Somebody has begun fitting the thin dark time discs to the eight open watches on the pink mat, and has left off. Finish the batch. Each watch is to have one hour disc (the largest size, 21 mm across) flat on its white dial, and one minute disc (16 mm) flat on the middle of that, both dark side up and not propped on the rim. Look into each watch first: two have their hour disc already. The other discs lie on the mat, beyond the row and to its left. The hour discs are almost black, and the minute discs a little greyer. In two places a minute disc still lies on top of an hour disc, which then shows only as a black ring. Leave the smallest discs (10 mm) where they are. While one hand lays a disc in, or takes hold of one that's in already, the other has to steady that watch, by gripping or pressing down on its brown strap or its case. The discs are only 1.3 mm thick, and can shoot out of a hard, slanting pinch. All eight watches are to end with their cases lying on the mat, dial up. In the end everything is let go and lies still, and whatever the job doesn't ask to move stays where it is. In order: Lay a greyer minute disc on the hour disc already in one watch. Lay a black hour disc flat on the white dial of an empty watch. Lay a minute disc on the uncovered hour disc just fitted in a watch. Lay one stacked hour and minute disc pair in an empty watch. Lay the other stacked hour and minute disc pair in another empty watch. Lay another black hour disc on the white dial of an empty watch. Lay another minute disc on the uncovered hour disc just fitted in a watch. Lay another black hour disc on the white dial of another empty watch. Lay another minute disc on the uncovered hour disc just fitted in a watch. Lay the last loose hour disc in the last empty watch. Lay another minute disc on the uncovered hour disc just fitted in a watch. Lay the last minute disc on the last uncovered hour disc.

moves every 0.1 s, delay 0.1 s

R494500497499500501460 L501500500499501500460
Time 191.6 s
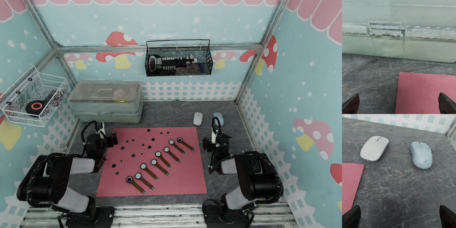C550 R562700375507543590599484500093 L407694377488538592599500513094

R488500493498500502460 L503500500497502501460
R474500484496500505460 L507500500494504502460
R464498477494501507460 L510497502491506503475
R452501467490502510460 L514495503488509504485
R446505460486504512476 L519497502484512506500
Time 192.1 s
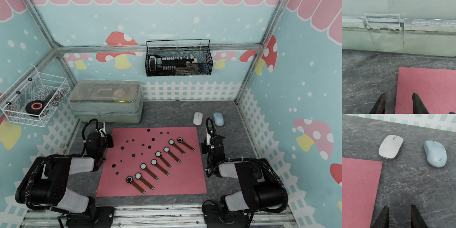C550 R548698369498547588599490507007 L408694378490545589599503510030

R444509455481505514494 L525504499478515507500
R446509456479507516500 L528509496473517508500
R447506457477509518500 L530513493469519509500
R446506456475509519500 L531517490466520510500
R445506455474509520500 L530525486463520510500
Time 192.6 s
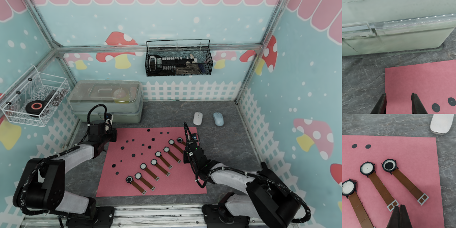C550 R521699353483563576599510513000 L417691381499563578599510492030

R445508456473508520500 L527529482460521511500
R443510455472507520500 L523529479460521511500
R439509454471505521500 L520526479461521511500
R434505454472504522500 L516524477463520510500
R431503454473504523500 L513523476464519509500
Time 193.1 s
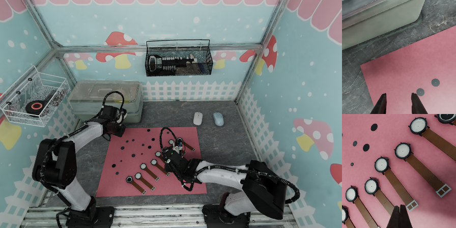C550 R496701335467578553593536505000 L427697383505589546593513465030

R430502456474503522500 L509522475467518508500
R430501457476503522500 L507519475469517507500
R435498463479503521500 L505516475473515506500
R438496467481503520500 L503513477476513505500
R447494475484502518500 L502509478481510504500
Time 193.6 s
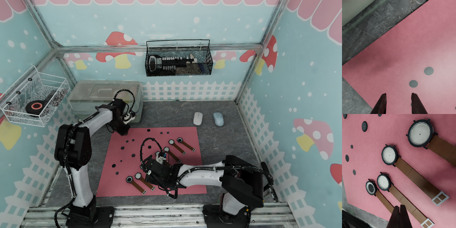C550 R471704318449581529583555491000 L430703382502599515583507445030

R453494480486502516500 L501507481484507503500
R466495487490502512500 L502505483488505502500
R474497491493501510500 L502504486491504501500
R483496496496501507500 L502503488493503501500
R488495499498501505500 L502503490495502500500
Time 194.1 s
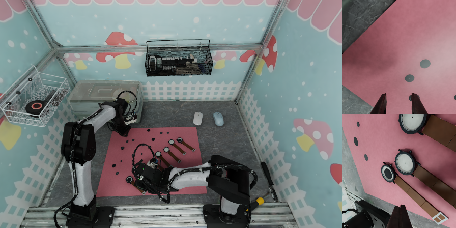C550 R458705311439577519574564480000 L430704379500600504580503440030

R491495499499500504500 L502503491495502500500
R492496500 L502503492495502500500
R493497500 L502503492496502500500
R494498500 L502502495497501500500
R495498500 L501501497
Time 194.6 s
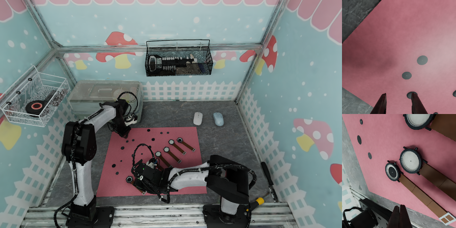C550 R457705310437575518572566479000 L430705378499600500579501439030

R496497500
R497497500
R498498500
hold
hold
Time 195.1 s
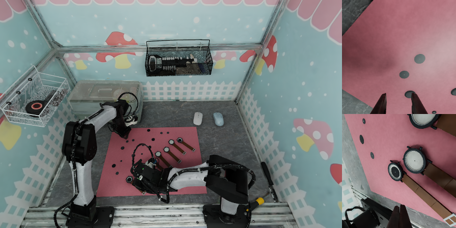C550 R456704310436575518572567479000 L430705377499600499579500438030

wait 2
L503504498
L505509496
L506520495
L505530493
L503528496
L502523499
L502516502
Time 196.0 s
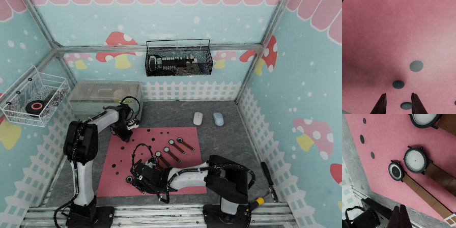C550 R456704310436575518572567479000 L432712375499600498578499437030

L501512501
L501510499
L500510497
L500509496
L500508496
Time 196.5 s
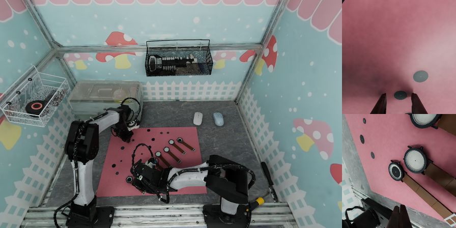C550 R456704310436575518572567479000 L432715376499600500578500437030

L500507495
L500506495
L500506495
L500505495
L500504496
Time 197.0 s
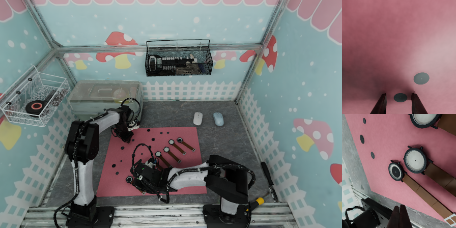C550 R456704310436575518572567479000 L432716376499600500578500437030

L500502498
hold
L500501498
L500501498499500500481
L500501498499500500481
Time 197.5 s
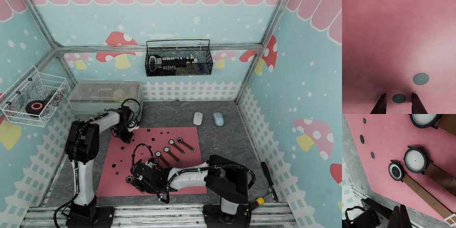C550 R456704310436575518572567479000 L432716376499600499579500438025

L500502498500500500490
hold
L500501498
L499501498
R502506498 L499495498499500500506
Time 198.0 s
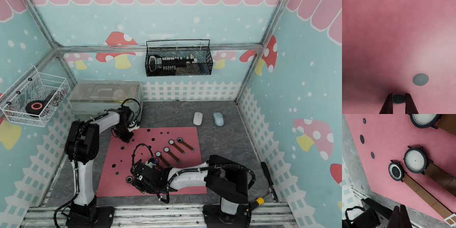C550 R456704310436575518572567479000 L432716376500600500579500438015

R504512497 L499488498
R506519495 L502476488
R508526495 L505464477
R507526496 L510459455
R504522499 L514457438
R501514501 L516466426
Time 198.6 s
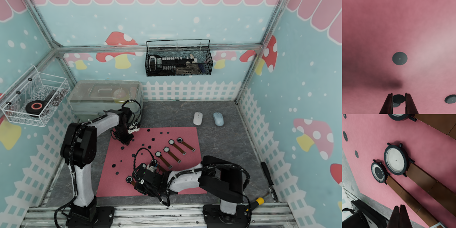C550 R458712308437576517573565479000 L434711366499600497578499438015

R501510502 L516475425
R504508501501501500500 L516486429503498500500
R507509500500501498500 L516491433504497499500
R510510499500501497500 L515496444505496499500
R512512498499501495500 L513499452505495499500
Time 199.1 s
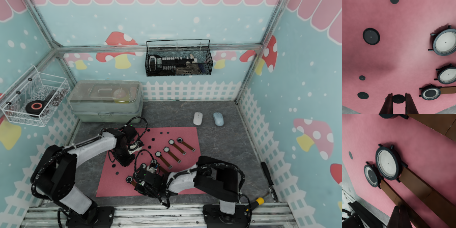C550 R457715308436575517573566480000 L442706332498600495576499434015

R513513498499501494500 L510504466505494498500
R514513498499501494500 L508507475504494498500
R514513498499501494500 L505508490504495498500
R514513498499501494500 L506507500505496498500
R513513498499501494500 L505501507505497497500
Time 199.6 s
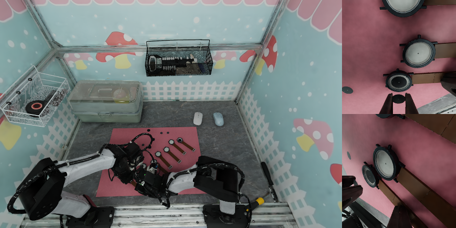C550 R457715308437576517573565479000 L444710317497600495577499436015

R513513498499501494500 L504498508505498498500
R513513498499501494500 L503496507504499498500
R513512498499501494500 L502496506503499499500
R513512498499500495500 L501496505
R513512498499500495500 L501496504
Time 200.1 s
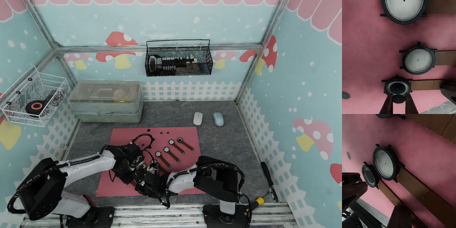C550 R457715308437576517573565479000 L445711317499600498578499438015

R511510499499500495500 L501495504
R511510499499500495500 L501496504
R511510498499500495500 L501496504
R511510498499500495500 L501496503
R511510499499500495500 L501497503
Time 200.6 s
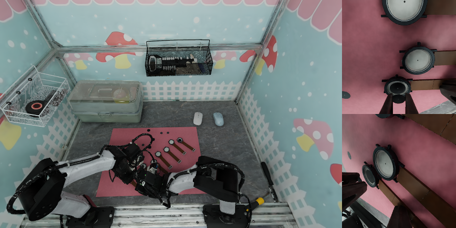C550 R457715308436575517572566480000 L446711317499600498579499438015

R511510499499500494500 L501497503
R511510498499500494500 L501498502
R511510499499501494500 L500498502
R511510499499501494500
R511510499499500494500
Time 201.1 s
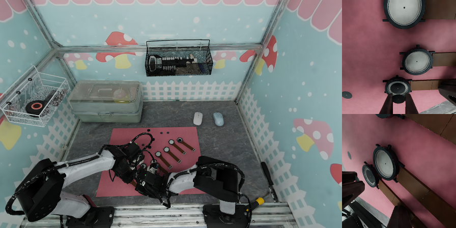C550 R457715308436575517572566480000 L446710318500600499579500438015

R511510499499500495500
R511510499499500495500 L499502499
R511510499499500494500 L499504498
R511510498499500494500 L498507498
R511510498499500494500 L497511498
R511510499499500494500 L497512497
R511510499499500494500 L497513496
R511510499499500494500 L497511496
R511510498499500494500 L497510497
R511510499499500494500 L496509496
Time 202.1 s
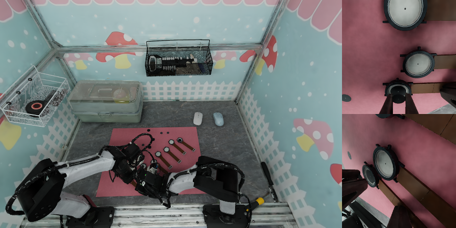C550 R457715308436575517572566480000 L446711318501600500579500438015

R511510499499500494500 L496509496
R511510499499500494500 L496509495
R511510499499500495500 L496509495
R511510498499500494500 L496507495
R511510498499500494500 L498504498
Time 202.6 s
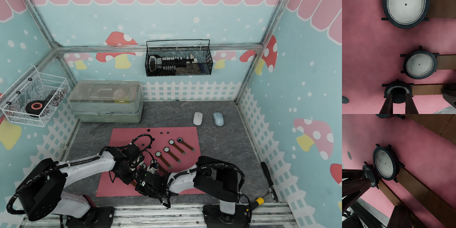C550 R457715308436575517572566480000 L446713318500600499579500438015

R511510499499500494500
R511510499499500494500
R511510498499500494500
R511510498499500494500
R511510499499500494500 L500500499500500500520
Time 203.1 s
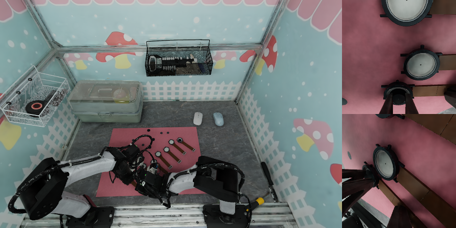C550 R457715308436575517572566480000 L445714317499600499579500438015

R511510499499500494500 L500500499500500500520
R511510499499500495500 L500500499500500500512
R511510498499500494500
R511510498499500494500
R511510499499500494500
R511510499499500495500 L500494500
R511510499499500494500 L500488501
R508506499499500497500 L488482511
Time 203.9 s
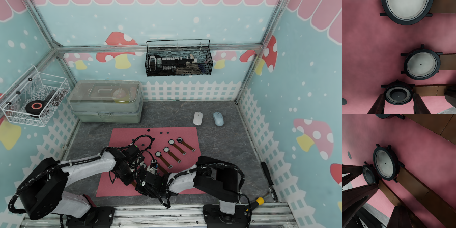C550 R457715308436575517572566480000 L445714317499600498579500438034

R505502500500500499500 L477477521
R502497501500500500500 L462479534
R499491502501500501500 L453485539501503499500
R499487502 L452494537500506500500
R499482502 L457501534500508500500
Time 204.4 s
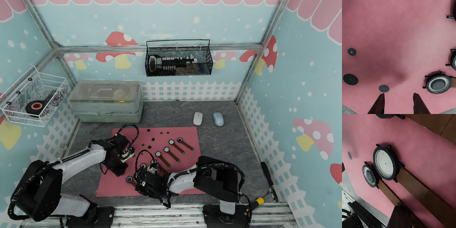C550 R458715308436575517572566480000 L432709327500600500583500444034

R498477502 L470509526500510500500
R497473503501501502500 L480513523501509499500
R503465509502503504500 L492512518503508499500
R509458515502505507500 L498511514503505498500
R512461519503506509500 L501507510503504498500
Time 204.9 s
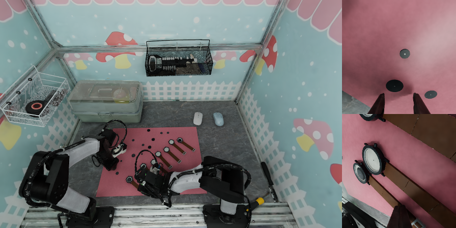C550 R463713307442580516577560478000 L420714335498600498579500439034

R515473522503506509500 L500507505
R507486517503505507500 L500506503
R498490512503503508500 L501506502
R487483509504501510500 L501504502
R484479509504501511500 L501503501
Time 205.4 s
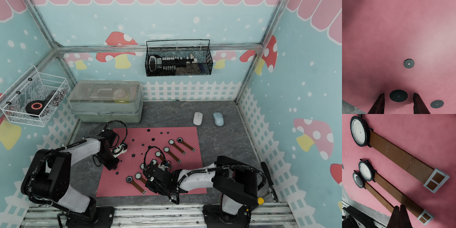C550 R472713311445581519577558473000 L420716336499600499578501438034

R482477510504501511500 L501502500
R482477510504501511500 L501502500
R482477510504501511500 L501502500
R482477510504501511500 L501502500
R483478509504501510500 L501502500
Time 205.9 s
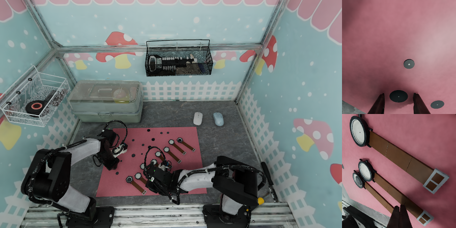C550 R471712311443580519575560474000 L420716336499600499578501438034

R486481508503501509500 L501502500
R489483506503500507500 L501502500
R492487505502500505500
R495492502
R497497500
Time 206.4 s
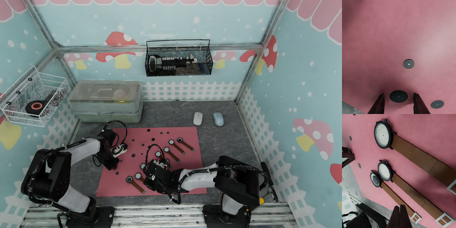C550 R468708313437575522570566475000 L420716336499600499578500438034

hold
R501502499
R501502499
R501502499
R501502499
R501502499
R501502499
R501502499
R501502499
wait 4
L500502500500500500481
L501502500500500500481
L500502500500500500490
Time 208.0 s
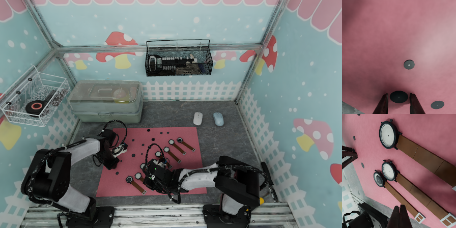C550 R467707313437574522570567475000 L420716336500600500578500438019

L500499499
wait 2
R501505499 L500492499499500500507
R501509499 L500485499
R501515499 L515475494
R501520499 L530466489
R501521499 L552465482
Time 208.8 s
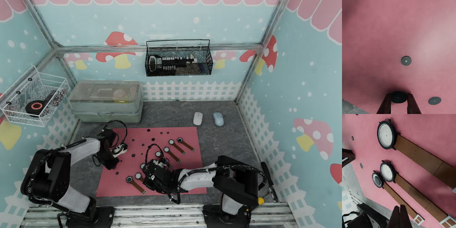C550 R467709313437575522570567475000 L422714335499600498578499437019

R500517500 L565470474502497500500
R499511500 L564482471500494500500
R499509500 L558489473500491500500
R502509499500500500500 L546494481500489500500
R504511498499500498500 L540499486500489500500
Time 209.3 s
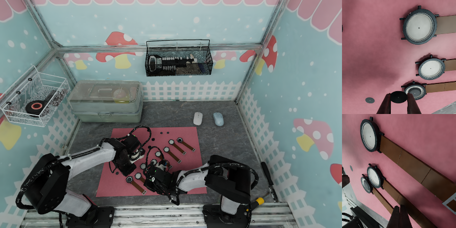C550 R467714313438575522571566475000 L446708325499600499573500431019

R507511497498500497500 L526502493501491500500
R509512497498500495500 L518503498502492499500
R510513496498500495500 L511499503503494498500
R511514495498500494500 L507497504502496499500
R509512496498500495500 L505496502502497499500
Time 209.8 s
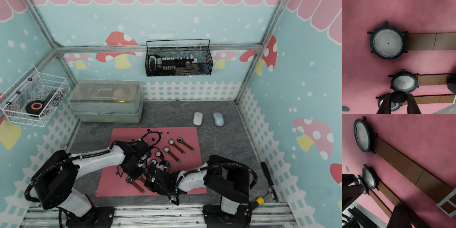C550 R468715313439576522572565475000 L454711322499600499577500436019

R509512497498500495500 L504496501
R509512497498500495500 L504495501
R509512497498500495500 L503495500
R509512496498500495500 L503496500
R509512496498500496500 L502496501
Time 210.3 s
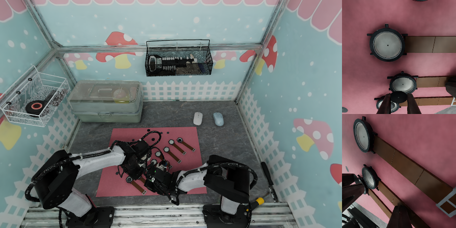C550 R468715313439576522572565475000 L454711322499600499578500438019

R509511496498500496500 L502496502
R509511497498500496500 L501496502
R509511497498500496500 L501496502
R508511496498500496500 L501497501
R508511496498500496500 L500497500
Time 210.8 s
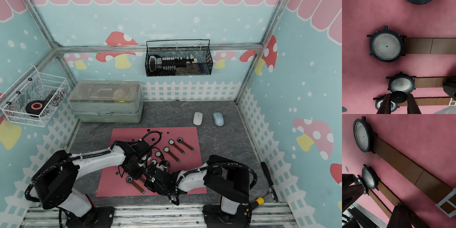C550 R468715313439576522572565475000 L455710322500600499579500439019

R507509497498500496500
R507509497498500496500
R507509497498500496500
R507509497498500496500
R507509497498500496500
R507509497498500496500 L501502500
R507509497498500496500 L502504500
R507509497498500496500 L503508499
R507509497498500496500 L504511499
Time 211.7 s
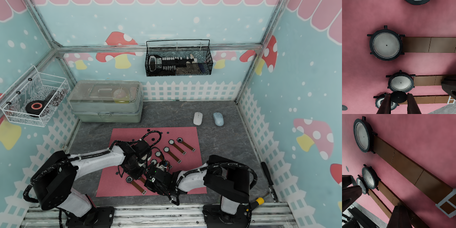C550 R468715313439576522572565475000 L455710322500600500578500438019

R507509497498500496500 L503513499
R507509497498500496500 L500515499
R507509497498500496500 L498514498
R507509497498500496500 L496513497498499502500
R507509497498500496500 L496511497498499502500
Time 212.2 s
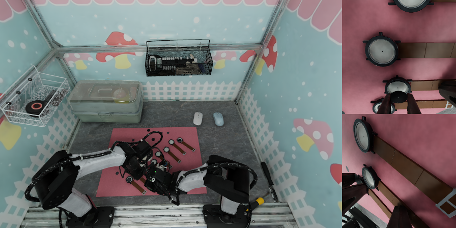C550 R468715313439576522572565475000 L457711323501600501578500438019

R507509497498500496500 L496511496498499502500
R507509497498500496500 L496511496498499502500
R507509497498500496500 L496511496498500502500
R507509497498500496500 L496509497498500502500
R507509497498500496500 L498505498
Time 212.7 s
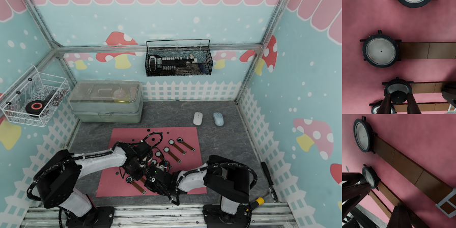C550 R468715313439576522572565475000 L456713322500600499578500438019

R507509497498500496500
R507509497498500496500
R507509497498500496500
R507509497498500496500
R507509497498500496500 L499500500500500500514
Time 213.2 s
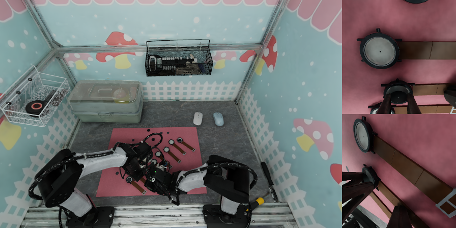C550 R468715313439576522572565475000 L456713322500600499578500438019

R507509497498500496500 L499500500500500500510
R507509497498500496500 L500500500500500500505
R507509497498500496500
R507509497498500496500
R507509497498500496500
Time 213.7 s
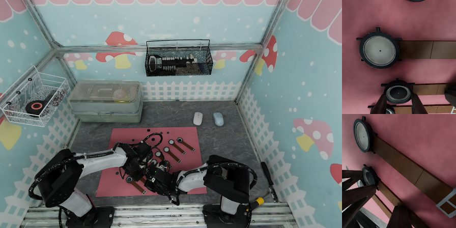C550 R468715313439576522572565475000 L456714322499600499578500438030

R507509497498500496500
R507509497498500496500 L500493500
R507509497498500496500 L500487500
R507509497498500496500 L487480504
R507509497498500496500 L475473507
R507509497498500496500 L455475511
R507509497498500496500 L440483511
R507509497498500496500 L436497506498504502500
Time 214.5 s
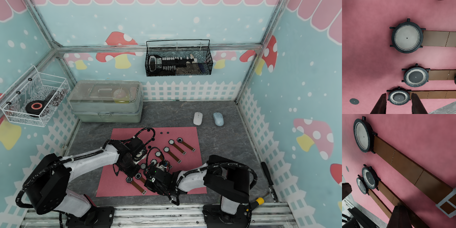C550 R468715313439576522572565475000 L447707325501600501581500442030

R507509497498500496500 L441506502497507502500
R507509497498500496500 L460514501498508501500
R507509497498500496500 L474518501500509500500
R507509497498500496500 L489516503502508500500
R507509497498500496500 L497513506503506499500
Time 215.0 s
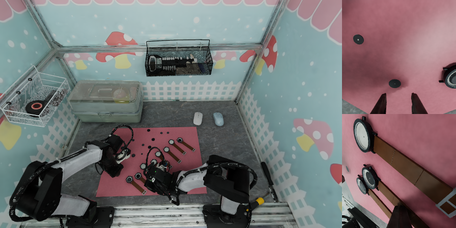C550 R468715313439576522572565475000 L427712324499600497580499441030

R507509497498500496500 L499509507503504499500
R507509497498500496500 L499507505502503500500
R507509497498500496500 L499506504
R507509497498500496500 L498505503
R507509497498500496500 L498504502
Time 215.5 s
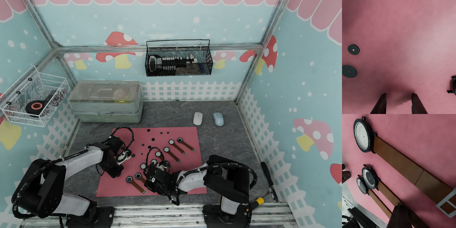C550 R468715313439576522572565475000 L428715326500600499579500439030

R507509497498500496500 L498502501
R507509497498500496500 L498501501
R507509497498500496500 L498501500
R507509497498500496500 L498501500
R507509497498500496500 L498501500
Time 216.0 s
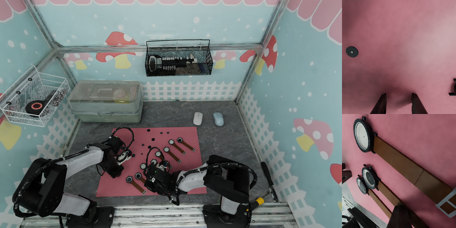C550 R468715313439576522572565475000 L428716326500600499579500438030

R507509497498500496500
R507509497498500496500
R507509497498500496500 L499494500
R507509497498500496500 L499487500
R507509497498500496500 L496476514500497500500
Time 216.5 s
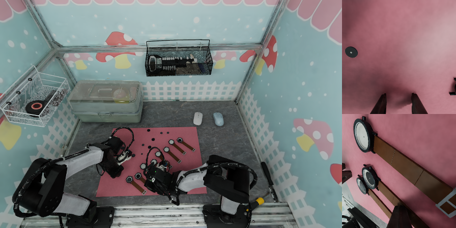C550 R468715313439576522572565475000 L427716326500600499578500437030

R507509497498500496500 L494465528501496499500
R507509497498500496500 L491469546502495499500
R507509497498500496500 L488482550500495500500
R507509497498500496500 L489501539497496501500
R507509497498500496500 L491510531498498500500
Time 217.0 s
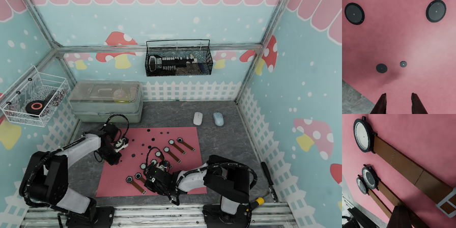C550 R468715313439576522572565475000 L423708341500600501583501444030

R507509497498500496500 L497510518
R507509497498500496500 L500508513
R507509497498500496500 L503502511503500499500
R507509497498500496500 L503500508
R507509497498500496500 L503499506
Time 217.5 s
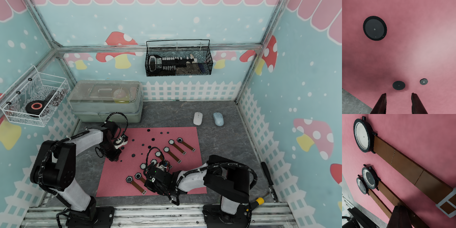C550 R468715313439576522572565475000 L421713346499600498583500445030

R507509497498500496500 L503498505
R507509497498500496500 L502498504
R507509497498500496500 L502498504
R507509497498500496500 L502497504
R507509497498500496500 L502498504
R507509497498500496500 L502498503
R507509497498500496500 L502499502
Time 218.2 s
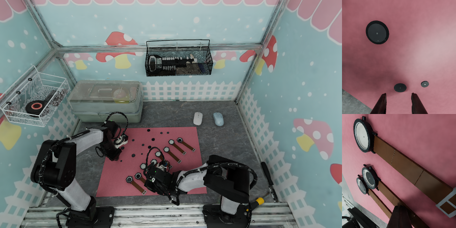C550 R468715313439576522572565475000 L421712347499600499583500445030

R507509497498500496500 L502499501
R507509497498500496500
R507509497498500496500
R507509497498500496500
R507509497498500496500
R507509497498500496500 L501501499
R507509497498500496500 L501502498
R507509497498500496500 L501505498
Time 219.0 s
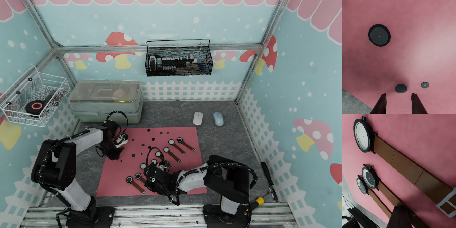C550 R468715313439576522572565475000 L421712347499600500584500445030

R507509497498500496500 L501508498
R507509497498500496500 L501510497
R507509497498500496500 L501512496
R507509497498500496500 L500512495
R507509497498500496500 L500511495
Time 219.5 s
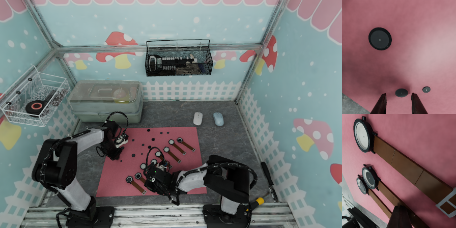C550 R468715313439576522572565475000 L422714348500600500584500446030

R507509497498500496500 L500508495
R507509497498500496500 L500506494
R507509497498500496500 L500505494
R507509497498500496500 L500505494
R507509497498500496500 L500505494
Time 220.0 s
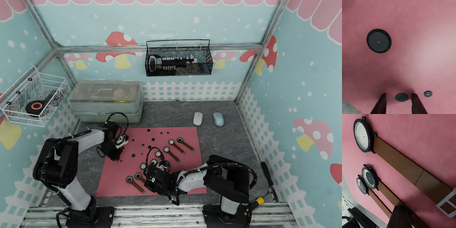C550 R468715313439576522572565475000 L422715348500600500584500446030

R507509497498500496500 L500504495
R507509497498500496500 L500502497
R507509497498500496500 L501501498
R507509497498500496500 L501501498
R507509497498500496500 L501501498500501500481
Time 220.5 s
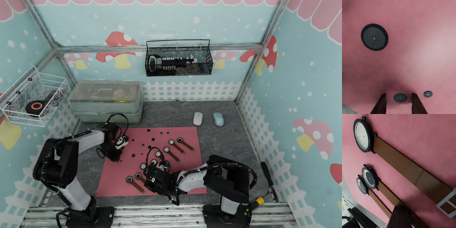C550 R468715313439576522572565475000 L421716347499600499584500446030

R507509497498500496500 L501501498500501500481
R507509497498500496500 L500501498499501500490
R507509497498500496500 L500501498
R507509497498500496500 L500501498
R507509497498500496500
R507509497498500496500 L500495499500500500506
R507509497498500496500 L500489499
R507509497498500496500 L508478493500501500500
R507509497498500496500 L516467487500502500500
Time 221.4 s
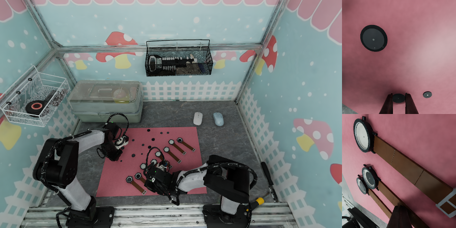C550 R468715313439576522572565475000 L422716346499600498584499445015

R507509497498500496500 L534463477501503500500
R507509497498500496500 L547464470502502500500
R507509497498500496500 L553475464502501500500
R507509497498500496500 L552484461
R507509497498500496500 L543493464500495501500
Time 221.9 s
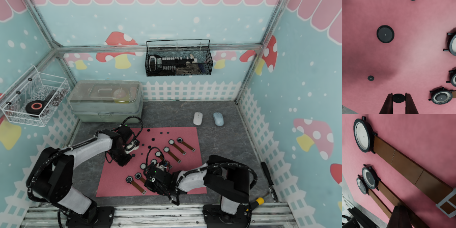C550 R468715313439576522572565475000 L440707335500600500577500436015

R507509497498500496500 L537498468500494501500
R507509497498500496500 L528502477501494500500
R507509497498500496500 L522505483501494500500
R507509497498500496500 L513508493502494500500
R507509497498500496500 L507509500502494499500
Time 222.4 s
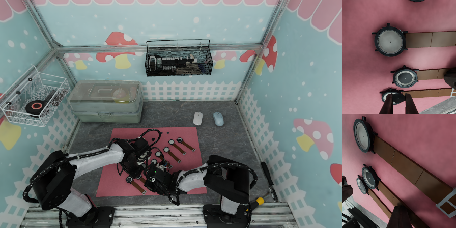C550 R468715313439576522572565475000 L454708322498600498576500435015

R507509497498500496500 L503506504502495499500
R507509497498500496500 L502501506502496499500
R507509497498500496500 L503498506502497499500
R507509497498500496500 L502497505
R507509497498500496500 L501497505
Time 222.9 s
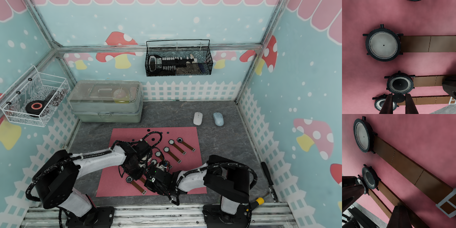C550 R468715313439576522572565475000 L455711322499600498578500437015

R507509497498500496500 L501497505
R507509497498500496500 L501497505
R507509497498500496500 L502497504
R507509497498500496500 L502497504
R507509497498500496500 L502497504
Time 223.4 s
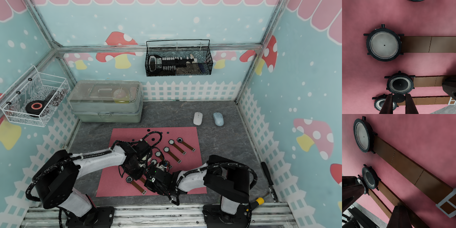C550 R468715313439576522572565475000 L455710322499600498578500438015

R507509497498500496500 L501498504
R507509497498500496500 L501499502
R507509497498500496500
R507509497498500496500
R507509497498500496500 L501502500
R507509497498500496500 L501503499
R507509497498500496500 L501507498
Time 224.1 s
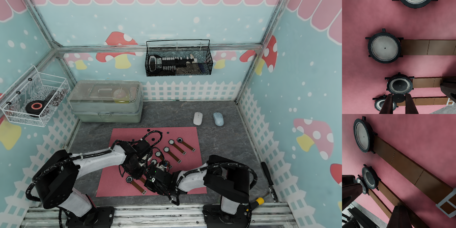C550 R468715313439576522572565475000 L456710322500600499579500438015

R507509497498500496500 L501509498
R507509497498500496500 L500511497
R507509497498500496500 L498511496
R507509497498500496500 L497509494
R507509497498500496500 L497507494
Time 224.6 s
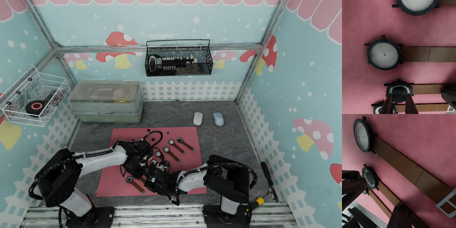C550 R468715313439576522572565475000 L457712323500600500579500439015

R507509497498500496500 L496506494
R507509497498500496500 L496506494
R507509497498500496500 L495506493
R507509497498500496500 L496505494
R507509497498500496500 L498503496
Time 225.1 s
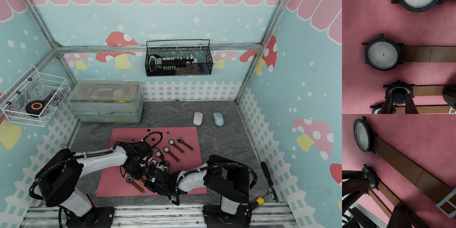C550 R468715313439576522572565475000 L456713322500600499579500439015

R507509497498500496500
R507509497498500496500
R507509497498500496500
R507509497498500496500 L500500500500500500520
R507509497498500496500 L500500500500500500520
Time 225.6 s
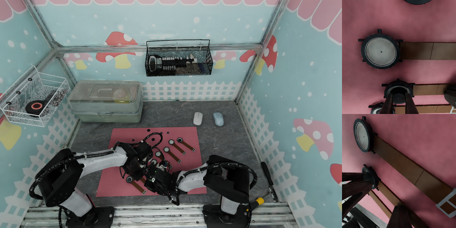C550 R468715313439576522572565475000 L456713322499600499579500438022

R507509497498500496500 L500500500500500500512
R507509497498500496500
R507509497498500496500
R507509497498500496500
R507509497498500496500 L500494500
R507509497498500496500 L500488500
R504505498499500498500 L494479510
R501501499500500500500 L489470521
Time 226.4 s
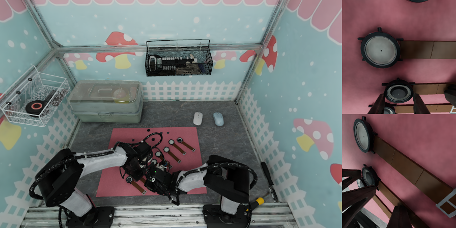C550 R468715313439576522572565475000 L456713321499600498579500438034

R498496500500500502500 L478468541
R496491501501500503500 L467470554
R497487501 L458480560501504499500
R497482501 L456489560499507501500
R497476502500501502500 L458499557498508501500
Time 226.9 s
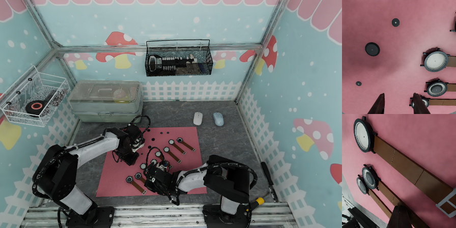C550 R469715313439576522572565475000 L443705343500600500583500444034

R496470502501502503500 L461502556499509501500
R498464517501505504500 L466506549500508500500
R499458532502509507500 L470509544501508500500
R498461543504511509500 L479514531501507500500
R497467543504511510500 L487517523502506500500
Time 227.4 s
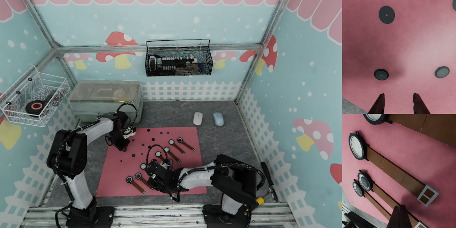C550 R475712318446581524574559468000 L429710360499600497581499441034

R491476530505507510500 L494514515503505499500
R486480520505504510500 L496510512503504499500
R482479514505501510500 L496507509503502499500
R482479512505501510500 L496507505
R482476512505501511500 L496507503
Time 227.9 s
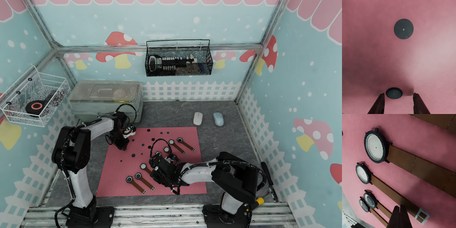C550 R477714323448581526573558463000 L428715363499600499579500439034

R482475512505501511500 L496506503
R482476512505501511500 L496504503
R482476512505501510500 L496503502
R484477510505501510500 L496501502
R486480508504500508500 L495501501
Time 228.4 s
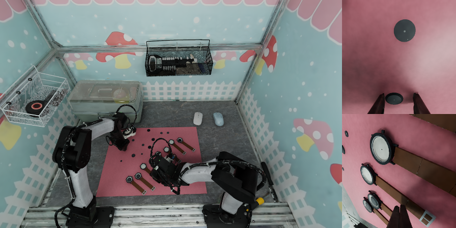C550 R476712324446579528571561464000 L428716364499600499579500439034

R489483506503500506500 L495501501
R493487504502500504500 L495501501
R496492502 L496501501
R500498500 L496501501
R501501499 L496501501
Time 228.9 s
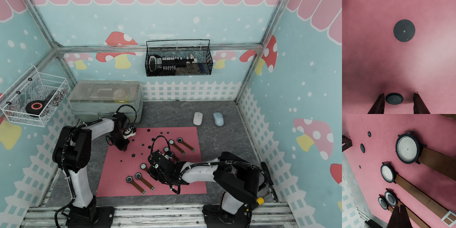C550 R472707326441575530566567466000 L428716364500600499579500438034

R501502499 L496501501
R502502499 L496501501
R501502499 L496501501
R501502499 L496501501
R502502499 L496501501
R501502499 L496501501
R501502499 L496501501
R502502499 L496501501
R502502499 L496501501
R501502499 L496501501
R501502499 L496501501
L496501501
L496501501500500501481
L496501501500500501481
L497501500500500501490
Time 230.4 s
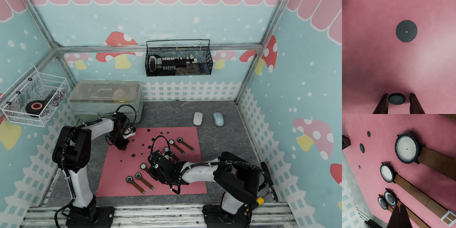C550 R472707326441575530567566466000 L428716364500600500579500438023

L498501500
L498501500
hold
R501505500 L499499500499500500506
R501508500 L499496500
R501514500 L500490500
R501520500 L500484499
R501522500 L507478496
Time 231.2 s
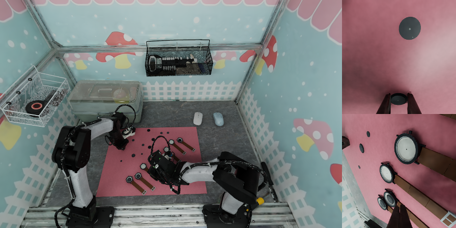C550 R472710326441575530567566466000 L427716363499600498579500438020

R500519500 L513472493
R498513501 L527470483
R498510501 L539467475504500499500
R501510500500500500500 L553472463504499499500
R504511499499501499500 L557482453502498499500
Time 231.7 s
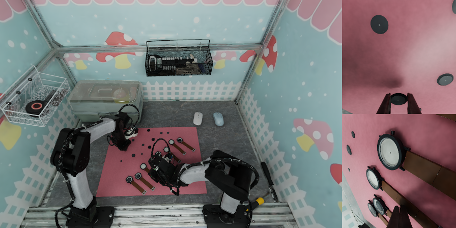C550 R472714325441575530567566466000 L436709357499600499576500435020

R506512497498500497500 L556491451501496499500
R508513496498500496500 L554495453501494499500
R508513496497500495500 L546496463502493498500
R510514495497501495500 L540495473504492498500
R509513496497501495500 L528494485504492497500
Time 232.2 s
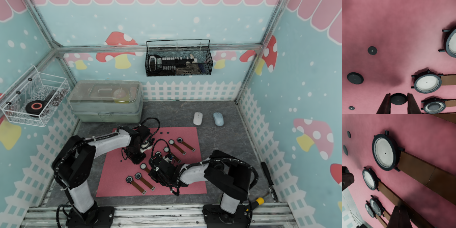C550 R473715325442576529568565465000 L455711339496600496574500433020

R508512496498500496500 L519493492504493497500
R507512497498500496500 L511492497504494497500
R508512496498500496500 L508492498503496497500
R507512497498501496500 L507492498503498497500
R507512497498501496500 L507491499503498497500
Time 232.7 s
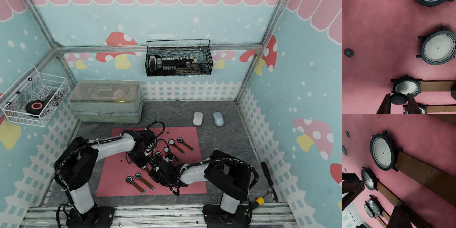C550 R473715325442576529568564465000 L459712336497600497578500437020

R507512497498500496500 L507490499502499497500
R507512497498501496500 L508490499502499497500
R507511497498500496500 L507490499502499497500
R508512496498500496500 L505492500
R508512496498500496500 L502495501
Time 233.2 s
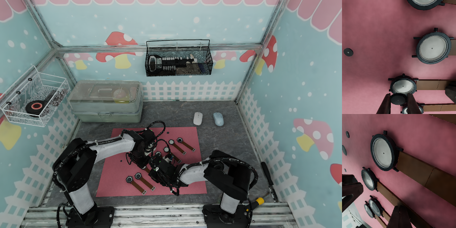C550 R473715325442576529568565465000 L460710336499600499578500438020

R508511496498500496500
R508511496498500496500
R508511496498500496500
R508511496498500496500 L501501500
R508511496497500496500 L502502499
R508511496497501495500 L503505499
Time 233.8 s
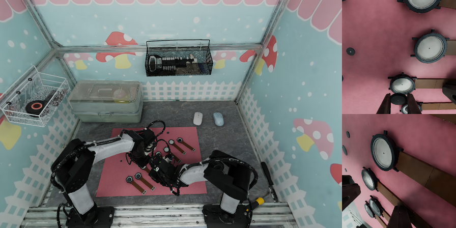C550 R473715325442576529568565466000 L461710336499600500579500438020

R508511496497500495500 L504507498
R508511497497501496500 L504510498
R508511496497501495500 L503513498
R508511496497500495500 L501514498
R508511496497500495500 L500515497
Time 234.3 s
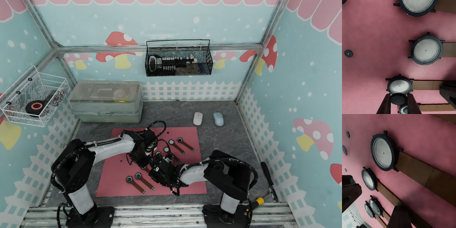C550 R473715325442576529568565465000 L462710336500600501579500438020

R508511496497500496500 L499514496
R508511496497500495500 L499513496
R508511496497500495500 L498513495
R508511496497500495500 L498512495498501502500
R508511496497500495500 L498510495
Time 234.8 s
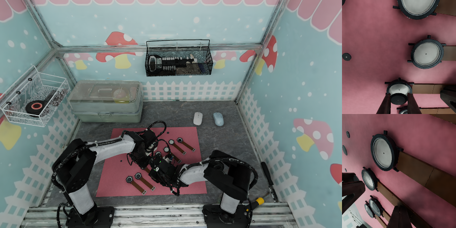C550 R473715325442576529568565465000 L462712336500600500579500438020

R508511496497500495500 L499505498
R508511496497501495500
R508511496497500495500
R508511496497500496500
R508511496497500495500
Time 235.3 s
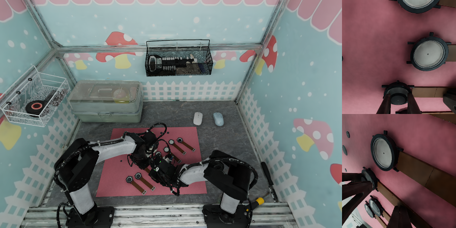C550 R473715325442576529568565465000 L462713335499600500579500438020

R508511496497500495500
R508511496497501496500 L499500500500500500515
R508511496497500495500 L499500500499500500515
R508511496497500495500 L499500500500500500510
R508511496497500495500
R508511496497500496500
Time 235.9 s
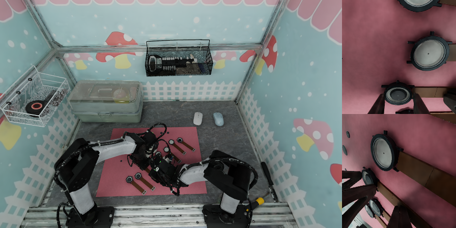C550 R473715325442576529568565465000 L462713335499600499579500438034

R508511496497500495500
R508511496497500495500 L500494500
R508511496497500495500 L500489500
R505507498499500497500 L494481508
R502503499500500500500 L487472516
R499498501500500501500 L475473531
R497493502501500502500 L464477541
R497488502 L462489540
R497483502 L466499535501504500500
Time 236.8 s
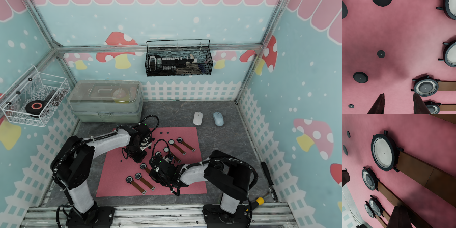C550 R473715325442576530567565466000 L453709344499600499581500441034

R498476502501501501500 L479510523500506500500
R498470503 L488518516500505500500
R510463511502505504500 L497516511501504499500
R521458519503509505500 L500513507502503499500
R530467523503511506500 L500509505
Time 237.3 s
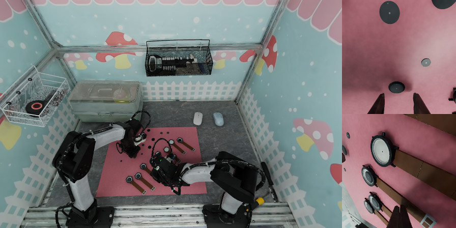C550 R477711325445578529569563463000 L445713351499600498579500439034

R534483520502510504500 L499507503
R524498512501507502500 L499506503
R510500508502504503500 L499506503
R497492506503501505500 L499504503
R492487507504501506500 L499503502
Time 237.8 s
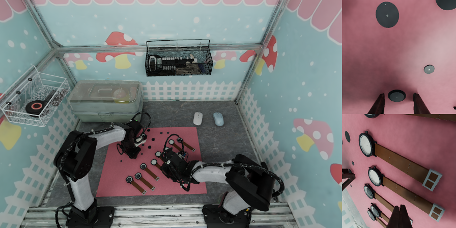C550 R489711330449579534565561455000 L445716351499600499579500438034

R491485508504501506500 L499502502
R491485508504501506500 L498502501
R491485508504501506500 L498501501
R491485508504501506500 L498502501
R492486507504500506500 L498502501
R494488506503500505500 L499501501
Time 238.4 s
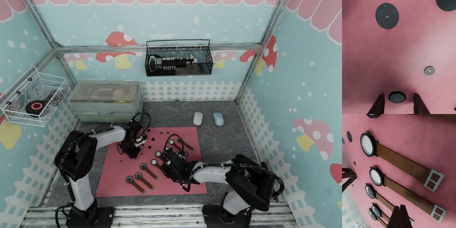C550 R488710331448577536564563456000 L445716351499600499578500438034

R495490504503500503500 L499502501
R497493502 L499501501
R498496501 L499501501
R498497500 L499501501
R499498500 L499501501
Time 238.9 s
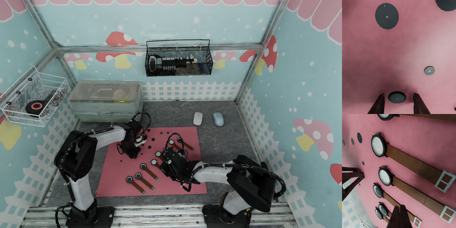C550 R487708332446575537561566457000 L445716351499600499578500438034

R499498500 L499501501
L499501501
L499501501
L499501501
L499501501
L499501501
L499501501
L499501501500500500481
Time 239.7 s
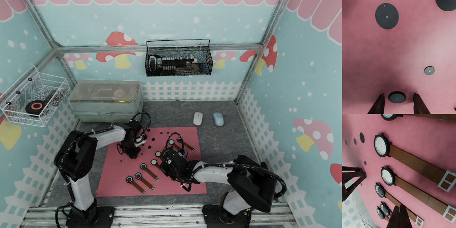C550 R487707332445575538561567457000 L445716351499600499578500438034

L499501501500500500481
L499501500500500500490
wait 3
R500504500 L499499500499500501506
R500508500 L500496500
R500514500 L500490499
R500520500 L501484500
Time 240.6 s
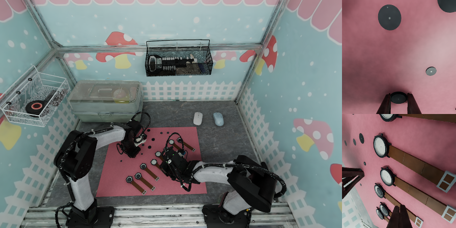C550 R487707332445574538561567457000 L445716352500600500578500438020

R502524499 L508477498
R503524498 L516471497
R503519498 L533470492
R502515498 L547471485
R505515496499500499500 L557478480
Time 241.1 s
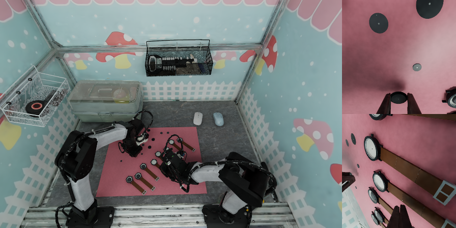C550 R486712332445574538561567458000 L450712351499600498577500437020

R507516494498500498500 L559486478501497500500
R509518493496500496500 L552494481501495500500
R511519492495500495500 L545499482500494501500
R511519492495500494500 L530497489500494500500
R511519491495500494500 L521494495501494500500
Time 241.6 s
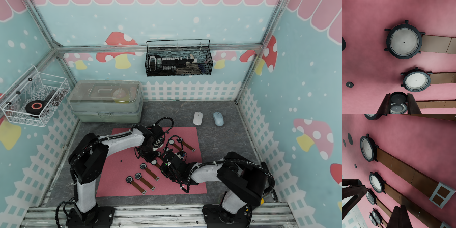C550 R487713332446575538562566457000 L471711343499600499575500434020

R510518491495500495500 L511491499501495499500
R509516492496500496500 L508490501501496499500
R508515493496500496500 L506490501501497499500
R508515493497500496500 L506490501
R508514493497500496500 L506490500
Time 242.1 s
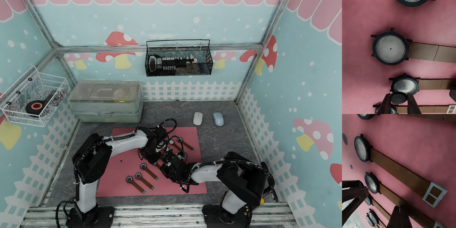C550 R488714332447576537563565457000 L474712342499600499577500437020

R508514494497500496500 L506490501
R508512495497500497500 L505492500
R506510496497500497500 L503495499
R506510495497500497500 L501497497
R506510495497500497500 L501498498
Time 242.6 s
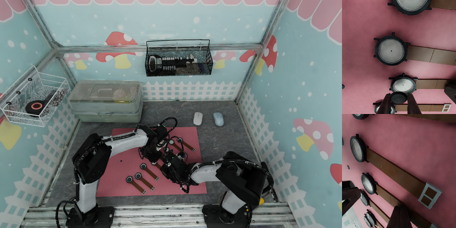C550 R488715331447577537563564456000 L475710342499600499579500438020

R506510494497500497500 L501498500
R506510494497500497500 L501498501
R507510494497500497500 L501498501
R507510495497500496500 L501498501
R507510495497500496500 L501498501
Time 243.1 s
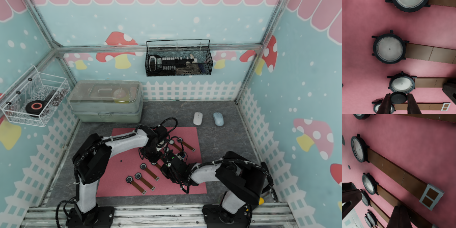C550 R488715331447576537562565457000 L475710342499600499579500438020

R507510494497500496500 L501498501
R507510494497500496500 L501498501
R507510495497500496500
R508510495497500496500
R508510495497500496500 L501501500
R507510495497500496500 L502503499
R507510494496500496500 L503507498
R507510494496500496500 L503511497
R507510494497500496500 L502513498
R507510494496500496500 L499515497
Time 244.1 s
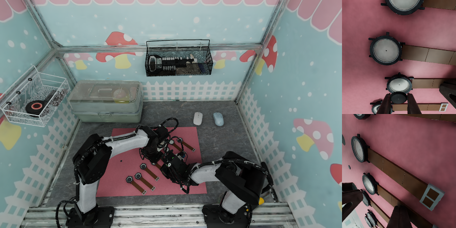C550 R488715332447576537562565457000 L476710342500600500578500438020

R507510494496500496500 L497513497
R508510495496500496500 L497513496
R507510494496500496500 L497511497
R507510494496500496500 L497511496
R507510494496500496500 L496511496
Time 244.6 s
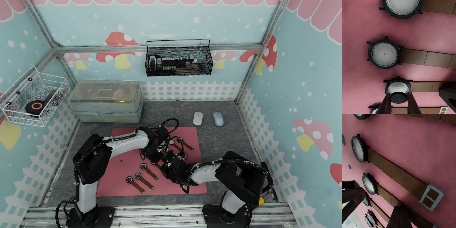C550 R488715332447576537562565457000 L476710342501600501578500438020

R507509494496500496500 L496511496
R507510494496500496500 L496510496
R507510494496500496500 L498508498
R507510494496500496500 L499506498
R507510494496500496500 L499503499
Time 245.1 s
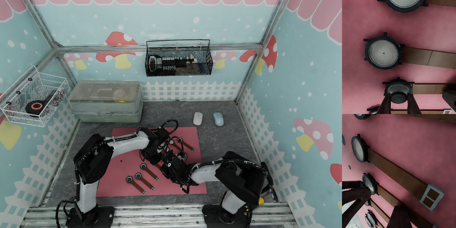C550 R488715332447576537562565457000 L476713341499600499579500438020

R507510494496500496500
R507510494496500496500
R507510494496500496500
R507510494496500496500 L500499500500500500515
R507510494496500496500 L500499500500500500515
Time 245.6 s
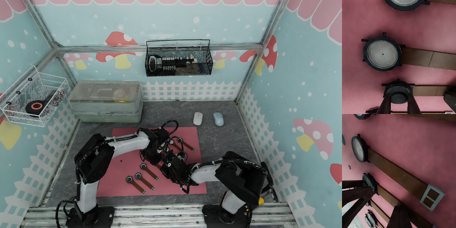C550 R487715332447576537562565457000 L476713341499600499579500438022

R507510494496500496500 L500499500500500500510
R507509494496500496500
R507509494496500496500
R506508495497500497500
R506508495497500497500 L501494501
R506508495497500497500 L501488501
R503504496498500499500 L497477511
R501500498500500500500 L494468522
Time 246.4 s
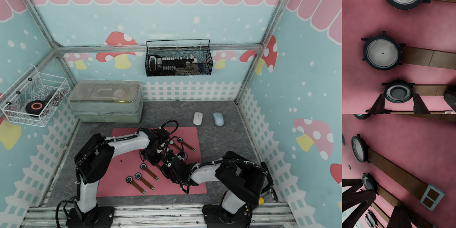C550 R487715332447576537562565457000 L475713341499600499579500438034

R498495500500500502500 L488470543
R497491501501500502500 L478480557
R498486502 L473500556498501502500
R497481501 L474514547497503503500
R497476502 L482523527497505503500
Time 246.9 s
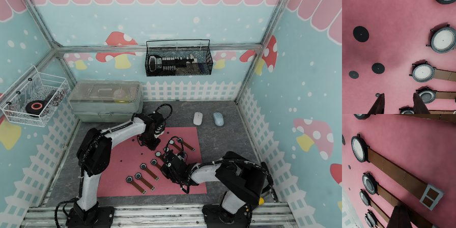C550 R488715331447577537563564456000 L470707362501600501581500442034

R494470503502501503500 L490524516498505502500
R496463517503504505500 L496518509500505501500
R497457531504508507500 L498515508501504500500
R499464540505510507500 L498511507
R500473540505509507500 L496510505
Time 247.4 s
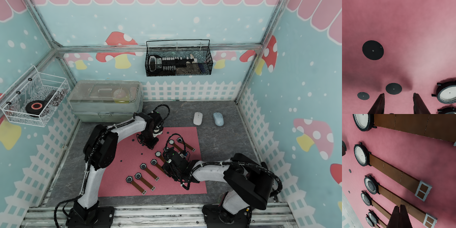C550 R491711334452580537563561452000 L469713365499600499579500439034

R497483528505506507500 L495510503
R492489520505503506500 L495510502
R487486514506501507500 L495508503
R486481514507500508500 L495506503
R485477514507500509500 L495505503
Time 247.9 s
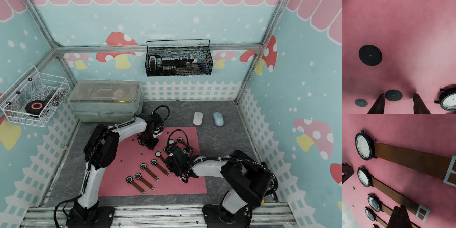C550 R495713339456581539561559447000 L469715365499600499579500438034

R486477513507500509500 L495504503
R486478513507500508500 L495504502
R486478513507500508500 L495504502
R488479512506500508500 L496502501
R490482510505500506500 L497501501
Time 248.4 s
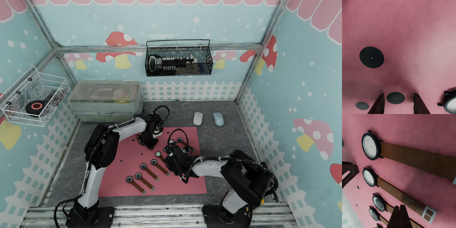C550 R493712340454579541559561448000 L468716365499600499578500438034

R492484507504500505500 L498501501
R494489504503500503500 L498501500
R497495501 L498501500
L498501500
R500502498 L498501500
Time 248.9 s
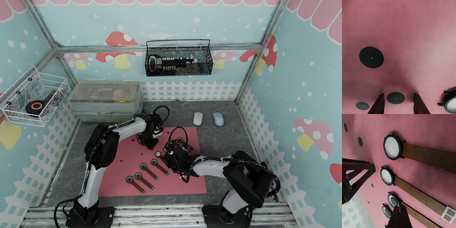C550 R491707343450574544556567451000 L468716365499600499578500437034

R501502499 L498501500
R501502499 L498501500
L498501500
R501502500 L498501500
R501501500 L498501500
R501501500
R501501500
R501501500
R501501500
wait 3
L498501500500499500481
L498501500500499500481
L499501499500499500490
L500501498
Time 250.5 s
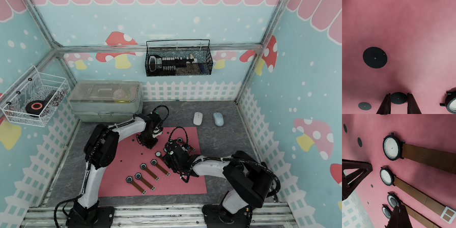C550 R491707343451575544556566450000 L468716366500600499578500438020

L500501498
L500501498
R500504500 L500495498499500500506
R500508500 L500489498
R500514500 L506475494
R500519500 L512461490
R501520499 L526458481
R502519498 L537461472
R502515498 L539473467
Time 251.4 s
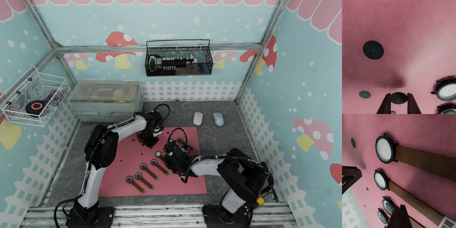C550 R491711343451575544556566450000 L470711363498600497578500437020

R502513499 L535480471503498498500
R504513497499500500500 L522486485504496498500
R506514495498500498500 L512489494504496497500
R508514492497500497500 L506489499503496497500
R509515491496500496500 L506487501503497497500
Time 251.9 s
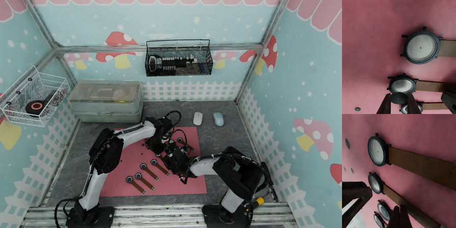C550 R490714343451575544556566450000 L479712354497600496577500436020

R510516491495500496500 L507484502504498497500
R511517490495500495500 L507484502504498497500
R510515491495500496500 L507484502504498497500
R509514491496500496500 L507484501504498497500
R508513492497500497500 L506485502503499497500
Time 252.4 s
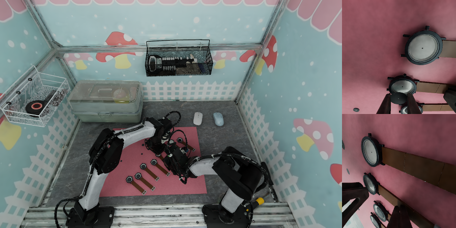C550 R491715343452577543557564449000 L479711354497600496578500437020

R508512493497499497500 L505486502503499497500
R508512493497499497500 L504492502
R507512493497499497500 L503496501
R506511492497499497500 L502499500
R506511493497499497500
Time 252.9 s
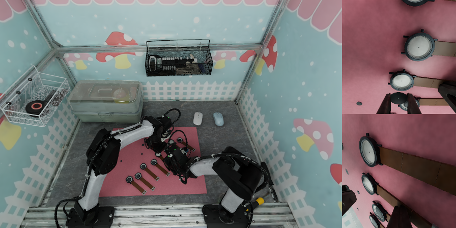C550 R492715342452577543557564449000 L480708355499600499579500439020

R507511493497499497500
R507510493497499497500
R506510493497499497500
R506510493496499496500
R506510493496499496500
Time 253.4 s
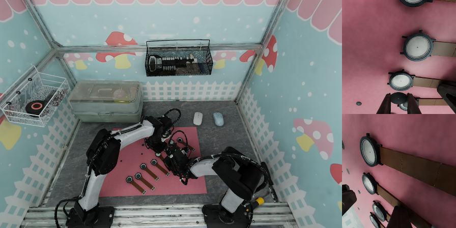C550 R492715342451576544556565449000 L480708354499600499579500438020

R506510493496499496500 L501502500
R506510493496499496500 L501504500
R506510493496499496500 L502507499
R506510493496499496500 L502511498
R506510493496499496500 L501515497
R506510493496499496500 L499519496
R506510493496499496500 L497520495
R506510493496499496500 L496519495498499502500
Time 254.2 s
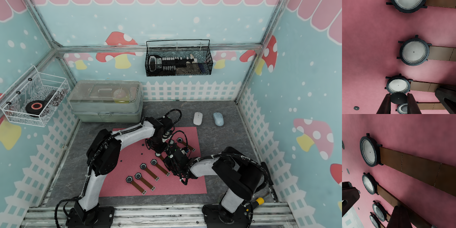C550 R492715342451576544556565449000 L482709355501600501578500438020

R506510493496499496500 L496516496498499502500
R506510493496499496500 L496515495497500503500
R506510493496499496500 L496514495497500503500
R506510493496499496500 L495513495497500503500
R506510493496499496500 L495513495497500503500
R506510493496499496500 L495513495497500503500
R506510493496499496500 L496512496497500503500
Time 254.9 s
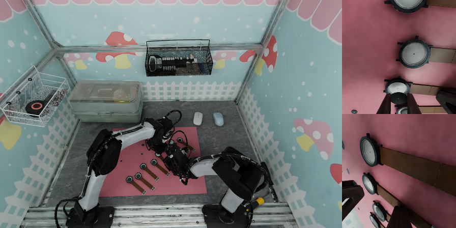C550 R492715342451576544556565449000 L482710354501600501578500438020

R506510493496499496500 L497510497
R506510493496499496500 L498505499
R506510493496499496500
R506510493496499496500
R506510493496499496500
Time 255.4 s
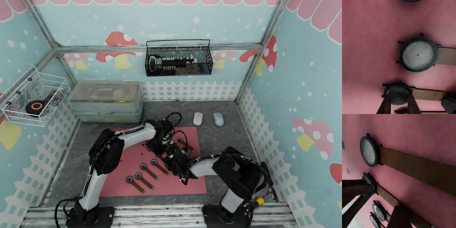C550 R492715342451576544556565449000 L481713354499600498578500438020

R506510493496499496500 L500499500501500499514
R506510493496499496500 L500499501501500499510
R506510493496499496500 L500498500501500499505
R506510493496499496500 L500497501
R506510493496499496500 L499497500
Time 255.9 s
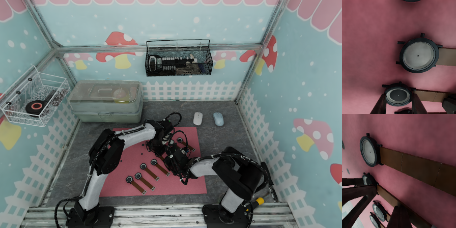C550 R492715342451576544556565449000 L481714354499600499578500438030

R506510493496499496500 L499497500
R506510493496499496500 L499497500
R506510493496499496500 L500490500
R506510493496499496500 L500483500
R506510493496499496500 L488475508
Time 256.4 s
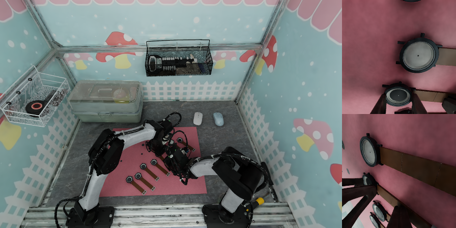C550 R492715342451576544556565449000 L481714353499600499578500438030

R506510493496499496500 L475466517
R506510493496499496500 L456465533
R506510493496499496500 L439469544
R506510493496499496500 L431481547
R506510493496499496500 L432491545500504500500
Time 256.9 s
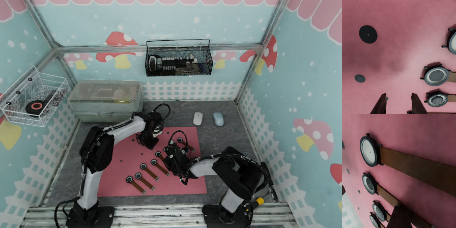C550 R492715342451576544556565449000 L462707364499600499582500442030

R506510493496499496500 L442499539500506500500
R506510493496499496500 L451505535501507500500
R506510493496499496500 L466519525500507500500
R506510493496499496500 L477530517499507500500
R506510493496499496500 L490529511499506500500
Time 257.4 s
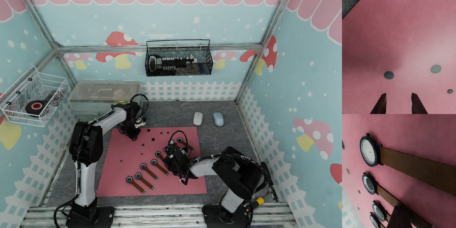C550 R492715342451576544556565449000 L442708376499600499581500441030

R506510493496499496500 L496526506499504500500
R506510493496499496500 L499519505
R506510493496499496500 L499515504
R506510493496499496500 L499513504
R506510493496499496500 L499514502
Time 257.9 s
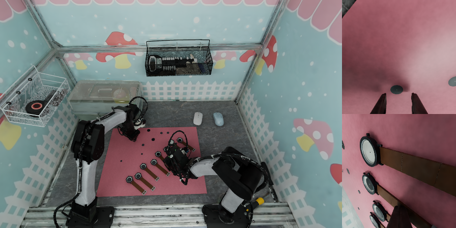C550 R492715342451576544556565449000 L441713377499600500579500439030

R506510493496499496500 L498513501
R506510493496499496500 L498512500
R506510493496499496500 L498510501
R506510493496499496500 L498509501
R506510493496499496500 L498509501
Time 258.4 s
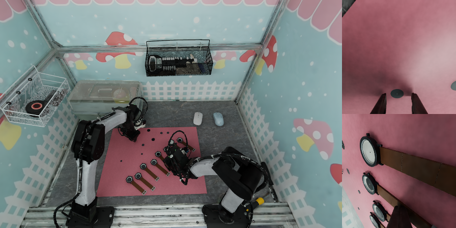C550 R492715342451576544556565449000 L442714377500600500579501439030

R506510493496499496500 L498509501
R506510493496499496500 L498507501
R506510493496499496500 L499503502
R506510493496499496500 L499502502
R506510493496499496500 L499502502
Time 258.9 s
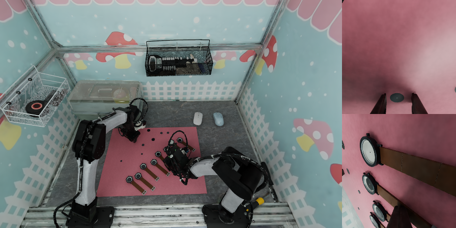C550 R492715342451576544556565449000 L441716377499600499578500438030

R506510493496499496500 L500502501
R506510493496499496500
R506510493496499496500
R506510493496499496500
R506510493496499496500 L500502500500500500481
R506510493496499496500 L500502500500500500481
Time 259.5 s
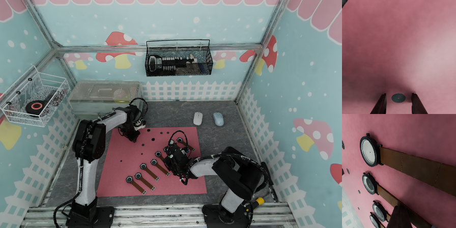C550 R492715342451576544556565449000 L441716378499600499579500438025

R506510493496499496500 L501501499500500500490
R506510493496499496500 L501501498
R506510493496499496500 L501501498
R506510493496499496500 L501502498
R506510493496499496500 L501495498500500500506
R506510493496499496500 L501488498
R506510493496499496500 L510476493
R506510493496499496500 L520464488
R506510493496499496500 L540459476
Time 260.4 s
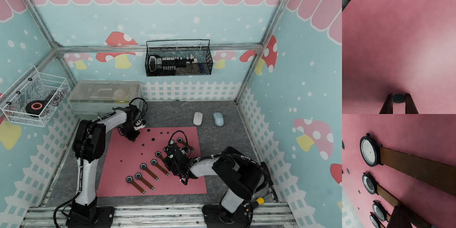C550 R492715342451576544556565449000 L441716377499600498579500438015

R506510493496499496500 L559456467
R506510493496499496500 L569459460503499499500
R506510493496499496500 L568462459504497498500
R506510493496499496500 L558470465504495498500
R506510493496499496500 L551474470504493498500
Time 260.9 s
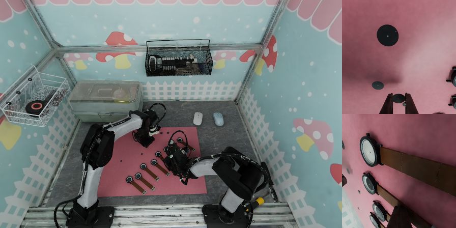C550 R492715342451576544556565449000 L465711363497600496575499434015

R506510493496499496500 L541477478504493498500
R506510493496499496500 L535481484504494497500
R506510493496499496500 L522488491503495498500
R506510493496499496500 L511494496502495498500
R506510493496499496500 L506494500502496498500
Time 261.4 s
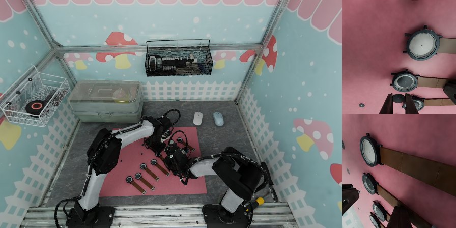C550 R492715342451576544556565449000 L479709354498600498576500436015

R506510493496499496500 L505492501502497498500
R506510493496499496500 L503492500502498499500
R506510493496499496500 L502492500
R506510493496499496500 L501492499
R506510493496499496500 L501492499
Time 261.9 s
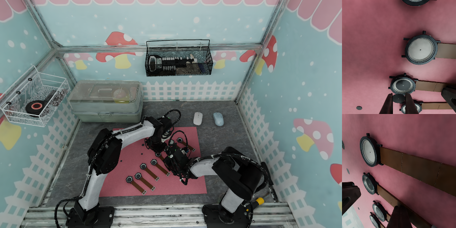C550 R492715342451576544556565449000 L480710355499600499578500437015

R506510493496499496500 L501492499
R506510493496499496500 L501492499
R506510493496499496500 L501492499
R506510493496499496500 L501492499
R506510493496499496500 L500492500
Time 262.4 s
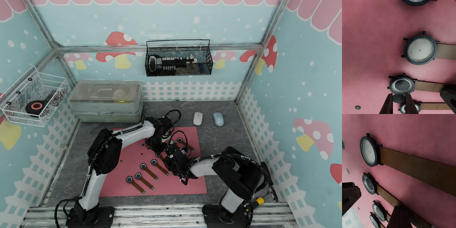C550 R492715342451576544556565449000 L480710355499600499579500438015

R506510493496499496500 L500493500
R506510493496499496500 L500493501
R506510493496499496500 L500495501
R506510493496499496500
R506510493496499496500
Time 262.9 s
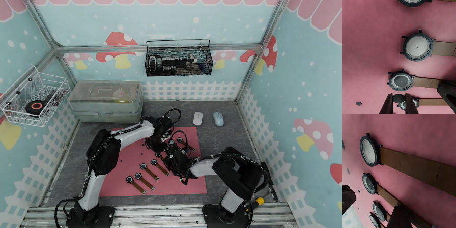C550 R492715342451576544556565449000 L481708354499600499579500438015

R506510493496499496500
R506510493496499496500
R506510493496499496500 L501502500
R506510493496499496500 L501504500
R506510493496499496500 L502508499
R506510493496499496500 L503512499
R506510493496499496500 L503515498
R506510493496499496500 L503518498
R506510493496499496500 L503518499
R506510493496499496500 L502516500
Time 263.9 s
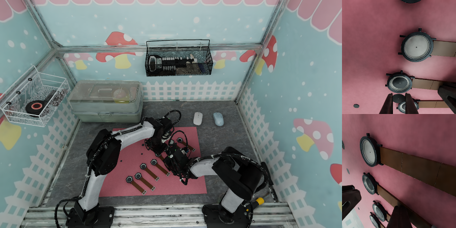C550 R492715342451576544556565449000 L481710354499600499578500438015

R506510493496499496500 L502514500
R506510493496499496500 L501514499
R506510493496499496500 L500513499
R506510493496499496500 L500513498
R506510493496499496500 L500512498
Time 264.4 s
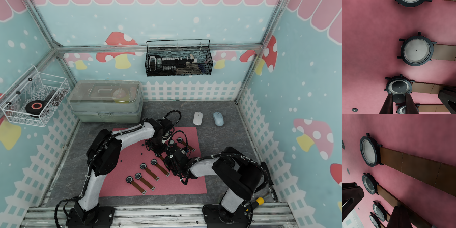C550 R492715342451576544556565449000 L481710354500600500578500438015

R506510493496499496500 L500511498
R506510493496499496500 L499508499
R506510493496499496500 L499504499
R506510493496499496500
R506510493496499496500
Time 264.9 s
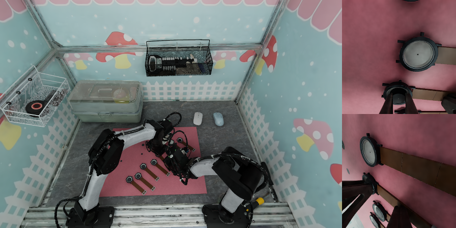C550 R492715342451576544556565449000 L481713354499600499578500438015

R506510493496499496500
R506510493496499496500 L500499500500500500520
R506510493496499496500 L500499500500500500520
R506510493496499496500 L500499500500500500512
R506510493496499496500
R506510493496499496500
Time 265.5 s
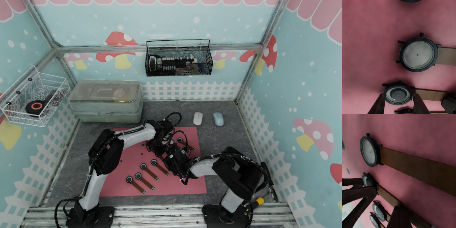C550 R492715342451576544556565449000 L481713354499600499578500438034

R506510493496499496500
R506510493496499496500 L500493501
R506510493496499496500 L500487501
R504506495497499498500 L497475512
R501502497499499499500 L493464523
R499497499500499500500 L486468544
R497491501501499501500 L474482558
R497487501 L467505556496501503500
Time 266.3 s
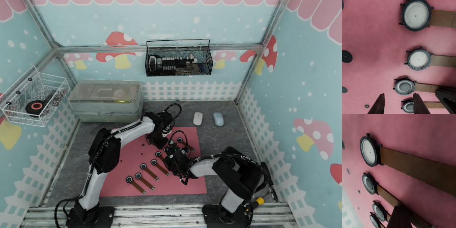C550 R492715342451576544556565449000 L482704363502600503579500439034

R497482501 L468518547495503504500
R498476502 L478525525495504503500
R496469504502501502500 L488525513497505502500
R506463515503505504500 L494519505499505501500
R517459525504509505500 L498515503500504500500
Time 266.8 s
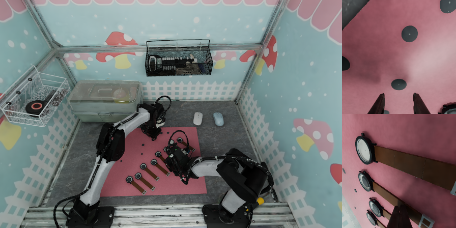C550 R494714341454579541558562447000 L472711379499600499581500441034

R525468531505512505500 L499513503500503500500
R525477530505511504500 L499511503
R513487521504507504500 L499510502
R505492514504504504500 L498509501
R498492509505501504500 L498507501
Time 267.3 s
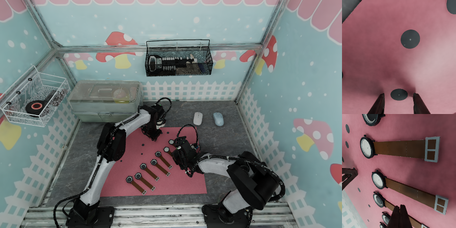C550 R504710348460578548550562440000 L472715379499600499580500440034

R495489509505500504500 L498505501
R494486511505500505500 L498504501
R493485511506500505500 L498504501
R493485511506500505500 L498504500
R492485510506499505500 L498504500
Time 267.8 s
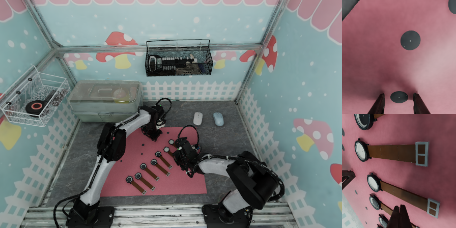C550 R505711348461579548550562439000 L472716379499600500579500439034

R493487509505499504500 L499503499
R495489507504499503500 L499502500
R496491505503500502500 L499502499
R497492503 L499502499
R497493503 L499502499
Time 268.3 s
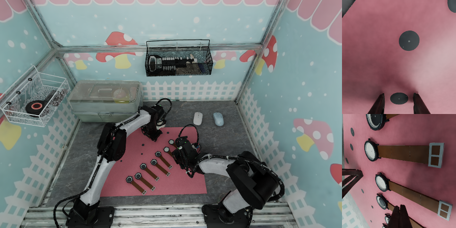C550 R504709350458576550548565441000 L472716379499600499578500438034

R498494502 L499502499
R498496502 L499502499
R499497501 L499502499
L499502499
L499502499
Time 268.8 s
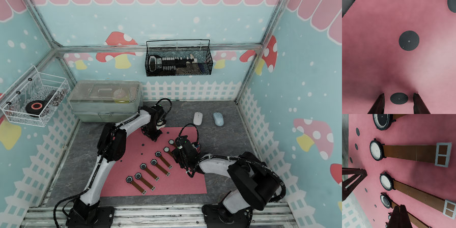C550 R503707351457575551547567442000 L472716379499600499578500438034

hold
L499502499
hold
L499502499
hold
L499502499
L499502499
L499502499
L499502499499500500481
L499502499499500500481
L499502500500500500490
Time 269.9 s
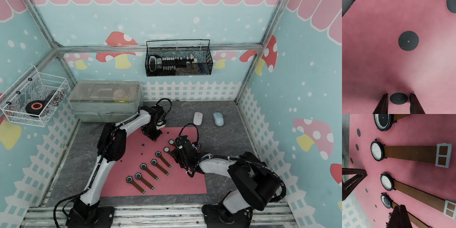C550 R504707351458575552547567442000 L472716379499600499578500438023

L499502500
L499502499
L498502499
R500504500 L499496499499500501506
R500508500 L499490499
R500514500 L504476496
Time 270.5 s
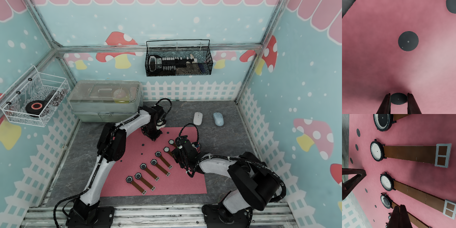C550 R504707351458575552547567442000 L472716379499600499578500438020

R500520500 L509463492
R501524498 L525458480
R503524496 L540459468
R502519497 L547468459
R502516498 L547471459502498499500
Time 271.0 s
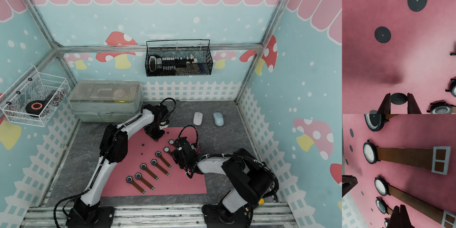C550 R503711351458574552547567443000 L479711373497600497577500436020

R503515496498500499500 L537475471504496497500
R506516493497500498500 L529477480505494496500
R507518490495500497500 L517481492505494496500
R509519488494500496500 L511483499505495496500
R509520488494500496500 L508480504505496495500
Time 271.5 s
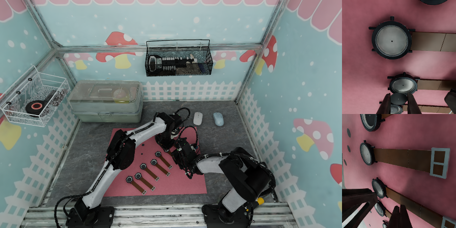C550 R503713352458574552547567443000 L491712361495600495576501435020

R510521487493500495500 L507478505505497495500
R509520487494500496500 L506477505505497495500
R508518488494500496500 L506477504505497496500
R507517489495500497500 L506477503504497496500
R507516490495500497500 L506476504504498496500
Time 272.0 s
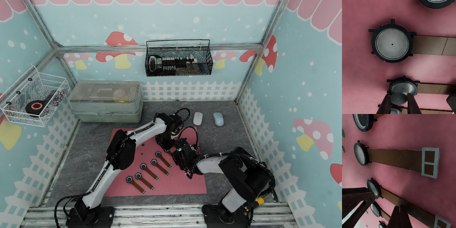C550 R504714351459576550548565441000 L491713361495600495577501437020

R507515491495500497500 L505476504504498496500
R507515491495500497500 L505478504504499496500
R506514492496500498500 L503484502503499497500
R504511493497499498500 L501494501
R504511493497499498500 L500502500
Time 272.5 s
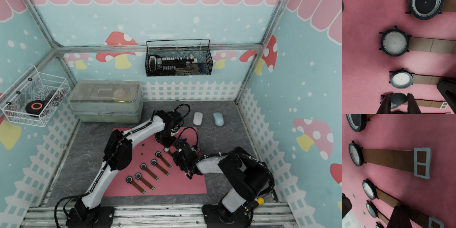C550 R504715350459576550548564441000 L493706362500600500579500438020

R504510493496499497500 L499506499
R505510492496499497500 L499505499
R505510492496499497500 L499506499
R505510492496499497500 L500506499
R505510492496499497500 L499505499
R504510492496499497500 L500505499
R505510492496499497500 L499505499
R505510493496499497500 L499505499
R505510493496499497500 L500505499
R504510492496499497500 L500505499
R505510492496499497500 L500505499
R505510493496499497500 L499504499
R505510493496499497500 L500503500
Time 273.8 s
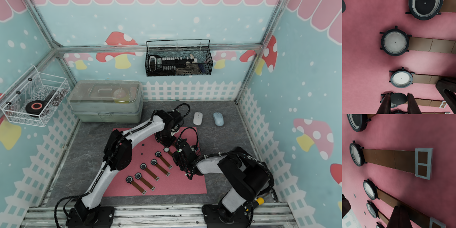C550 R504715350459576550548565441000 L493706362500600500579500438020

R505510492496499497500 L500502500
R504510492496499497500
R504510492496499497500
R505510492496499497500
R505510493496500497500
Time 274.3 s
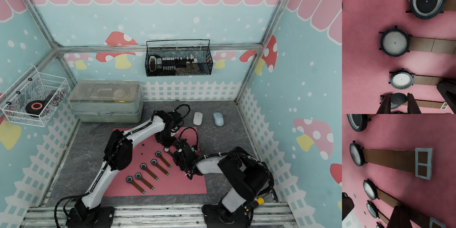C550 R504715350459576550548565441000 L493707362499600499579500438020

R505510493496500497500 L501501500
R505510493496499497500 L501503499
R505510493496500497500 L502508498
R505510493496500497500 L502513497
R505510492496499497500 L503514497
R505510493496500497500 L505514498
R505510493496500497500 L505511500
R505510493496499497500 L504509501
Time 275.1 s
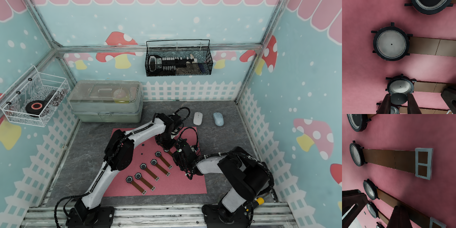C550 R504715350459576550548565441000 L493712361499600499578500438020

R506510493496500497500 L503506501
R505510493496500497500 L502504500
R505510492496499497500 L501503500
R505510493496499497500 L501502499
R505510493496500497500 L501502499
R505510492496499497500 L500502499
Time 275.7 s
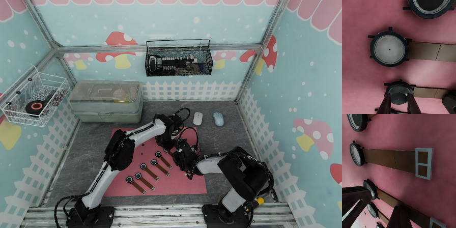C550 R504715350459576550548565441000 L493713361499600499578500438020

R505510492496499497500 L500502499
R505510493496500497500
R505510492496499497500
R505510492496499497500
R505510493496499497500
R505510492496499497500 L500500499500500500514
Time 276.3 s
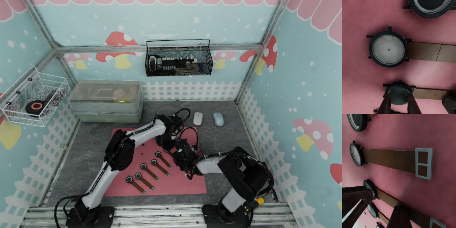C550 R504715350459576550548565441000 L493713361499600499579500438020

R505510492496499497500 L500500499500500500510
R505510492496499497500 L500500500500500500505
R505510492496499497500
R505510492496499497500
R505510492496499497500
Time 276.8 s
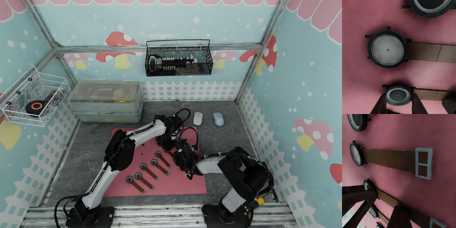C550 R504715350459576550548565441000 L493714361499600499579500438030

R505510492496499497500
R505510492496499497500 L501492501
R505510492496499497500 L501486501
R505510492496499497500 L491476503
R505510492496499497500 L480467506
R505510492496499497500 L456468510
R505510492496499497500 L437465517
R505510492496499497500 L425471521
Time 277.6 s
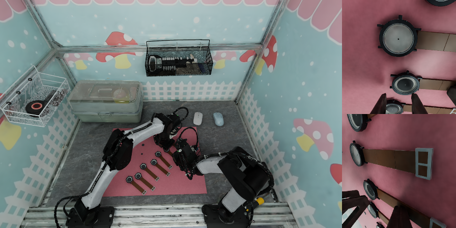C550 R504715350459576551548565441000 L484710361497600496580500439030

R505510492496499497500 L427480525504502497500
R505510492496499497500 L441495521504505497500
R505510492496499497500 L452505518504506497500
R505510492496499497500 L472511514505506497500
R505510492496499497500 L486513512505506497500
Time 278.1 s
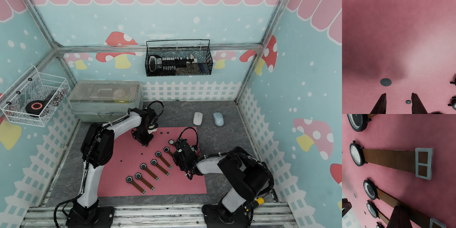C550 R504715350459576551548565441000 L458712367497600494581499442030

R505510492496499497500 L497507511506505497500
R505510492496499497500 L501504511506504497500
R505510492496499497500 L501502507505503498500
R505510492496499497500 L500502505503503499500
R505510492496499497500 L499501503502502499500
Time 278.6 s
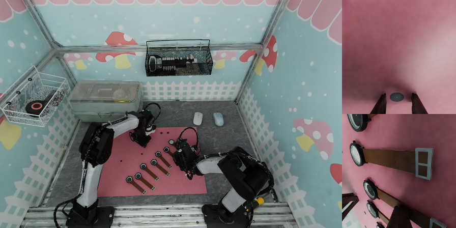C550 R504715350459576551548565441000 L457716369498600497580500440030

R505510492496499497500 L498503503
R505510492496499497500 L499503503502502499500
R505510492496499497500 L499502502502502499500
R505510492496499497500 L499502503502502499500
R505510492495499497500 L499503503
R505510492496499497500 L499503502
R505510492496499497500 L499503502
R505510492496499497500 L499502503
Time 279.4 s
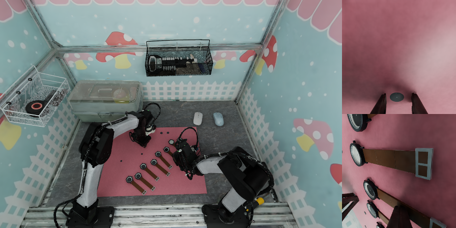C550 R504715350459576551548565441000 L457716369499600498580500440030

R505510492495499497500 L499502503
R505510492495499497500 L499503502501502500481
R505510492496499497500 L499503502501502500481
R504509493496499497500 L499502501501502499490
R504510493496499497500 L498502501
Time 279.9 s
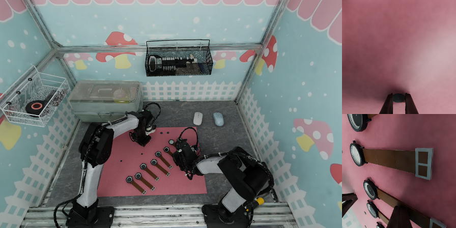C550 R504715350459576551548565441000 L457716369499600499580500439015

R505510492495499497500 L498502500
R505510492496499497500 L498502500
R505510492496499497500 L498495500500502500507
R505510492496499497500 L498488500
R505510492495499497500 L510474497
R505510492495499497500 L523461495
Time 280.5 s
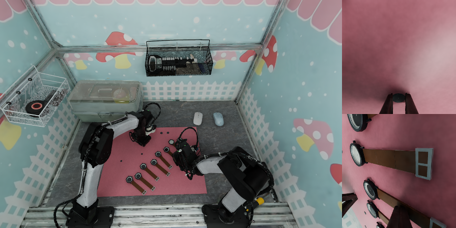C550 R504715350459576551548565441000 L457716369499600498579500439015

R505510492495499497500 L547459491
R504509493496499497500 L566465482
R504509493496499497500 L568482475
R504509493496499497500 L559496473496496503500
R504509493496499497500 L541504478495494503500
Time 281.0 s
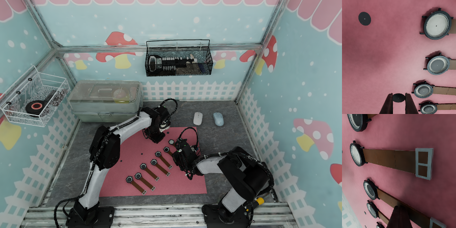C550 R504715350459576551548565441000 L481704367502600503575501434015

R504509493496499497500 L532504484496494503500
R504509493496499497500 L516504491498494502500
R504510493496499497500 L507505495499495501500
R504510493496499497500 L500503496499496501500
R505510492496499497500 L499501497
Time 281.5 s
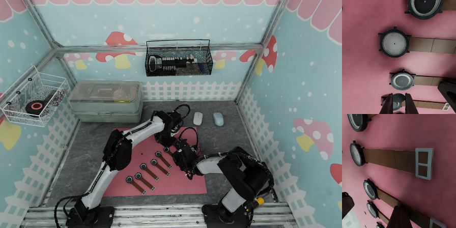C550 R504715350459576551548565441000 L492707362500600500578500437015

R505510492495499497500 L499500498
R505510492495499497500 L500500498
R505510492495499497500 L500500498
R504509493496499497500 L500500498
R504509493496499497500
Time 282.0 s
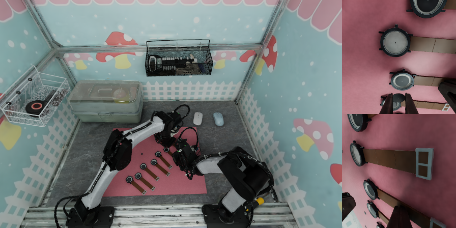C550 R504715350459576551548565441000 L492707362499600500578500438015

R504509493496499497500
R504509493496499497500
R504509492496499497500
R504509493496499497500
R505510493496499497500 L499501499
R505510493496500497500 L500503498
R505510492496499497500 L500508498
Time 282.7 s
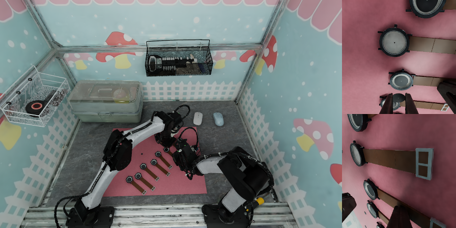C550 R504715350459576551548565441000 L492707362499600500579500438015

R505510492495499497500 L502511497
R505510492495499497500 L503513499
R505510492495499497500 L504513500
R504509492496499497500 L503511502
R504509493496499497500 L502510502
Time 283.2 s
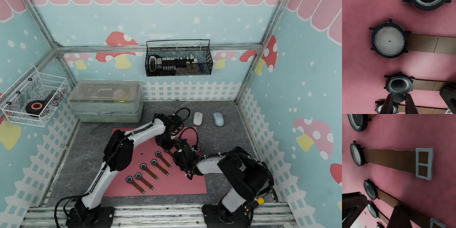C550 R504715350459576551548565441000 L492712360498600499579501438015

R504509493496499497500 L503506503
R505509493496499497500 L502504503
R504510493496499497500 L502502503
R504510492496499497500 L502502502
R505510492496499497500 L501501502
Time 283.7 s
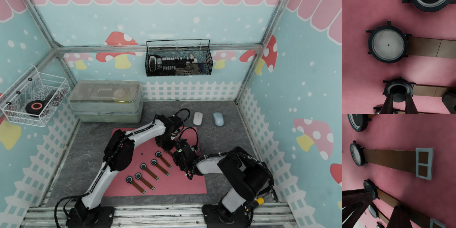C550 R504715350459576551548565441000 L493713360499600499579501438015

R505510492495499497500 L501502502
R505510492495499497500
R505510492495499497500
R504509492496499497500
R504509493496499497500
R504509493496499497500
R505509493496499497500
R505509493496499497500
R505510492496499497500 L500500500500500500520
R504510492496499497500 L500500500500500500520
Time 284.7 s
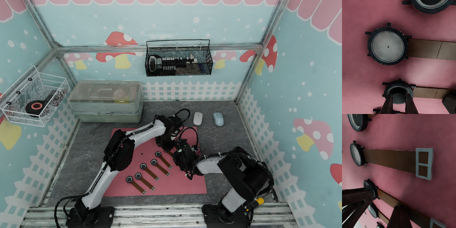C550 R504715350459576551548565441000 L493713361499600499579501438022

R505510492496499497500 L500500500500500500512
R505510492495499497500
R505510492495499497500
R505510492495499497500
R504510492496499497500 L500493500
R504509493496499497500 L500486500
R502505495498499499500 L492475511501499499500
R501501497499499500500 L485465523503499497500
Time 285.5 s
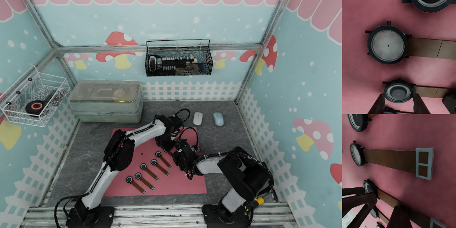C550 R504715350459576551548565442000 L493713360499600499579501438034

R499497499500499501500 L470466542506498496500
R497491502501499501500 L454470558507497495500
R497487501 L447476567509497494500
R497482501 L449478569510499493500
R497475502501500501500 L460486562511501493500
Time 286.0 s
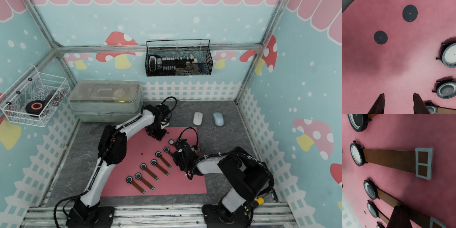C550 R504715350459576550548565441000 L477707377501600503584501445034

R496469506502501502500 L469494556510503493500
R502463523504505504500 L480507542508503494500
R509460539506509505500 L488515532506504494500
R514468546506511505500 L496513521505504495500
R513476545506510504500 L502511513504504496500
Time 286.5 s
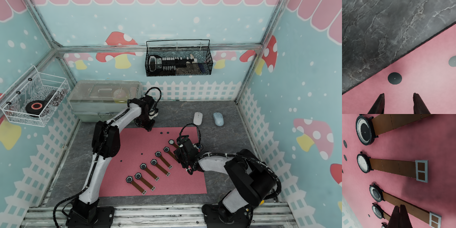C550 R509711354464579550546562436000 L463709394506599512585501447034

R505487531505505504500 L504506508503503497500
R499492522505503503500 L504502506503502497500
R494488516506500504500 L503499506503502498500
R491482516508500505500 L503497505502502498500
R491479517508500505500 L503495505502502498500
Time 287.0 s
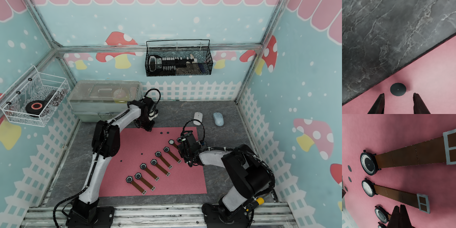C550 R513713359469580551541560431000 L463713396508599513585500447034

R491479516508500505500 L503494505502502498500
R492480516508500505500 L503494505502502498500
R492480516508500505500 L502495505502501498500
R492481515507500505500 L501495505
R493484512506500504500 L500496504
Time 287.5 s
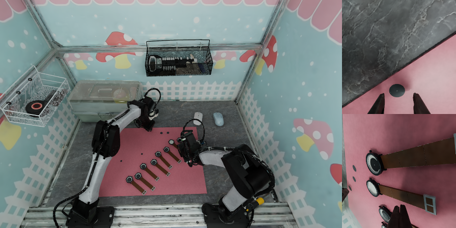C550 R512711361468578553540562433000 L464713396509599513583500445034

R496488507504499503500 L499497502
R498493503 L499498502
R500496500
R499497500
R500498500
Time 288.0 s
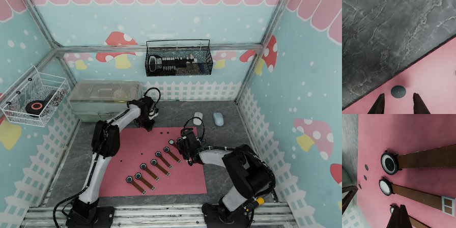C550 R511708364465575556538566435000 L464712397510598514583500445034

hold
hold
hold
L500500499
L500501499
L500505499
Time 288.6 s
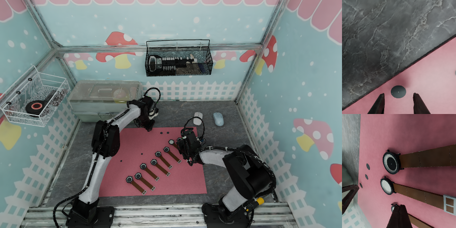C550 R511708364465575556538567436000 L464712397510598514584500445034

L500508499
L499511498
L498515497
L498514496
L499512497
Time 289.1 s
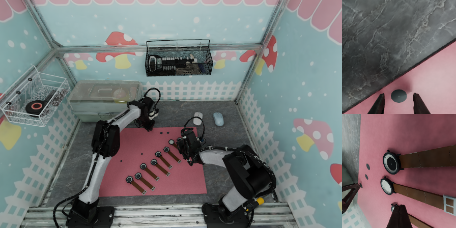C550 R511708364465575556539567436000 L464713398510598515584500445034

L499510497
L499509497
L498509496
L498509495
L498509495
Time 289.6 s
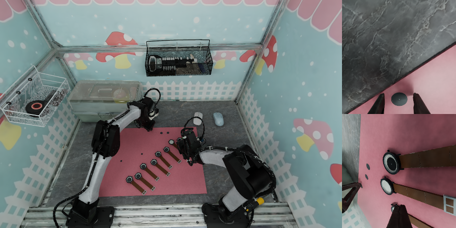C550 R511708364465575556539567436000 L465714398511598516584500445034

L498509495
L498508495
L499506497
L499504498
hold
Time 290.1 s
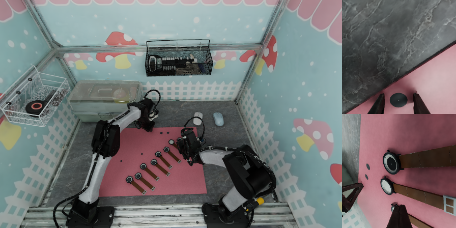C550 R511708364465575556539567436000 L464716397510598515584500445034

hold
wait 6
L500501500500500501481
L500501500500500501481
L500502499500500501490
L500501498
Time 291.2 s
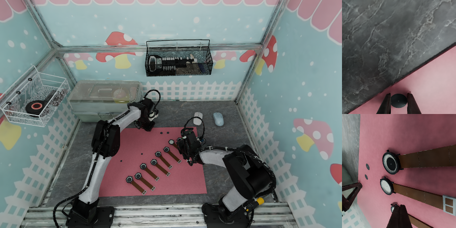C550 R511708364465575556539566436000 L464716397510598515584500445019

L500502498
L500501498
R500504499 L500495498499500500507
R499508499 L500489498
R500513499 L506474495499501500500
R500519499 L512459491
R500524498 L534454480501503500500
R501525497 L552458467501504500500
R500519498 L566468454500505501500
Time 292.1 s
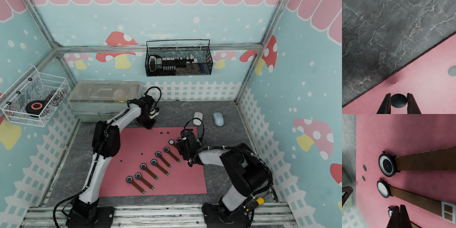C550 R511711364465574557539567436000 L467710396510599514583500444019

R500515499 L570467453501504500500
R501515497499501499500 L560469463503501499500
R503516494497501498500 L548474471504499499500
R505518491495501497500 L535485478503498500500
R506519489494501496500 L526493483502497501500
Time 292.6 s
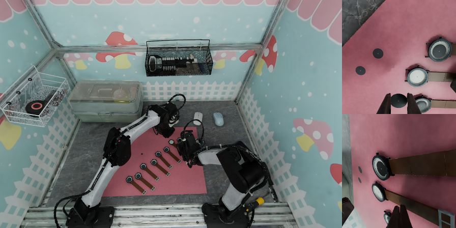C550 R511713364464574557539567437000 L497704377512599512577498436019

R506520488494501496500 L516500491501497501500
R507520487493501496500 L507503496502497501500
R507519489494501496500 L502499500502498501500
R506518490494501496500 L502495501503498500500
R505517490495501497500 L504490502503499500500
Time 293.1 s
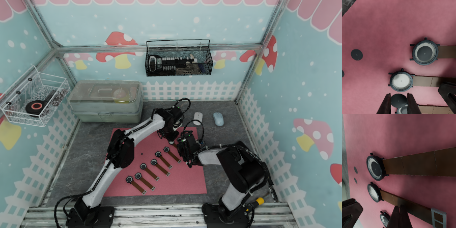C550 R511714363465576555539565435000 L499707374511599511578498437019

R505516491496501497500 L503490502503499500500
R504515492496501497500 L503489502503499500500
R504515492496501497500 L503489502503499500500
R504512494497501498500 L503490501
R505511494497501498500 L502492500
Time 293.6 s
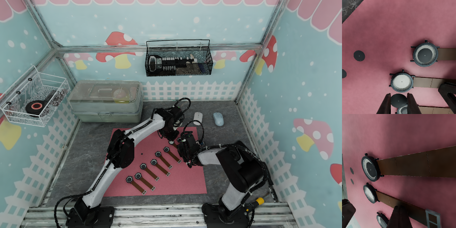C550 R512715363466577555540564435000 L500706375511599512579499438019

R505511493496501498500 L501495499
R505511493496501497500 L500495500
R505511493496501497500 L500496501
R505511493496501497500 L500498500
R505511493496500497500 L500498500
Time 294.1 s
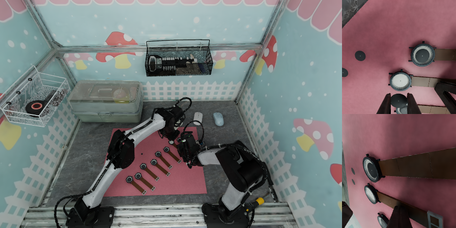C550 R512715363466576555539565435000 L500705375510599513579500438019

R505511492495500497500 L500498500
R505511492495500497500
R505511492495500497500
R505511492495500497500
R505511492495500497500
R505511492495500497500
R505511492495500497500
R505511492495500497500
R505511492495500497500
R505511492495500497500
R505511492495500497500
R505511492495500497500
R505511492495500497500 L500500500
R505511492495500497500 L501501500
R505511492495500497500 L502505500
R505511492495500497500 L503509501
R505511492495500497500 L504513500
R505511492495500497500 L505516501
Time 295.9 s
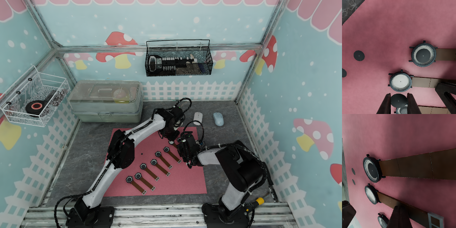C550 R512715363466576556539565435000 L500707375510599513579500438019

R505511492495500497500 L505516501
R505511492495500497500 L506516501
R505511492495500497500 L505514501
R505511492495500497500 L505513501
R505511492495500497500 L504510501
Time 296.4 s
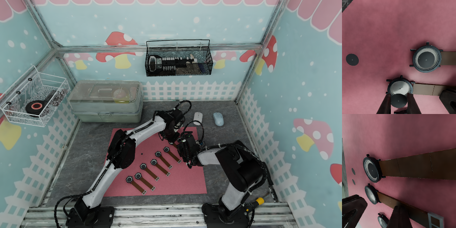C550 R512715363466576556539565435000 L500711375510599513579500438019

R505511492495500497500 L503509500
R505511492495500497500 L503509499
R505511492495500497500 L502508499
R505511492495500497500 L503507499
R505511492495500497500 L503507499
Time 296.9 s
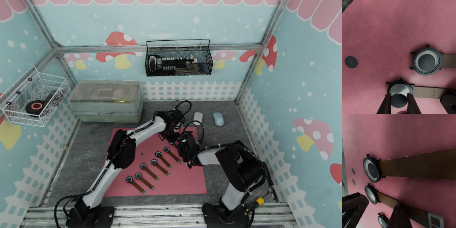C550 R512715363466576556539565435000 L501711375511598514579500438019

R505511492495500497500 L502507499
R505511492495500497500 L501506499
R505511492495500497500 L500506500
R505511492495500497500 L499506500
R505511492495500497500 L499506500
R505511492495500497500 L499506500
R505511492495500497500 L499506500
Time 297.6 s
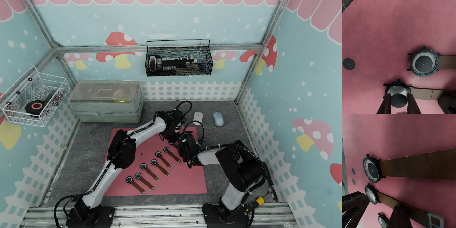C550 R512715363466576556539565435000 L502712375511598514579500438019

R505511492495500497500 L499503500
R505511492495500497500
R505511492495500497500
R505511492495500497500
R505511492495500497500 L500499501500500500514
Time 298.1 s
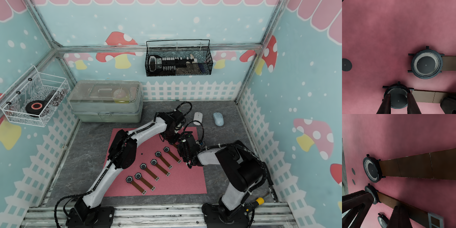C550 R512715363466576556539565435000 L501713375511599513579500438019

R505511492495500497500 L500499501500500500510
R505511492495500497500 L500499501500500500505
R505511492495500497500
R505511492495500497500
R505511492495500497500
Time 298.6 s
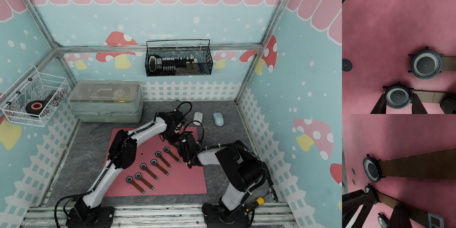C550 R512715363466576556539565435000 L502713375511598514579500438030

R505511492495500497500
R505511492495500497500 L499495499
R505511492495500497500 L499489499
R505511492495500497500 L494477505501500499500
R505511492495500497500 L489468510
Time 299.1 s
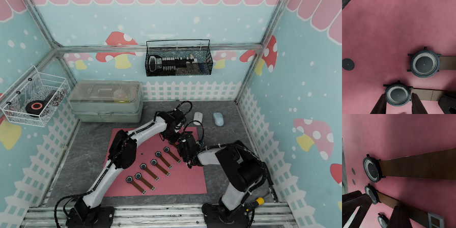C550 R512715363466576556539565435000 L502711375511598514579500438030

R505511492495500497500 L475471523501501499500
R505511492495500497500 L461475538502501498500
R505511492495500497500 L454495542
R505511492495500497500 L455509538500502500500
R505511492495500497500 L473519524500504499500
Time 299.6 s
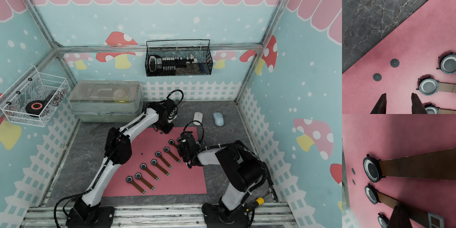C550 R512715363466576556539565435000 L488703389511598518581501442030

R505511492495500497500 L488525513501505498500
R505511492495500497500 L500523504501505498500
R505511492495500497500 L506515502502505497500
R505511492495500497500 L508503505503504496500
R505511492495500497500 L507499504503503496500
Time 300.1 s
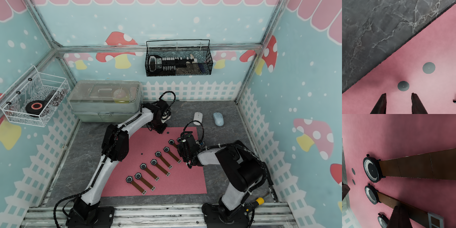C550 R512715363466576556539565435000 L483712392510598516580501440030

R505511492495500497500 L505498502502503497500
R505511492495500497500 L504498500501502498500
R505511492495500497500 L503497499501502498500
R505511492495500497500 L503497499500502498500
R505511492495500497500 L503497499
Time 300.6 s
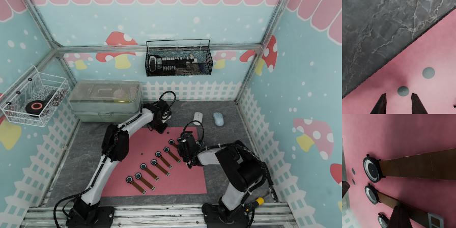C550 R512715363466576556539565435000 L484712392512598517580501440030

R505511492495500497500 L503494500
R505511492495500497500 L502494501
R505511492495500497500 L501494501
R505511492495500497500 L501495501
R505511492495500497500 L501495502
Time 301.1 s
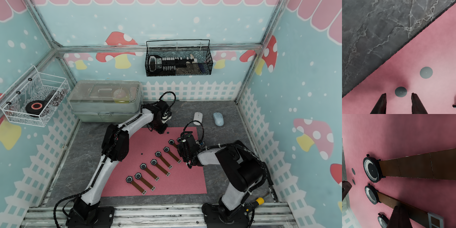C550 R512715363466576556539565435000 L484713392513598516579500438030

R505511492495500497500 L500495502
R505511492495500497500 L500495502
R505511492495500497500 L501495501
R505511492495500497500 L501495501
R505511492495500497500 L501495501
R505511492495500497500 L500495501
R505511492495500497500 L500495502
R505511492495500497500 L500496501
R505511492495500497500
R505511492495500497500
R505511492495500497500
R505511492495500497500 L500502499
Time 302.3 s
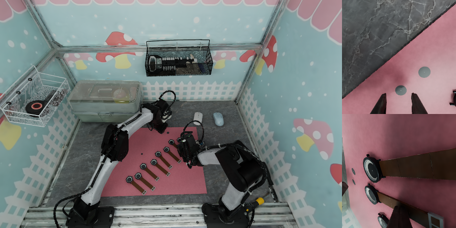C550 R512715363466576556539565435000 L484711393514597518579500438030

R505511492495500497500 L500502499
R505511492495500497500 L500504499
R505511492495500497500 L500505499
R505511492495500497500 L501508499
R505511492495500497500 L501512498
R505511492495500497500 L501515498
R505511492495500497500 L501518497
R505511492495500497500 L502516497
R505511492495500497500 L502514498
R505511492495500497500 L501512497
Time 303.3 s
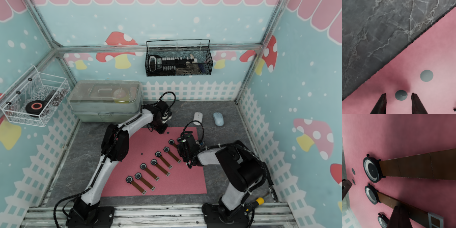C550 R512715363466576556539565435000 L485713393514597518579500438030

R505511492495500497500 L501511497
R505511492495500497500 L501511496
R505511492495500497500 L501510496
R505511492495500497500 L501510496
R505511492495500497500 L500510496
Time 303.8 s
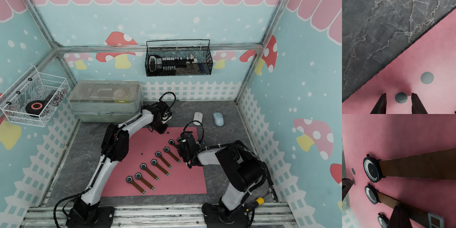C550 R512715363466576556539565435000 L485714393514597519579500438030

R505511492495500497500 L500509497
R505511492495500497500 L499507498
R505511492495500497500 L499505499
R505511492495500497500 L499505500
R505511492495500497500 L499505499
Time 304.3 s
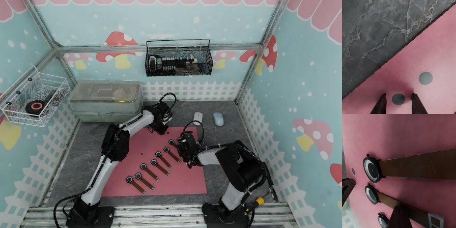C550 R512715363466576556539565435000 L485715392514597518578500438030

R505511492495500497500 L499504500
R505511492495500497500 L499504500
R505511492495500497500 L499504499
R505511492495500497500 L499504499
R505511492495500497500 L499504499
R505511492495500497500 L499504500
R505511492495500497500 L499504499
R505511492495500497500 L499503500
R505511492495500497500
R505511492495500497500
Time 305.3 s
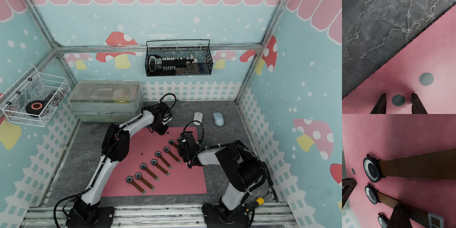C550 R512715363466576556539565435000 L485716392514597518579500438030

R505511492495500497500 L500501500500500500481
R505511492495500497500 L499501500500500500481
R505511492495500497500 L500501499500500500490
R505511492495500497500
R505511492495500497500
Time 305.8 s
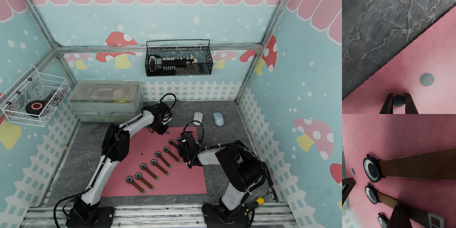C550 R512715363466576556539565435000 L485716392514597518579500438015

R505511492495500497500
R505511492495500497500 L499496499500500500507
R505511492495500497500 L499490499
R505511492495500497500 L501475497
R505511492495500497500 L502460495
R505511492495500497500 L515452482
R505511492495500497500 L528451470
R505511492495500497500 L533462458
R505511492495500497500 L535463457
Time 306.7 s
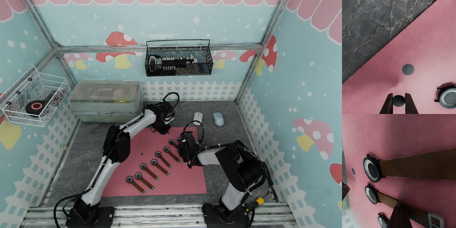C550 R512715363466576556539565435000 L490710386513598515578499438015

R505511492495500497500 L526468468504498498500
R505511492495500497500 L517475480504497497500
R505511492495500497500 L509481493505496497500
R505511492495500497500 L503484503505496497500
R505511492495500497500 L501479508506497496500
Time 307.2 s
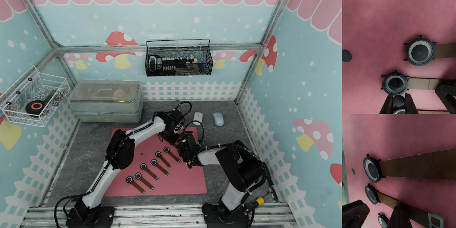C550 R512715363466576556539565435000 L500711372511599512577499436015

R505511492495500497500 L502474509506498496500
R505511492495500497500 L502473508506499496500
R505511492495500497500 L502472508506499496500
R505511492495500497500 L502472508506499496500
R505511492495500497500 L502472507506499496500
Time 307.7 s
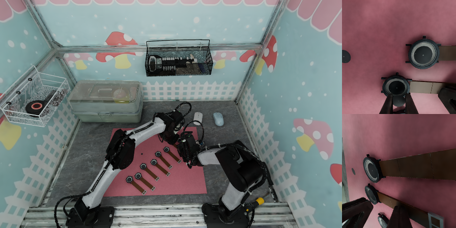C550 R512715363466576556539565435000 L500711373511599513578500437015

R505511492495500497500 L502474506505499496500
R505511492495500497500 L501481505504499497500
R505511492495500497500 L500493503
R505511492495500497500 L499503501
R505511492495500497500 L498506500
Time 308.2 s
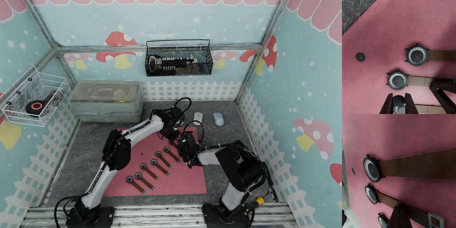C550 R512715363466576556539565435000 L501703374515597519578500438015

R505511492495500497500 L498506500
R505511492495500497500 L499505500
R505511492495500497500 L499504500
R505511492495500497500 L499504500
R506511492495500497500 L499504500
R505511492495500497500 L499503500
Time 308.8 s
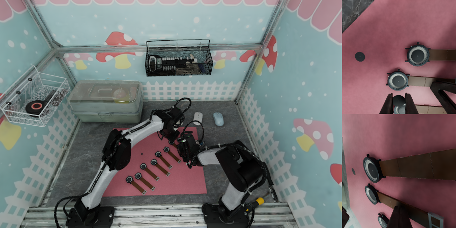C550 R512715363466576556539565435000 L501704374515597518578500438015

R505511492495500497500 L499503500
R505511491495500497500 L500503500
R505511492495500497500 L500502500
R505511492495500497500 L500502500
R505511492495500497500
R505511492495500497500
R505511492495500497500
R505511492495500497500
R505511492495500497500 L501503500
R505511492495500497500 L501505500
R505511492495500497500 L502509500
R505511492495500497500 L503511500
R505511492495500497500 L503514500
R505511492495500497500 L503518499
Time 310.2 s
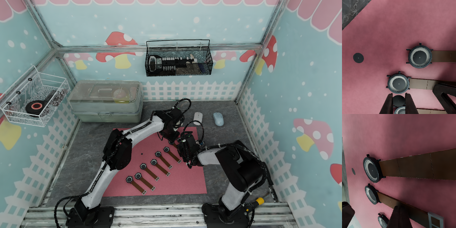C550 R512715363466576556539565435000 L501706374514597518578500438015

R505511492495500497500 L503519498
R505511492495500497500 L503519499
R505511492495500497500 L503514499
R505511492495500497500 L503510499
R505511492495500497500 L503507499
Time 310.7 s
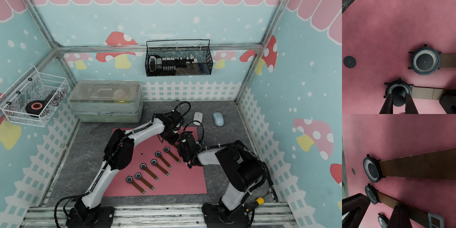C550 R512715363466576556539565435000 L501712374514597518579500438015

R505511492495500497500 L503505498
R505511492495500497500 L502505497
R505511492495500497500 L502505497
R505511492495500497500 L501505496
R505511492495500497500 L501504496
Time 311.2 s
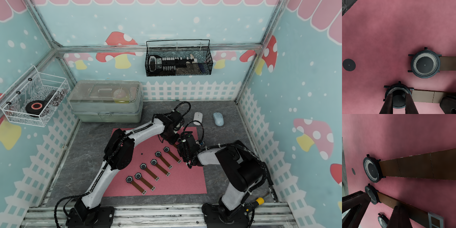C550 R512715363466576556539565435000 L501712375515597518579500438015

R505511492495500497500 L501504497
R505511492495500497500 L501501498
R505511492495500497500
R505511492495500497500
R505511492495500497500
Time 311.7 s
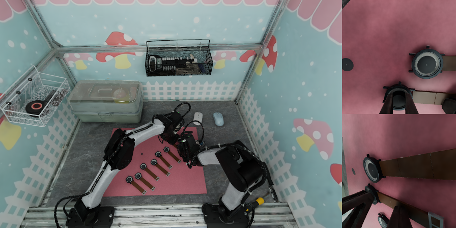C550 R512715363466576556539565435000 L501713375514597518579500438015

R505511492495500497500
R505511492495500497500
R505511492495500497500 L500499500500500500515
R505511492495500497500 L500499500500500500515
R505511492495500497500 L500499500500500500509
R505511492495500497500
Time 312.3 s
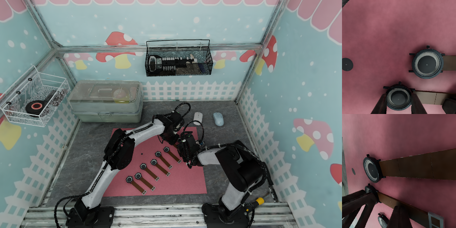C550 R512715363466576556539565435000 L501714375514597518579500438029

R505511492495500497500
R505511491495500497500
R505511492495500497500 L500492500
R505511492495500497500 L500485500
R504507494497500498500 L497470511502500499500
R502502497499500499500 L495456524504500497500
R501497500500500500500 L490465540506501495500
R499492502502500501500 L480485552506501495500
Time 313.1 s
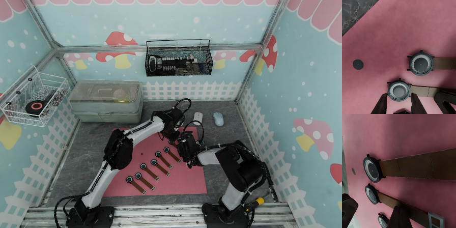C550 R512715363466576556539565435000 L503702380518595523579500439029

R499487502 L477515543503501498500
R499483502 L483533531502503499500
R500476502501501501500 L497529515502505498500
R500470504 L507520506502505497500
R513464512503506502500 L511508504502505496500
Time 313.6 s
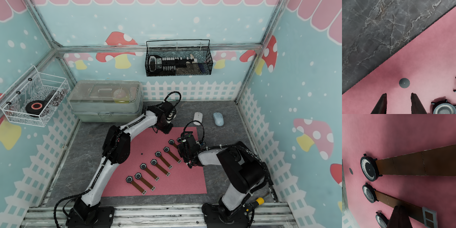C550 R513715362467578554540563433000 L493710392516595526581502442029

R525459520505510503500 L510502504502504496500
R534467523506512503500 L508501502501504497500
R535477522506511502500 L506502500500504498500
R521487517505507502500 L505502499500504498500
R510492512505504502500 L505502499500503498500
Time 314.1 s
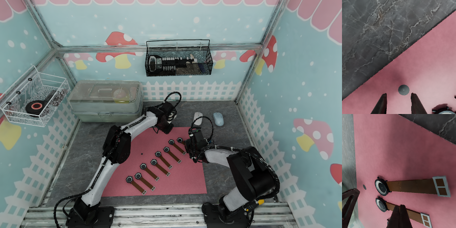C550 R524709366474578557531563429000 L494710393519594528580502441029

R501492508505501502500 L504503499500503498500
R499490508505500502500 L503501500
R498488510506500502500
R498487511506500502500
R498487511506500502500
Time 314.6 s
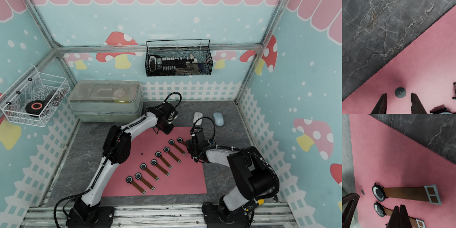C550 R526710366476578557530562428000 L495711393521594527579500438029

R498487510506500502500
R499488509505500502500
R499489507504500502500
R498491505503500501500
R497492504503499501500
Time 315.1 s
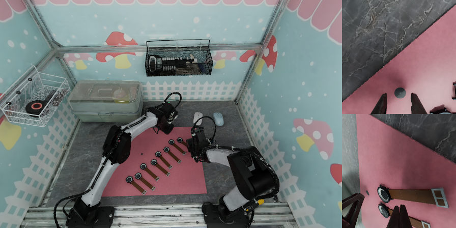C550 R526709367475576559529564429000 L495711393521594527578500438029

R497493503
R498494503
R498496502
R498498501
R498499500
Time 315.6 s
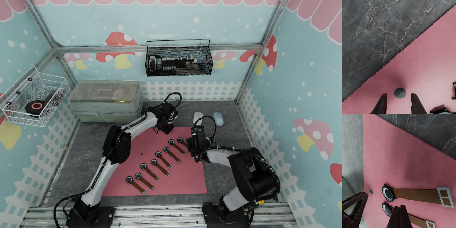C550 R525708368475575561528566431000 L495711393521594527578500438029

R499499500
L500501499
L500503499
L500506499
L501510499
L501512499
L502513499
L501513499
L501512498
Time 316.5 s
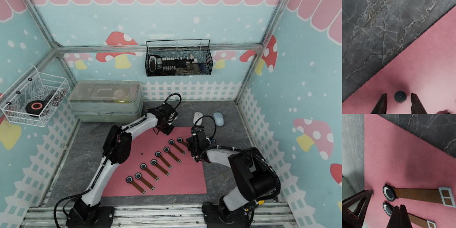C550 R525707368474575561529566431000 L495714393522594527578500438029

L501508498
L501505498
L501504499
L501504498
L501504498
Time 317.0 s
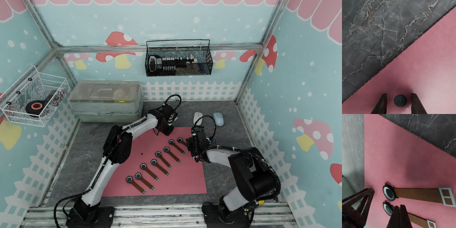C550 R525707368474575561529566431000 L495715393522594527579500438029

L501504498
L501503498
L500503498
L499503499
L499503499
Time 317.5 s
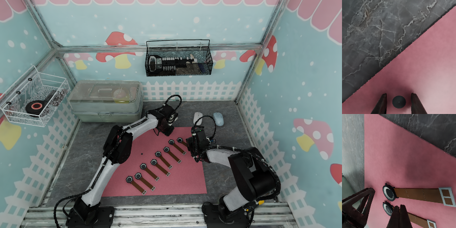C550 R525707368474575561529566431000 L496715393522594528578500438029

L499503498
L499503498
L499502498
L499503498
L499503498
L499503498
L499503498
L498502498499500501482
L498503498499500501482
L498503498499500501490
L499502498
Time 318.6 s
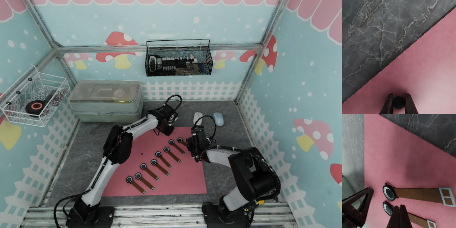C550 R525707368474575561529566431000 L496715393522593528579500438015

L499502498
L499502498
R500504500 L499496498499500501507
R500508500 L499491498
R500513500 L500475497
R501519499 L502460497
R501524497 L518450488
R502526495 L533443481503500498500
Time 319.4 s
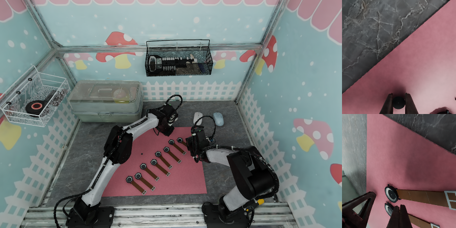C550 R525708369474573562528568432000 L496713391519595524578500438015

R501521496 L541455473503500498500
R502517497 L542468469503499498500
R503516495497501499500 L530487476502498499500
R504518492496501498500 L520496486502496499500
R505520488494501498500 L510497499503496498500
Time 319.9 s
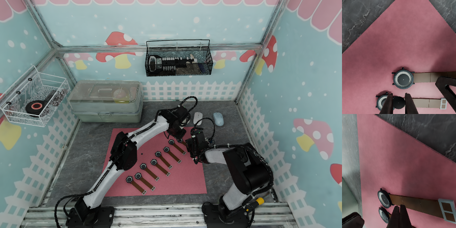C550 R525712369474574562528568432000 L512704377521595523576499435015

R506521487493501497500 L503495509504496498500
R507521486492501497500 L501491513505496497500
R507521486492501497500 L502487514506497496500
R507520487492501497500 L503485514506498496500
R505519488493501497500 L503483514506498496500
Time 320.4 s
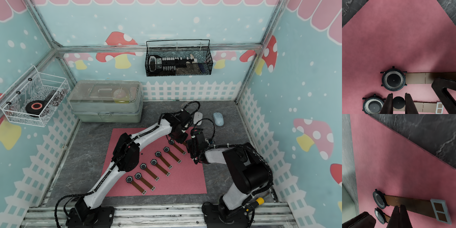C550 R525713368474575560529566430000 L513709374518596521577499436015

R505518489494501498500 L504479514507498495500
R505516490495501498500 L504479514506498495500
R505516490495501498500 L503480513506499496500
R504513491496501498500 L502481510505499496500
R503510493496501499500 L502482509504499497500
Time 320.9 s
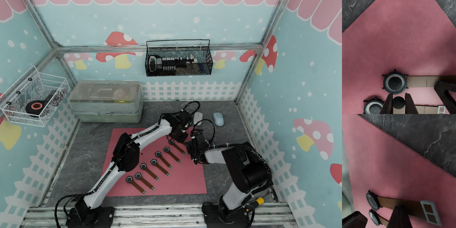C550 R526715367475577559530564429000 L514708376519595523578500437015

R504510494496501499500 L502483506503500497500
R504510494496501499500 L502485504502500498500
R503509493496501499500 L500491500
R503509492496500498500 L499495498
R503510492496500498500 L498498497
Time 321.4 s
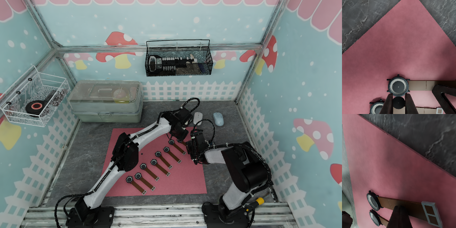C550 R526715367475576559529565429000 L515704378521594527578500438015

R503510492496501498500 L498500497
R504509493496501498500 L498501498
R504510493496501498500 L499502498
R504509493496501498500
R504509493496501498500
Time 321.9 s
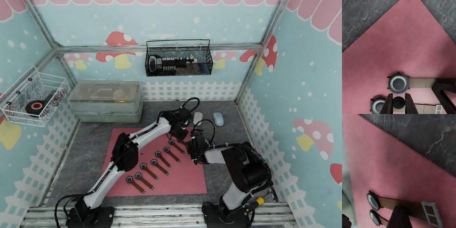C550 R526715367475576560529565430000 L514704378521594526578500438015

R505510493496501498500
R505509493496501498500 L501502500
R504510492496501498500 L501504500
R504509492496501498500 L502509500
R504510492495501498500 L503513500
R505509492495501498500 L504519500
R505510492495501498500 L504523500
R504510492495501498500 L504524501
R504510492495501498500 L505524501
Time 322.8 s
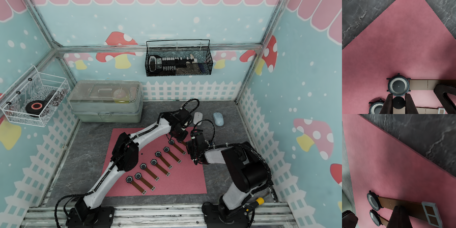C550 R526715367475576560529565430000 L514707378521594526578500438015

R504510492495501498500 L505522501
R504510492495501498500 L504521500
R504510492495501498500 L503519499
R504509492495501498500 L503516499
R504509492495501498500 L503513499
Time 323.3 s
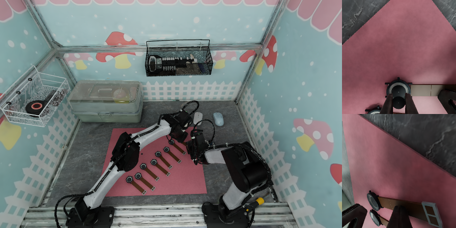C550 R526715367475576560529565430000 L514709378521594527578500438015

R504509492495501498500 L503513499
R505510492495501498500 L502513499
R505510492495501498500 L501513499
R504510492495501498500 L500513498
R504510492495501498500 L499512498
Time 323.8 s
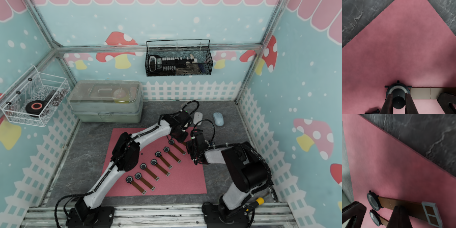C550 R526715367475576560529565430000 L515710379522593528578500438015

R504510492495501498500 L498510498
R504509492495501498500 L498506499
R504509492495501498500 L499502499
R504510492495501498500
R504510492495501498500
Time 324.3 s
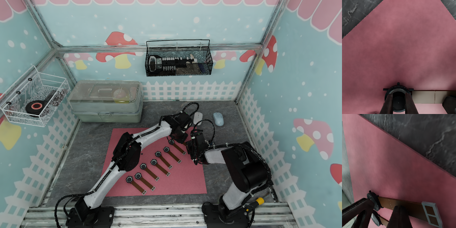C550 R526715367475576560529565430000 L515713378521594526578500438015

R504510492495501498500 L500499500500500500520
R504509492495501498500 L500499500500500499520
R505510492495501498500 L500499500500500499511
R505510492495501498500
R504510492495501498500 L501497500
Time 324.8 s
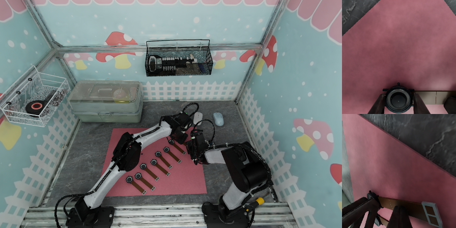C550 R526715367475576560529565430000 L514714378521594526578500438034

R504510492495501498500 L501497500
R504510492495501498500 L501491500
R504510492495501498500 L501486500
R503505495498500499500 L498472501
R502501498500500500500 L495458501
R500496501501501500500 L481447504
R498491503502500501500 L465444506
R499486503 L452450508
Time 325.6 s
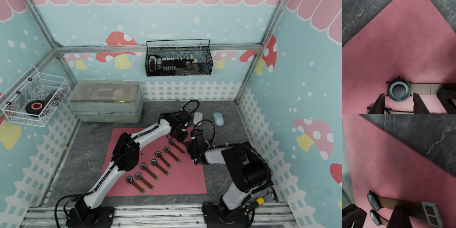C550 R526715367475576560529565430000 L513707378520594526578500438034

R500481504 L448456511
R499476503502500501540 L457468509
R498472505503500501540 L468478506502503499500
R499464505503500501530 L481484504502504498500
R501460503501500500506 L489484503503504498500
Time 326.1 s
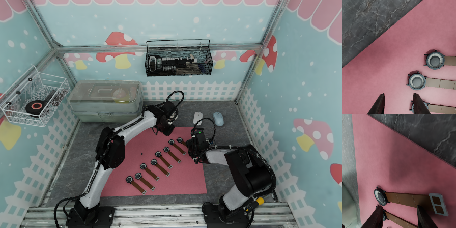C550 R526712367475576560529565430041 L494698381518595525580501441034

R503452507504500501500 L496481503503504497500
R505450510505500502500 L499479504504503496500
R508462508505500502500 L501478504504502496500
R507472507504499501500 L500479504503502496500
R502477506505497501500 L500480504503502497500
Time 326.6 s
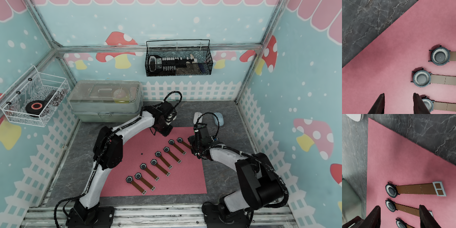C550 R529703367477578558528563427045 L492699381518595525579501439034

R497477508506497502500 L499480503503501497500
R495474511508497503500 L500481503503501497500
R494473512509497503500 L501485502502501498500
R494473513509497503500 L501493501
R494473513509498503500
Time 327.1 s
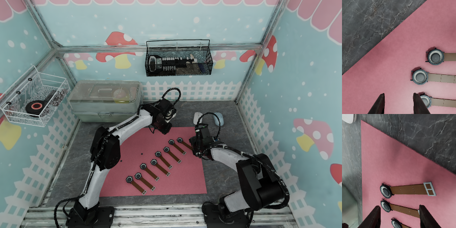C550 R530703365477580556529560426045 L492694382521594527579500438034

R495476512508498503500 L499503499
R497485509505499502500 L499504499
R498493505503499501500 L500504500
R499498503 L500503500
R499499502 L500504500
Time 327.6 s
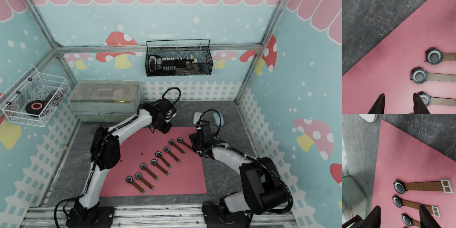C550 R529697368474575561529566430045 L492693382522594527578500438034

L500505500
L499505500
L500505500
L500505500
L500505500
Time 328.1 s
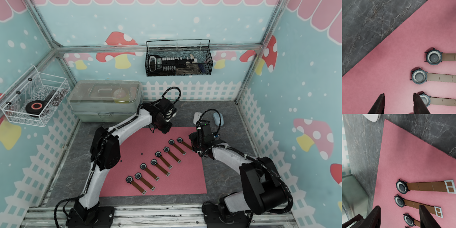C550 R529697369474574561528567431045 L492693382521594527578500438034

R500502499 L500505500
R501502499 L500505500
R501502499 L500503500
hold
R501502499
hold
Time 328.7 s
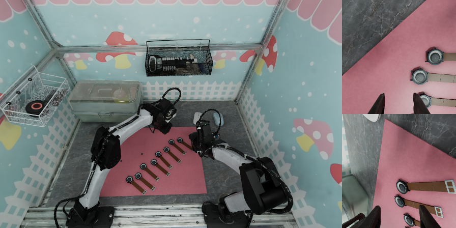C550 R529697369474574562528567431045 L492694382521594527578500438034

hold
R500502499
hold
hold
hold
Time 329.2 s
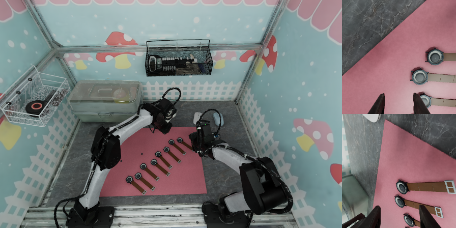C550 R529697369474574562528567431045 L492694382521594527578500438034

hold
hold
hold
hold
hold
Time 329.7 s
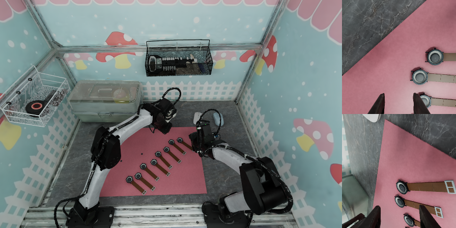C550 R529697369474574562528567431045 L492694382521594527578500438034

done
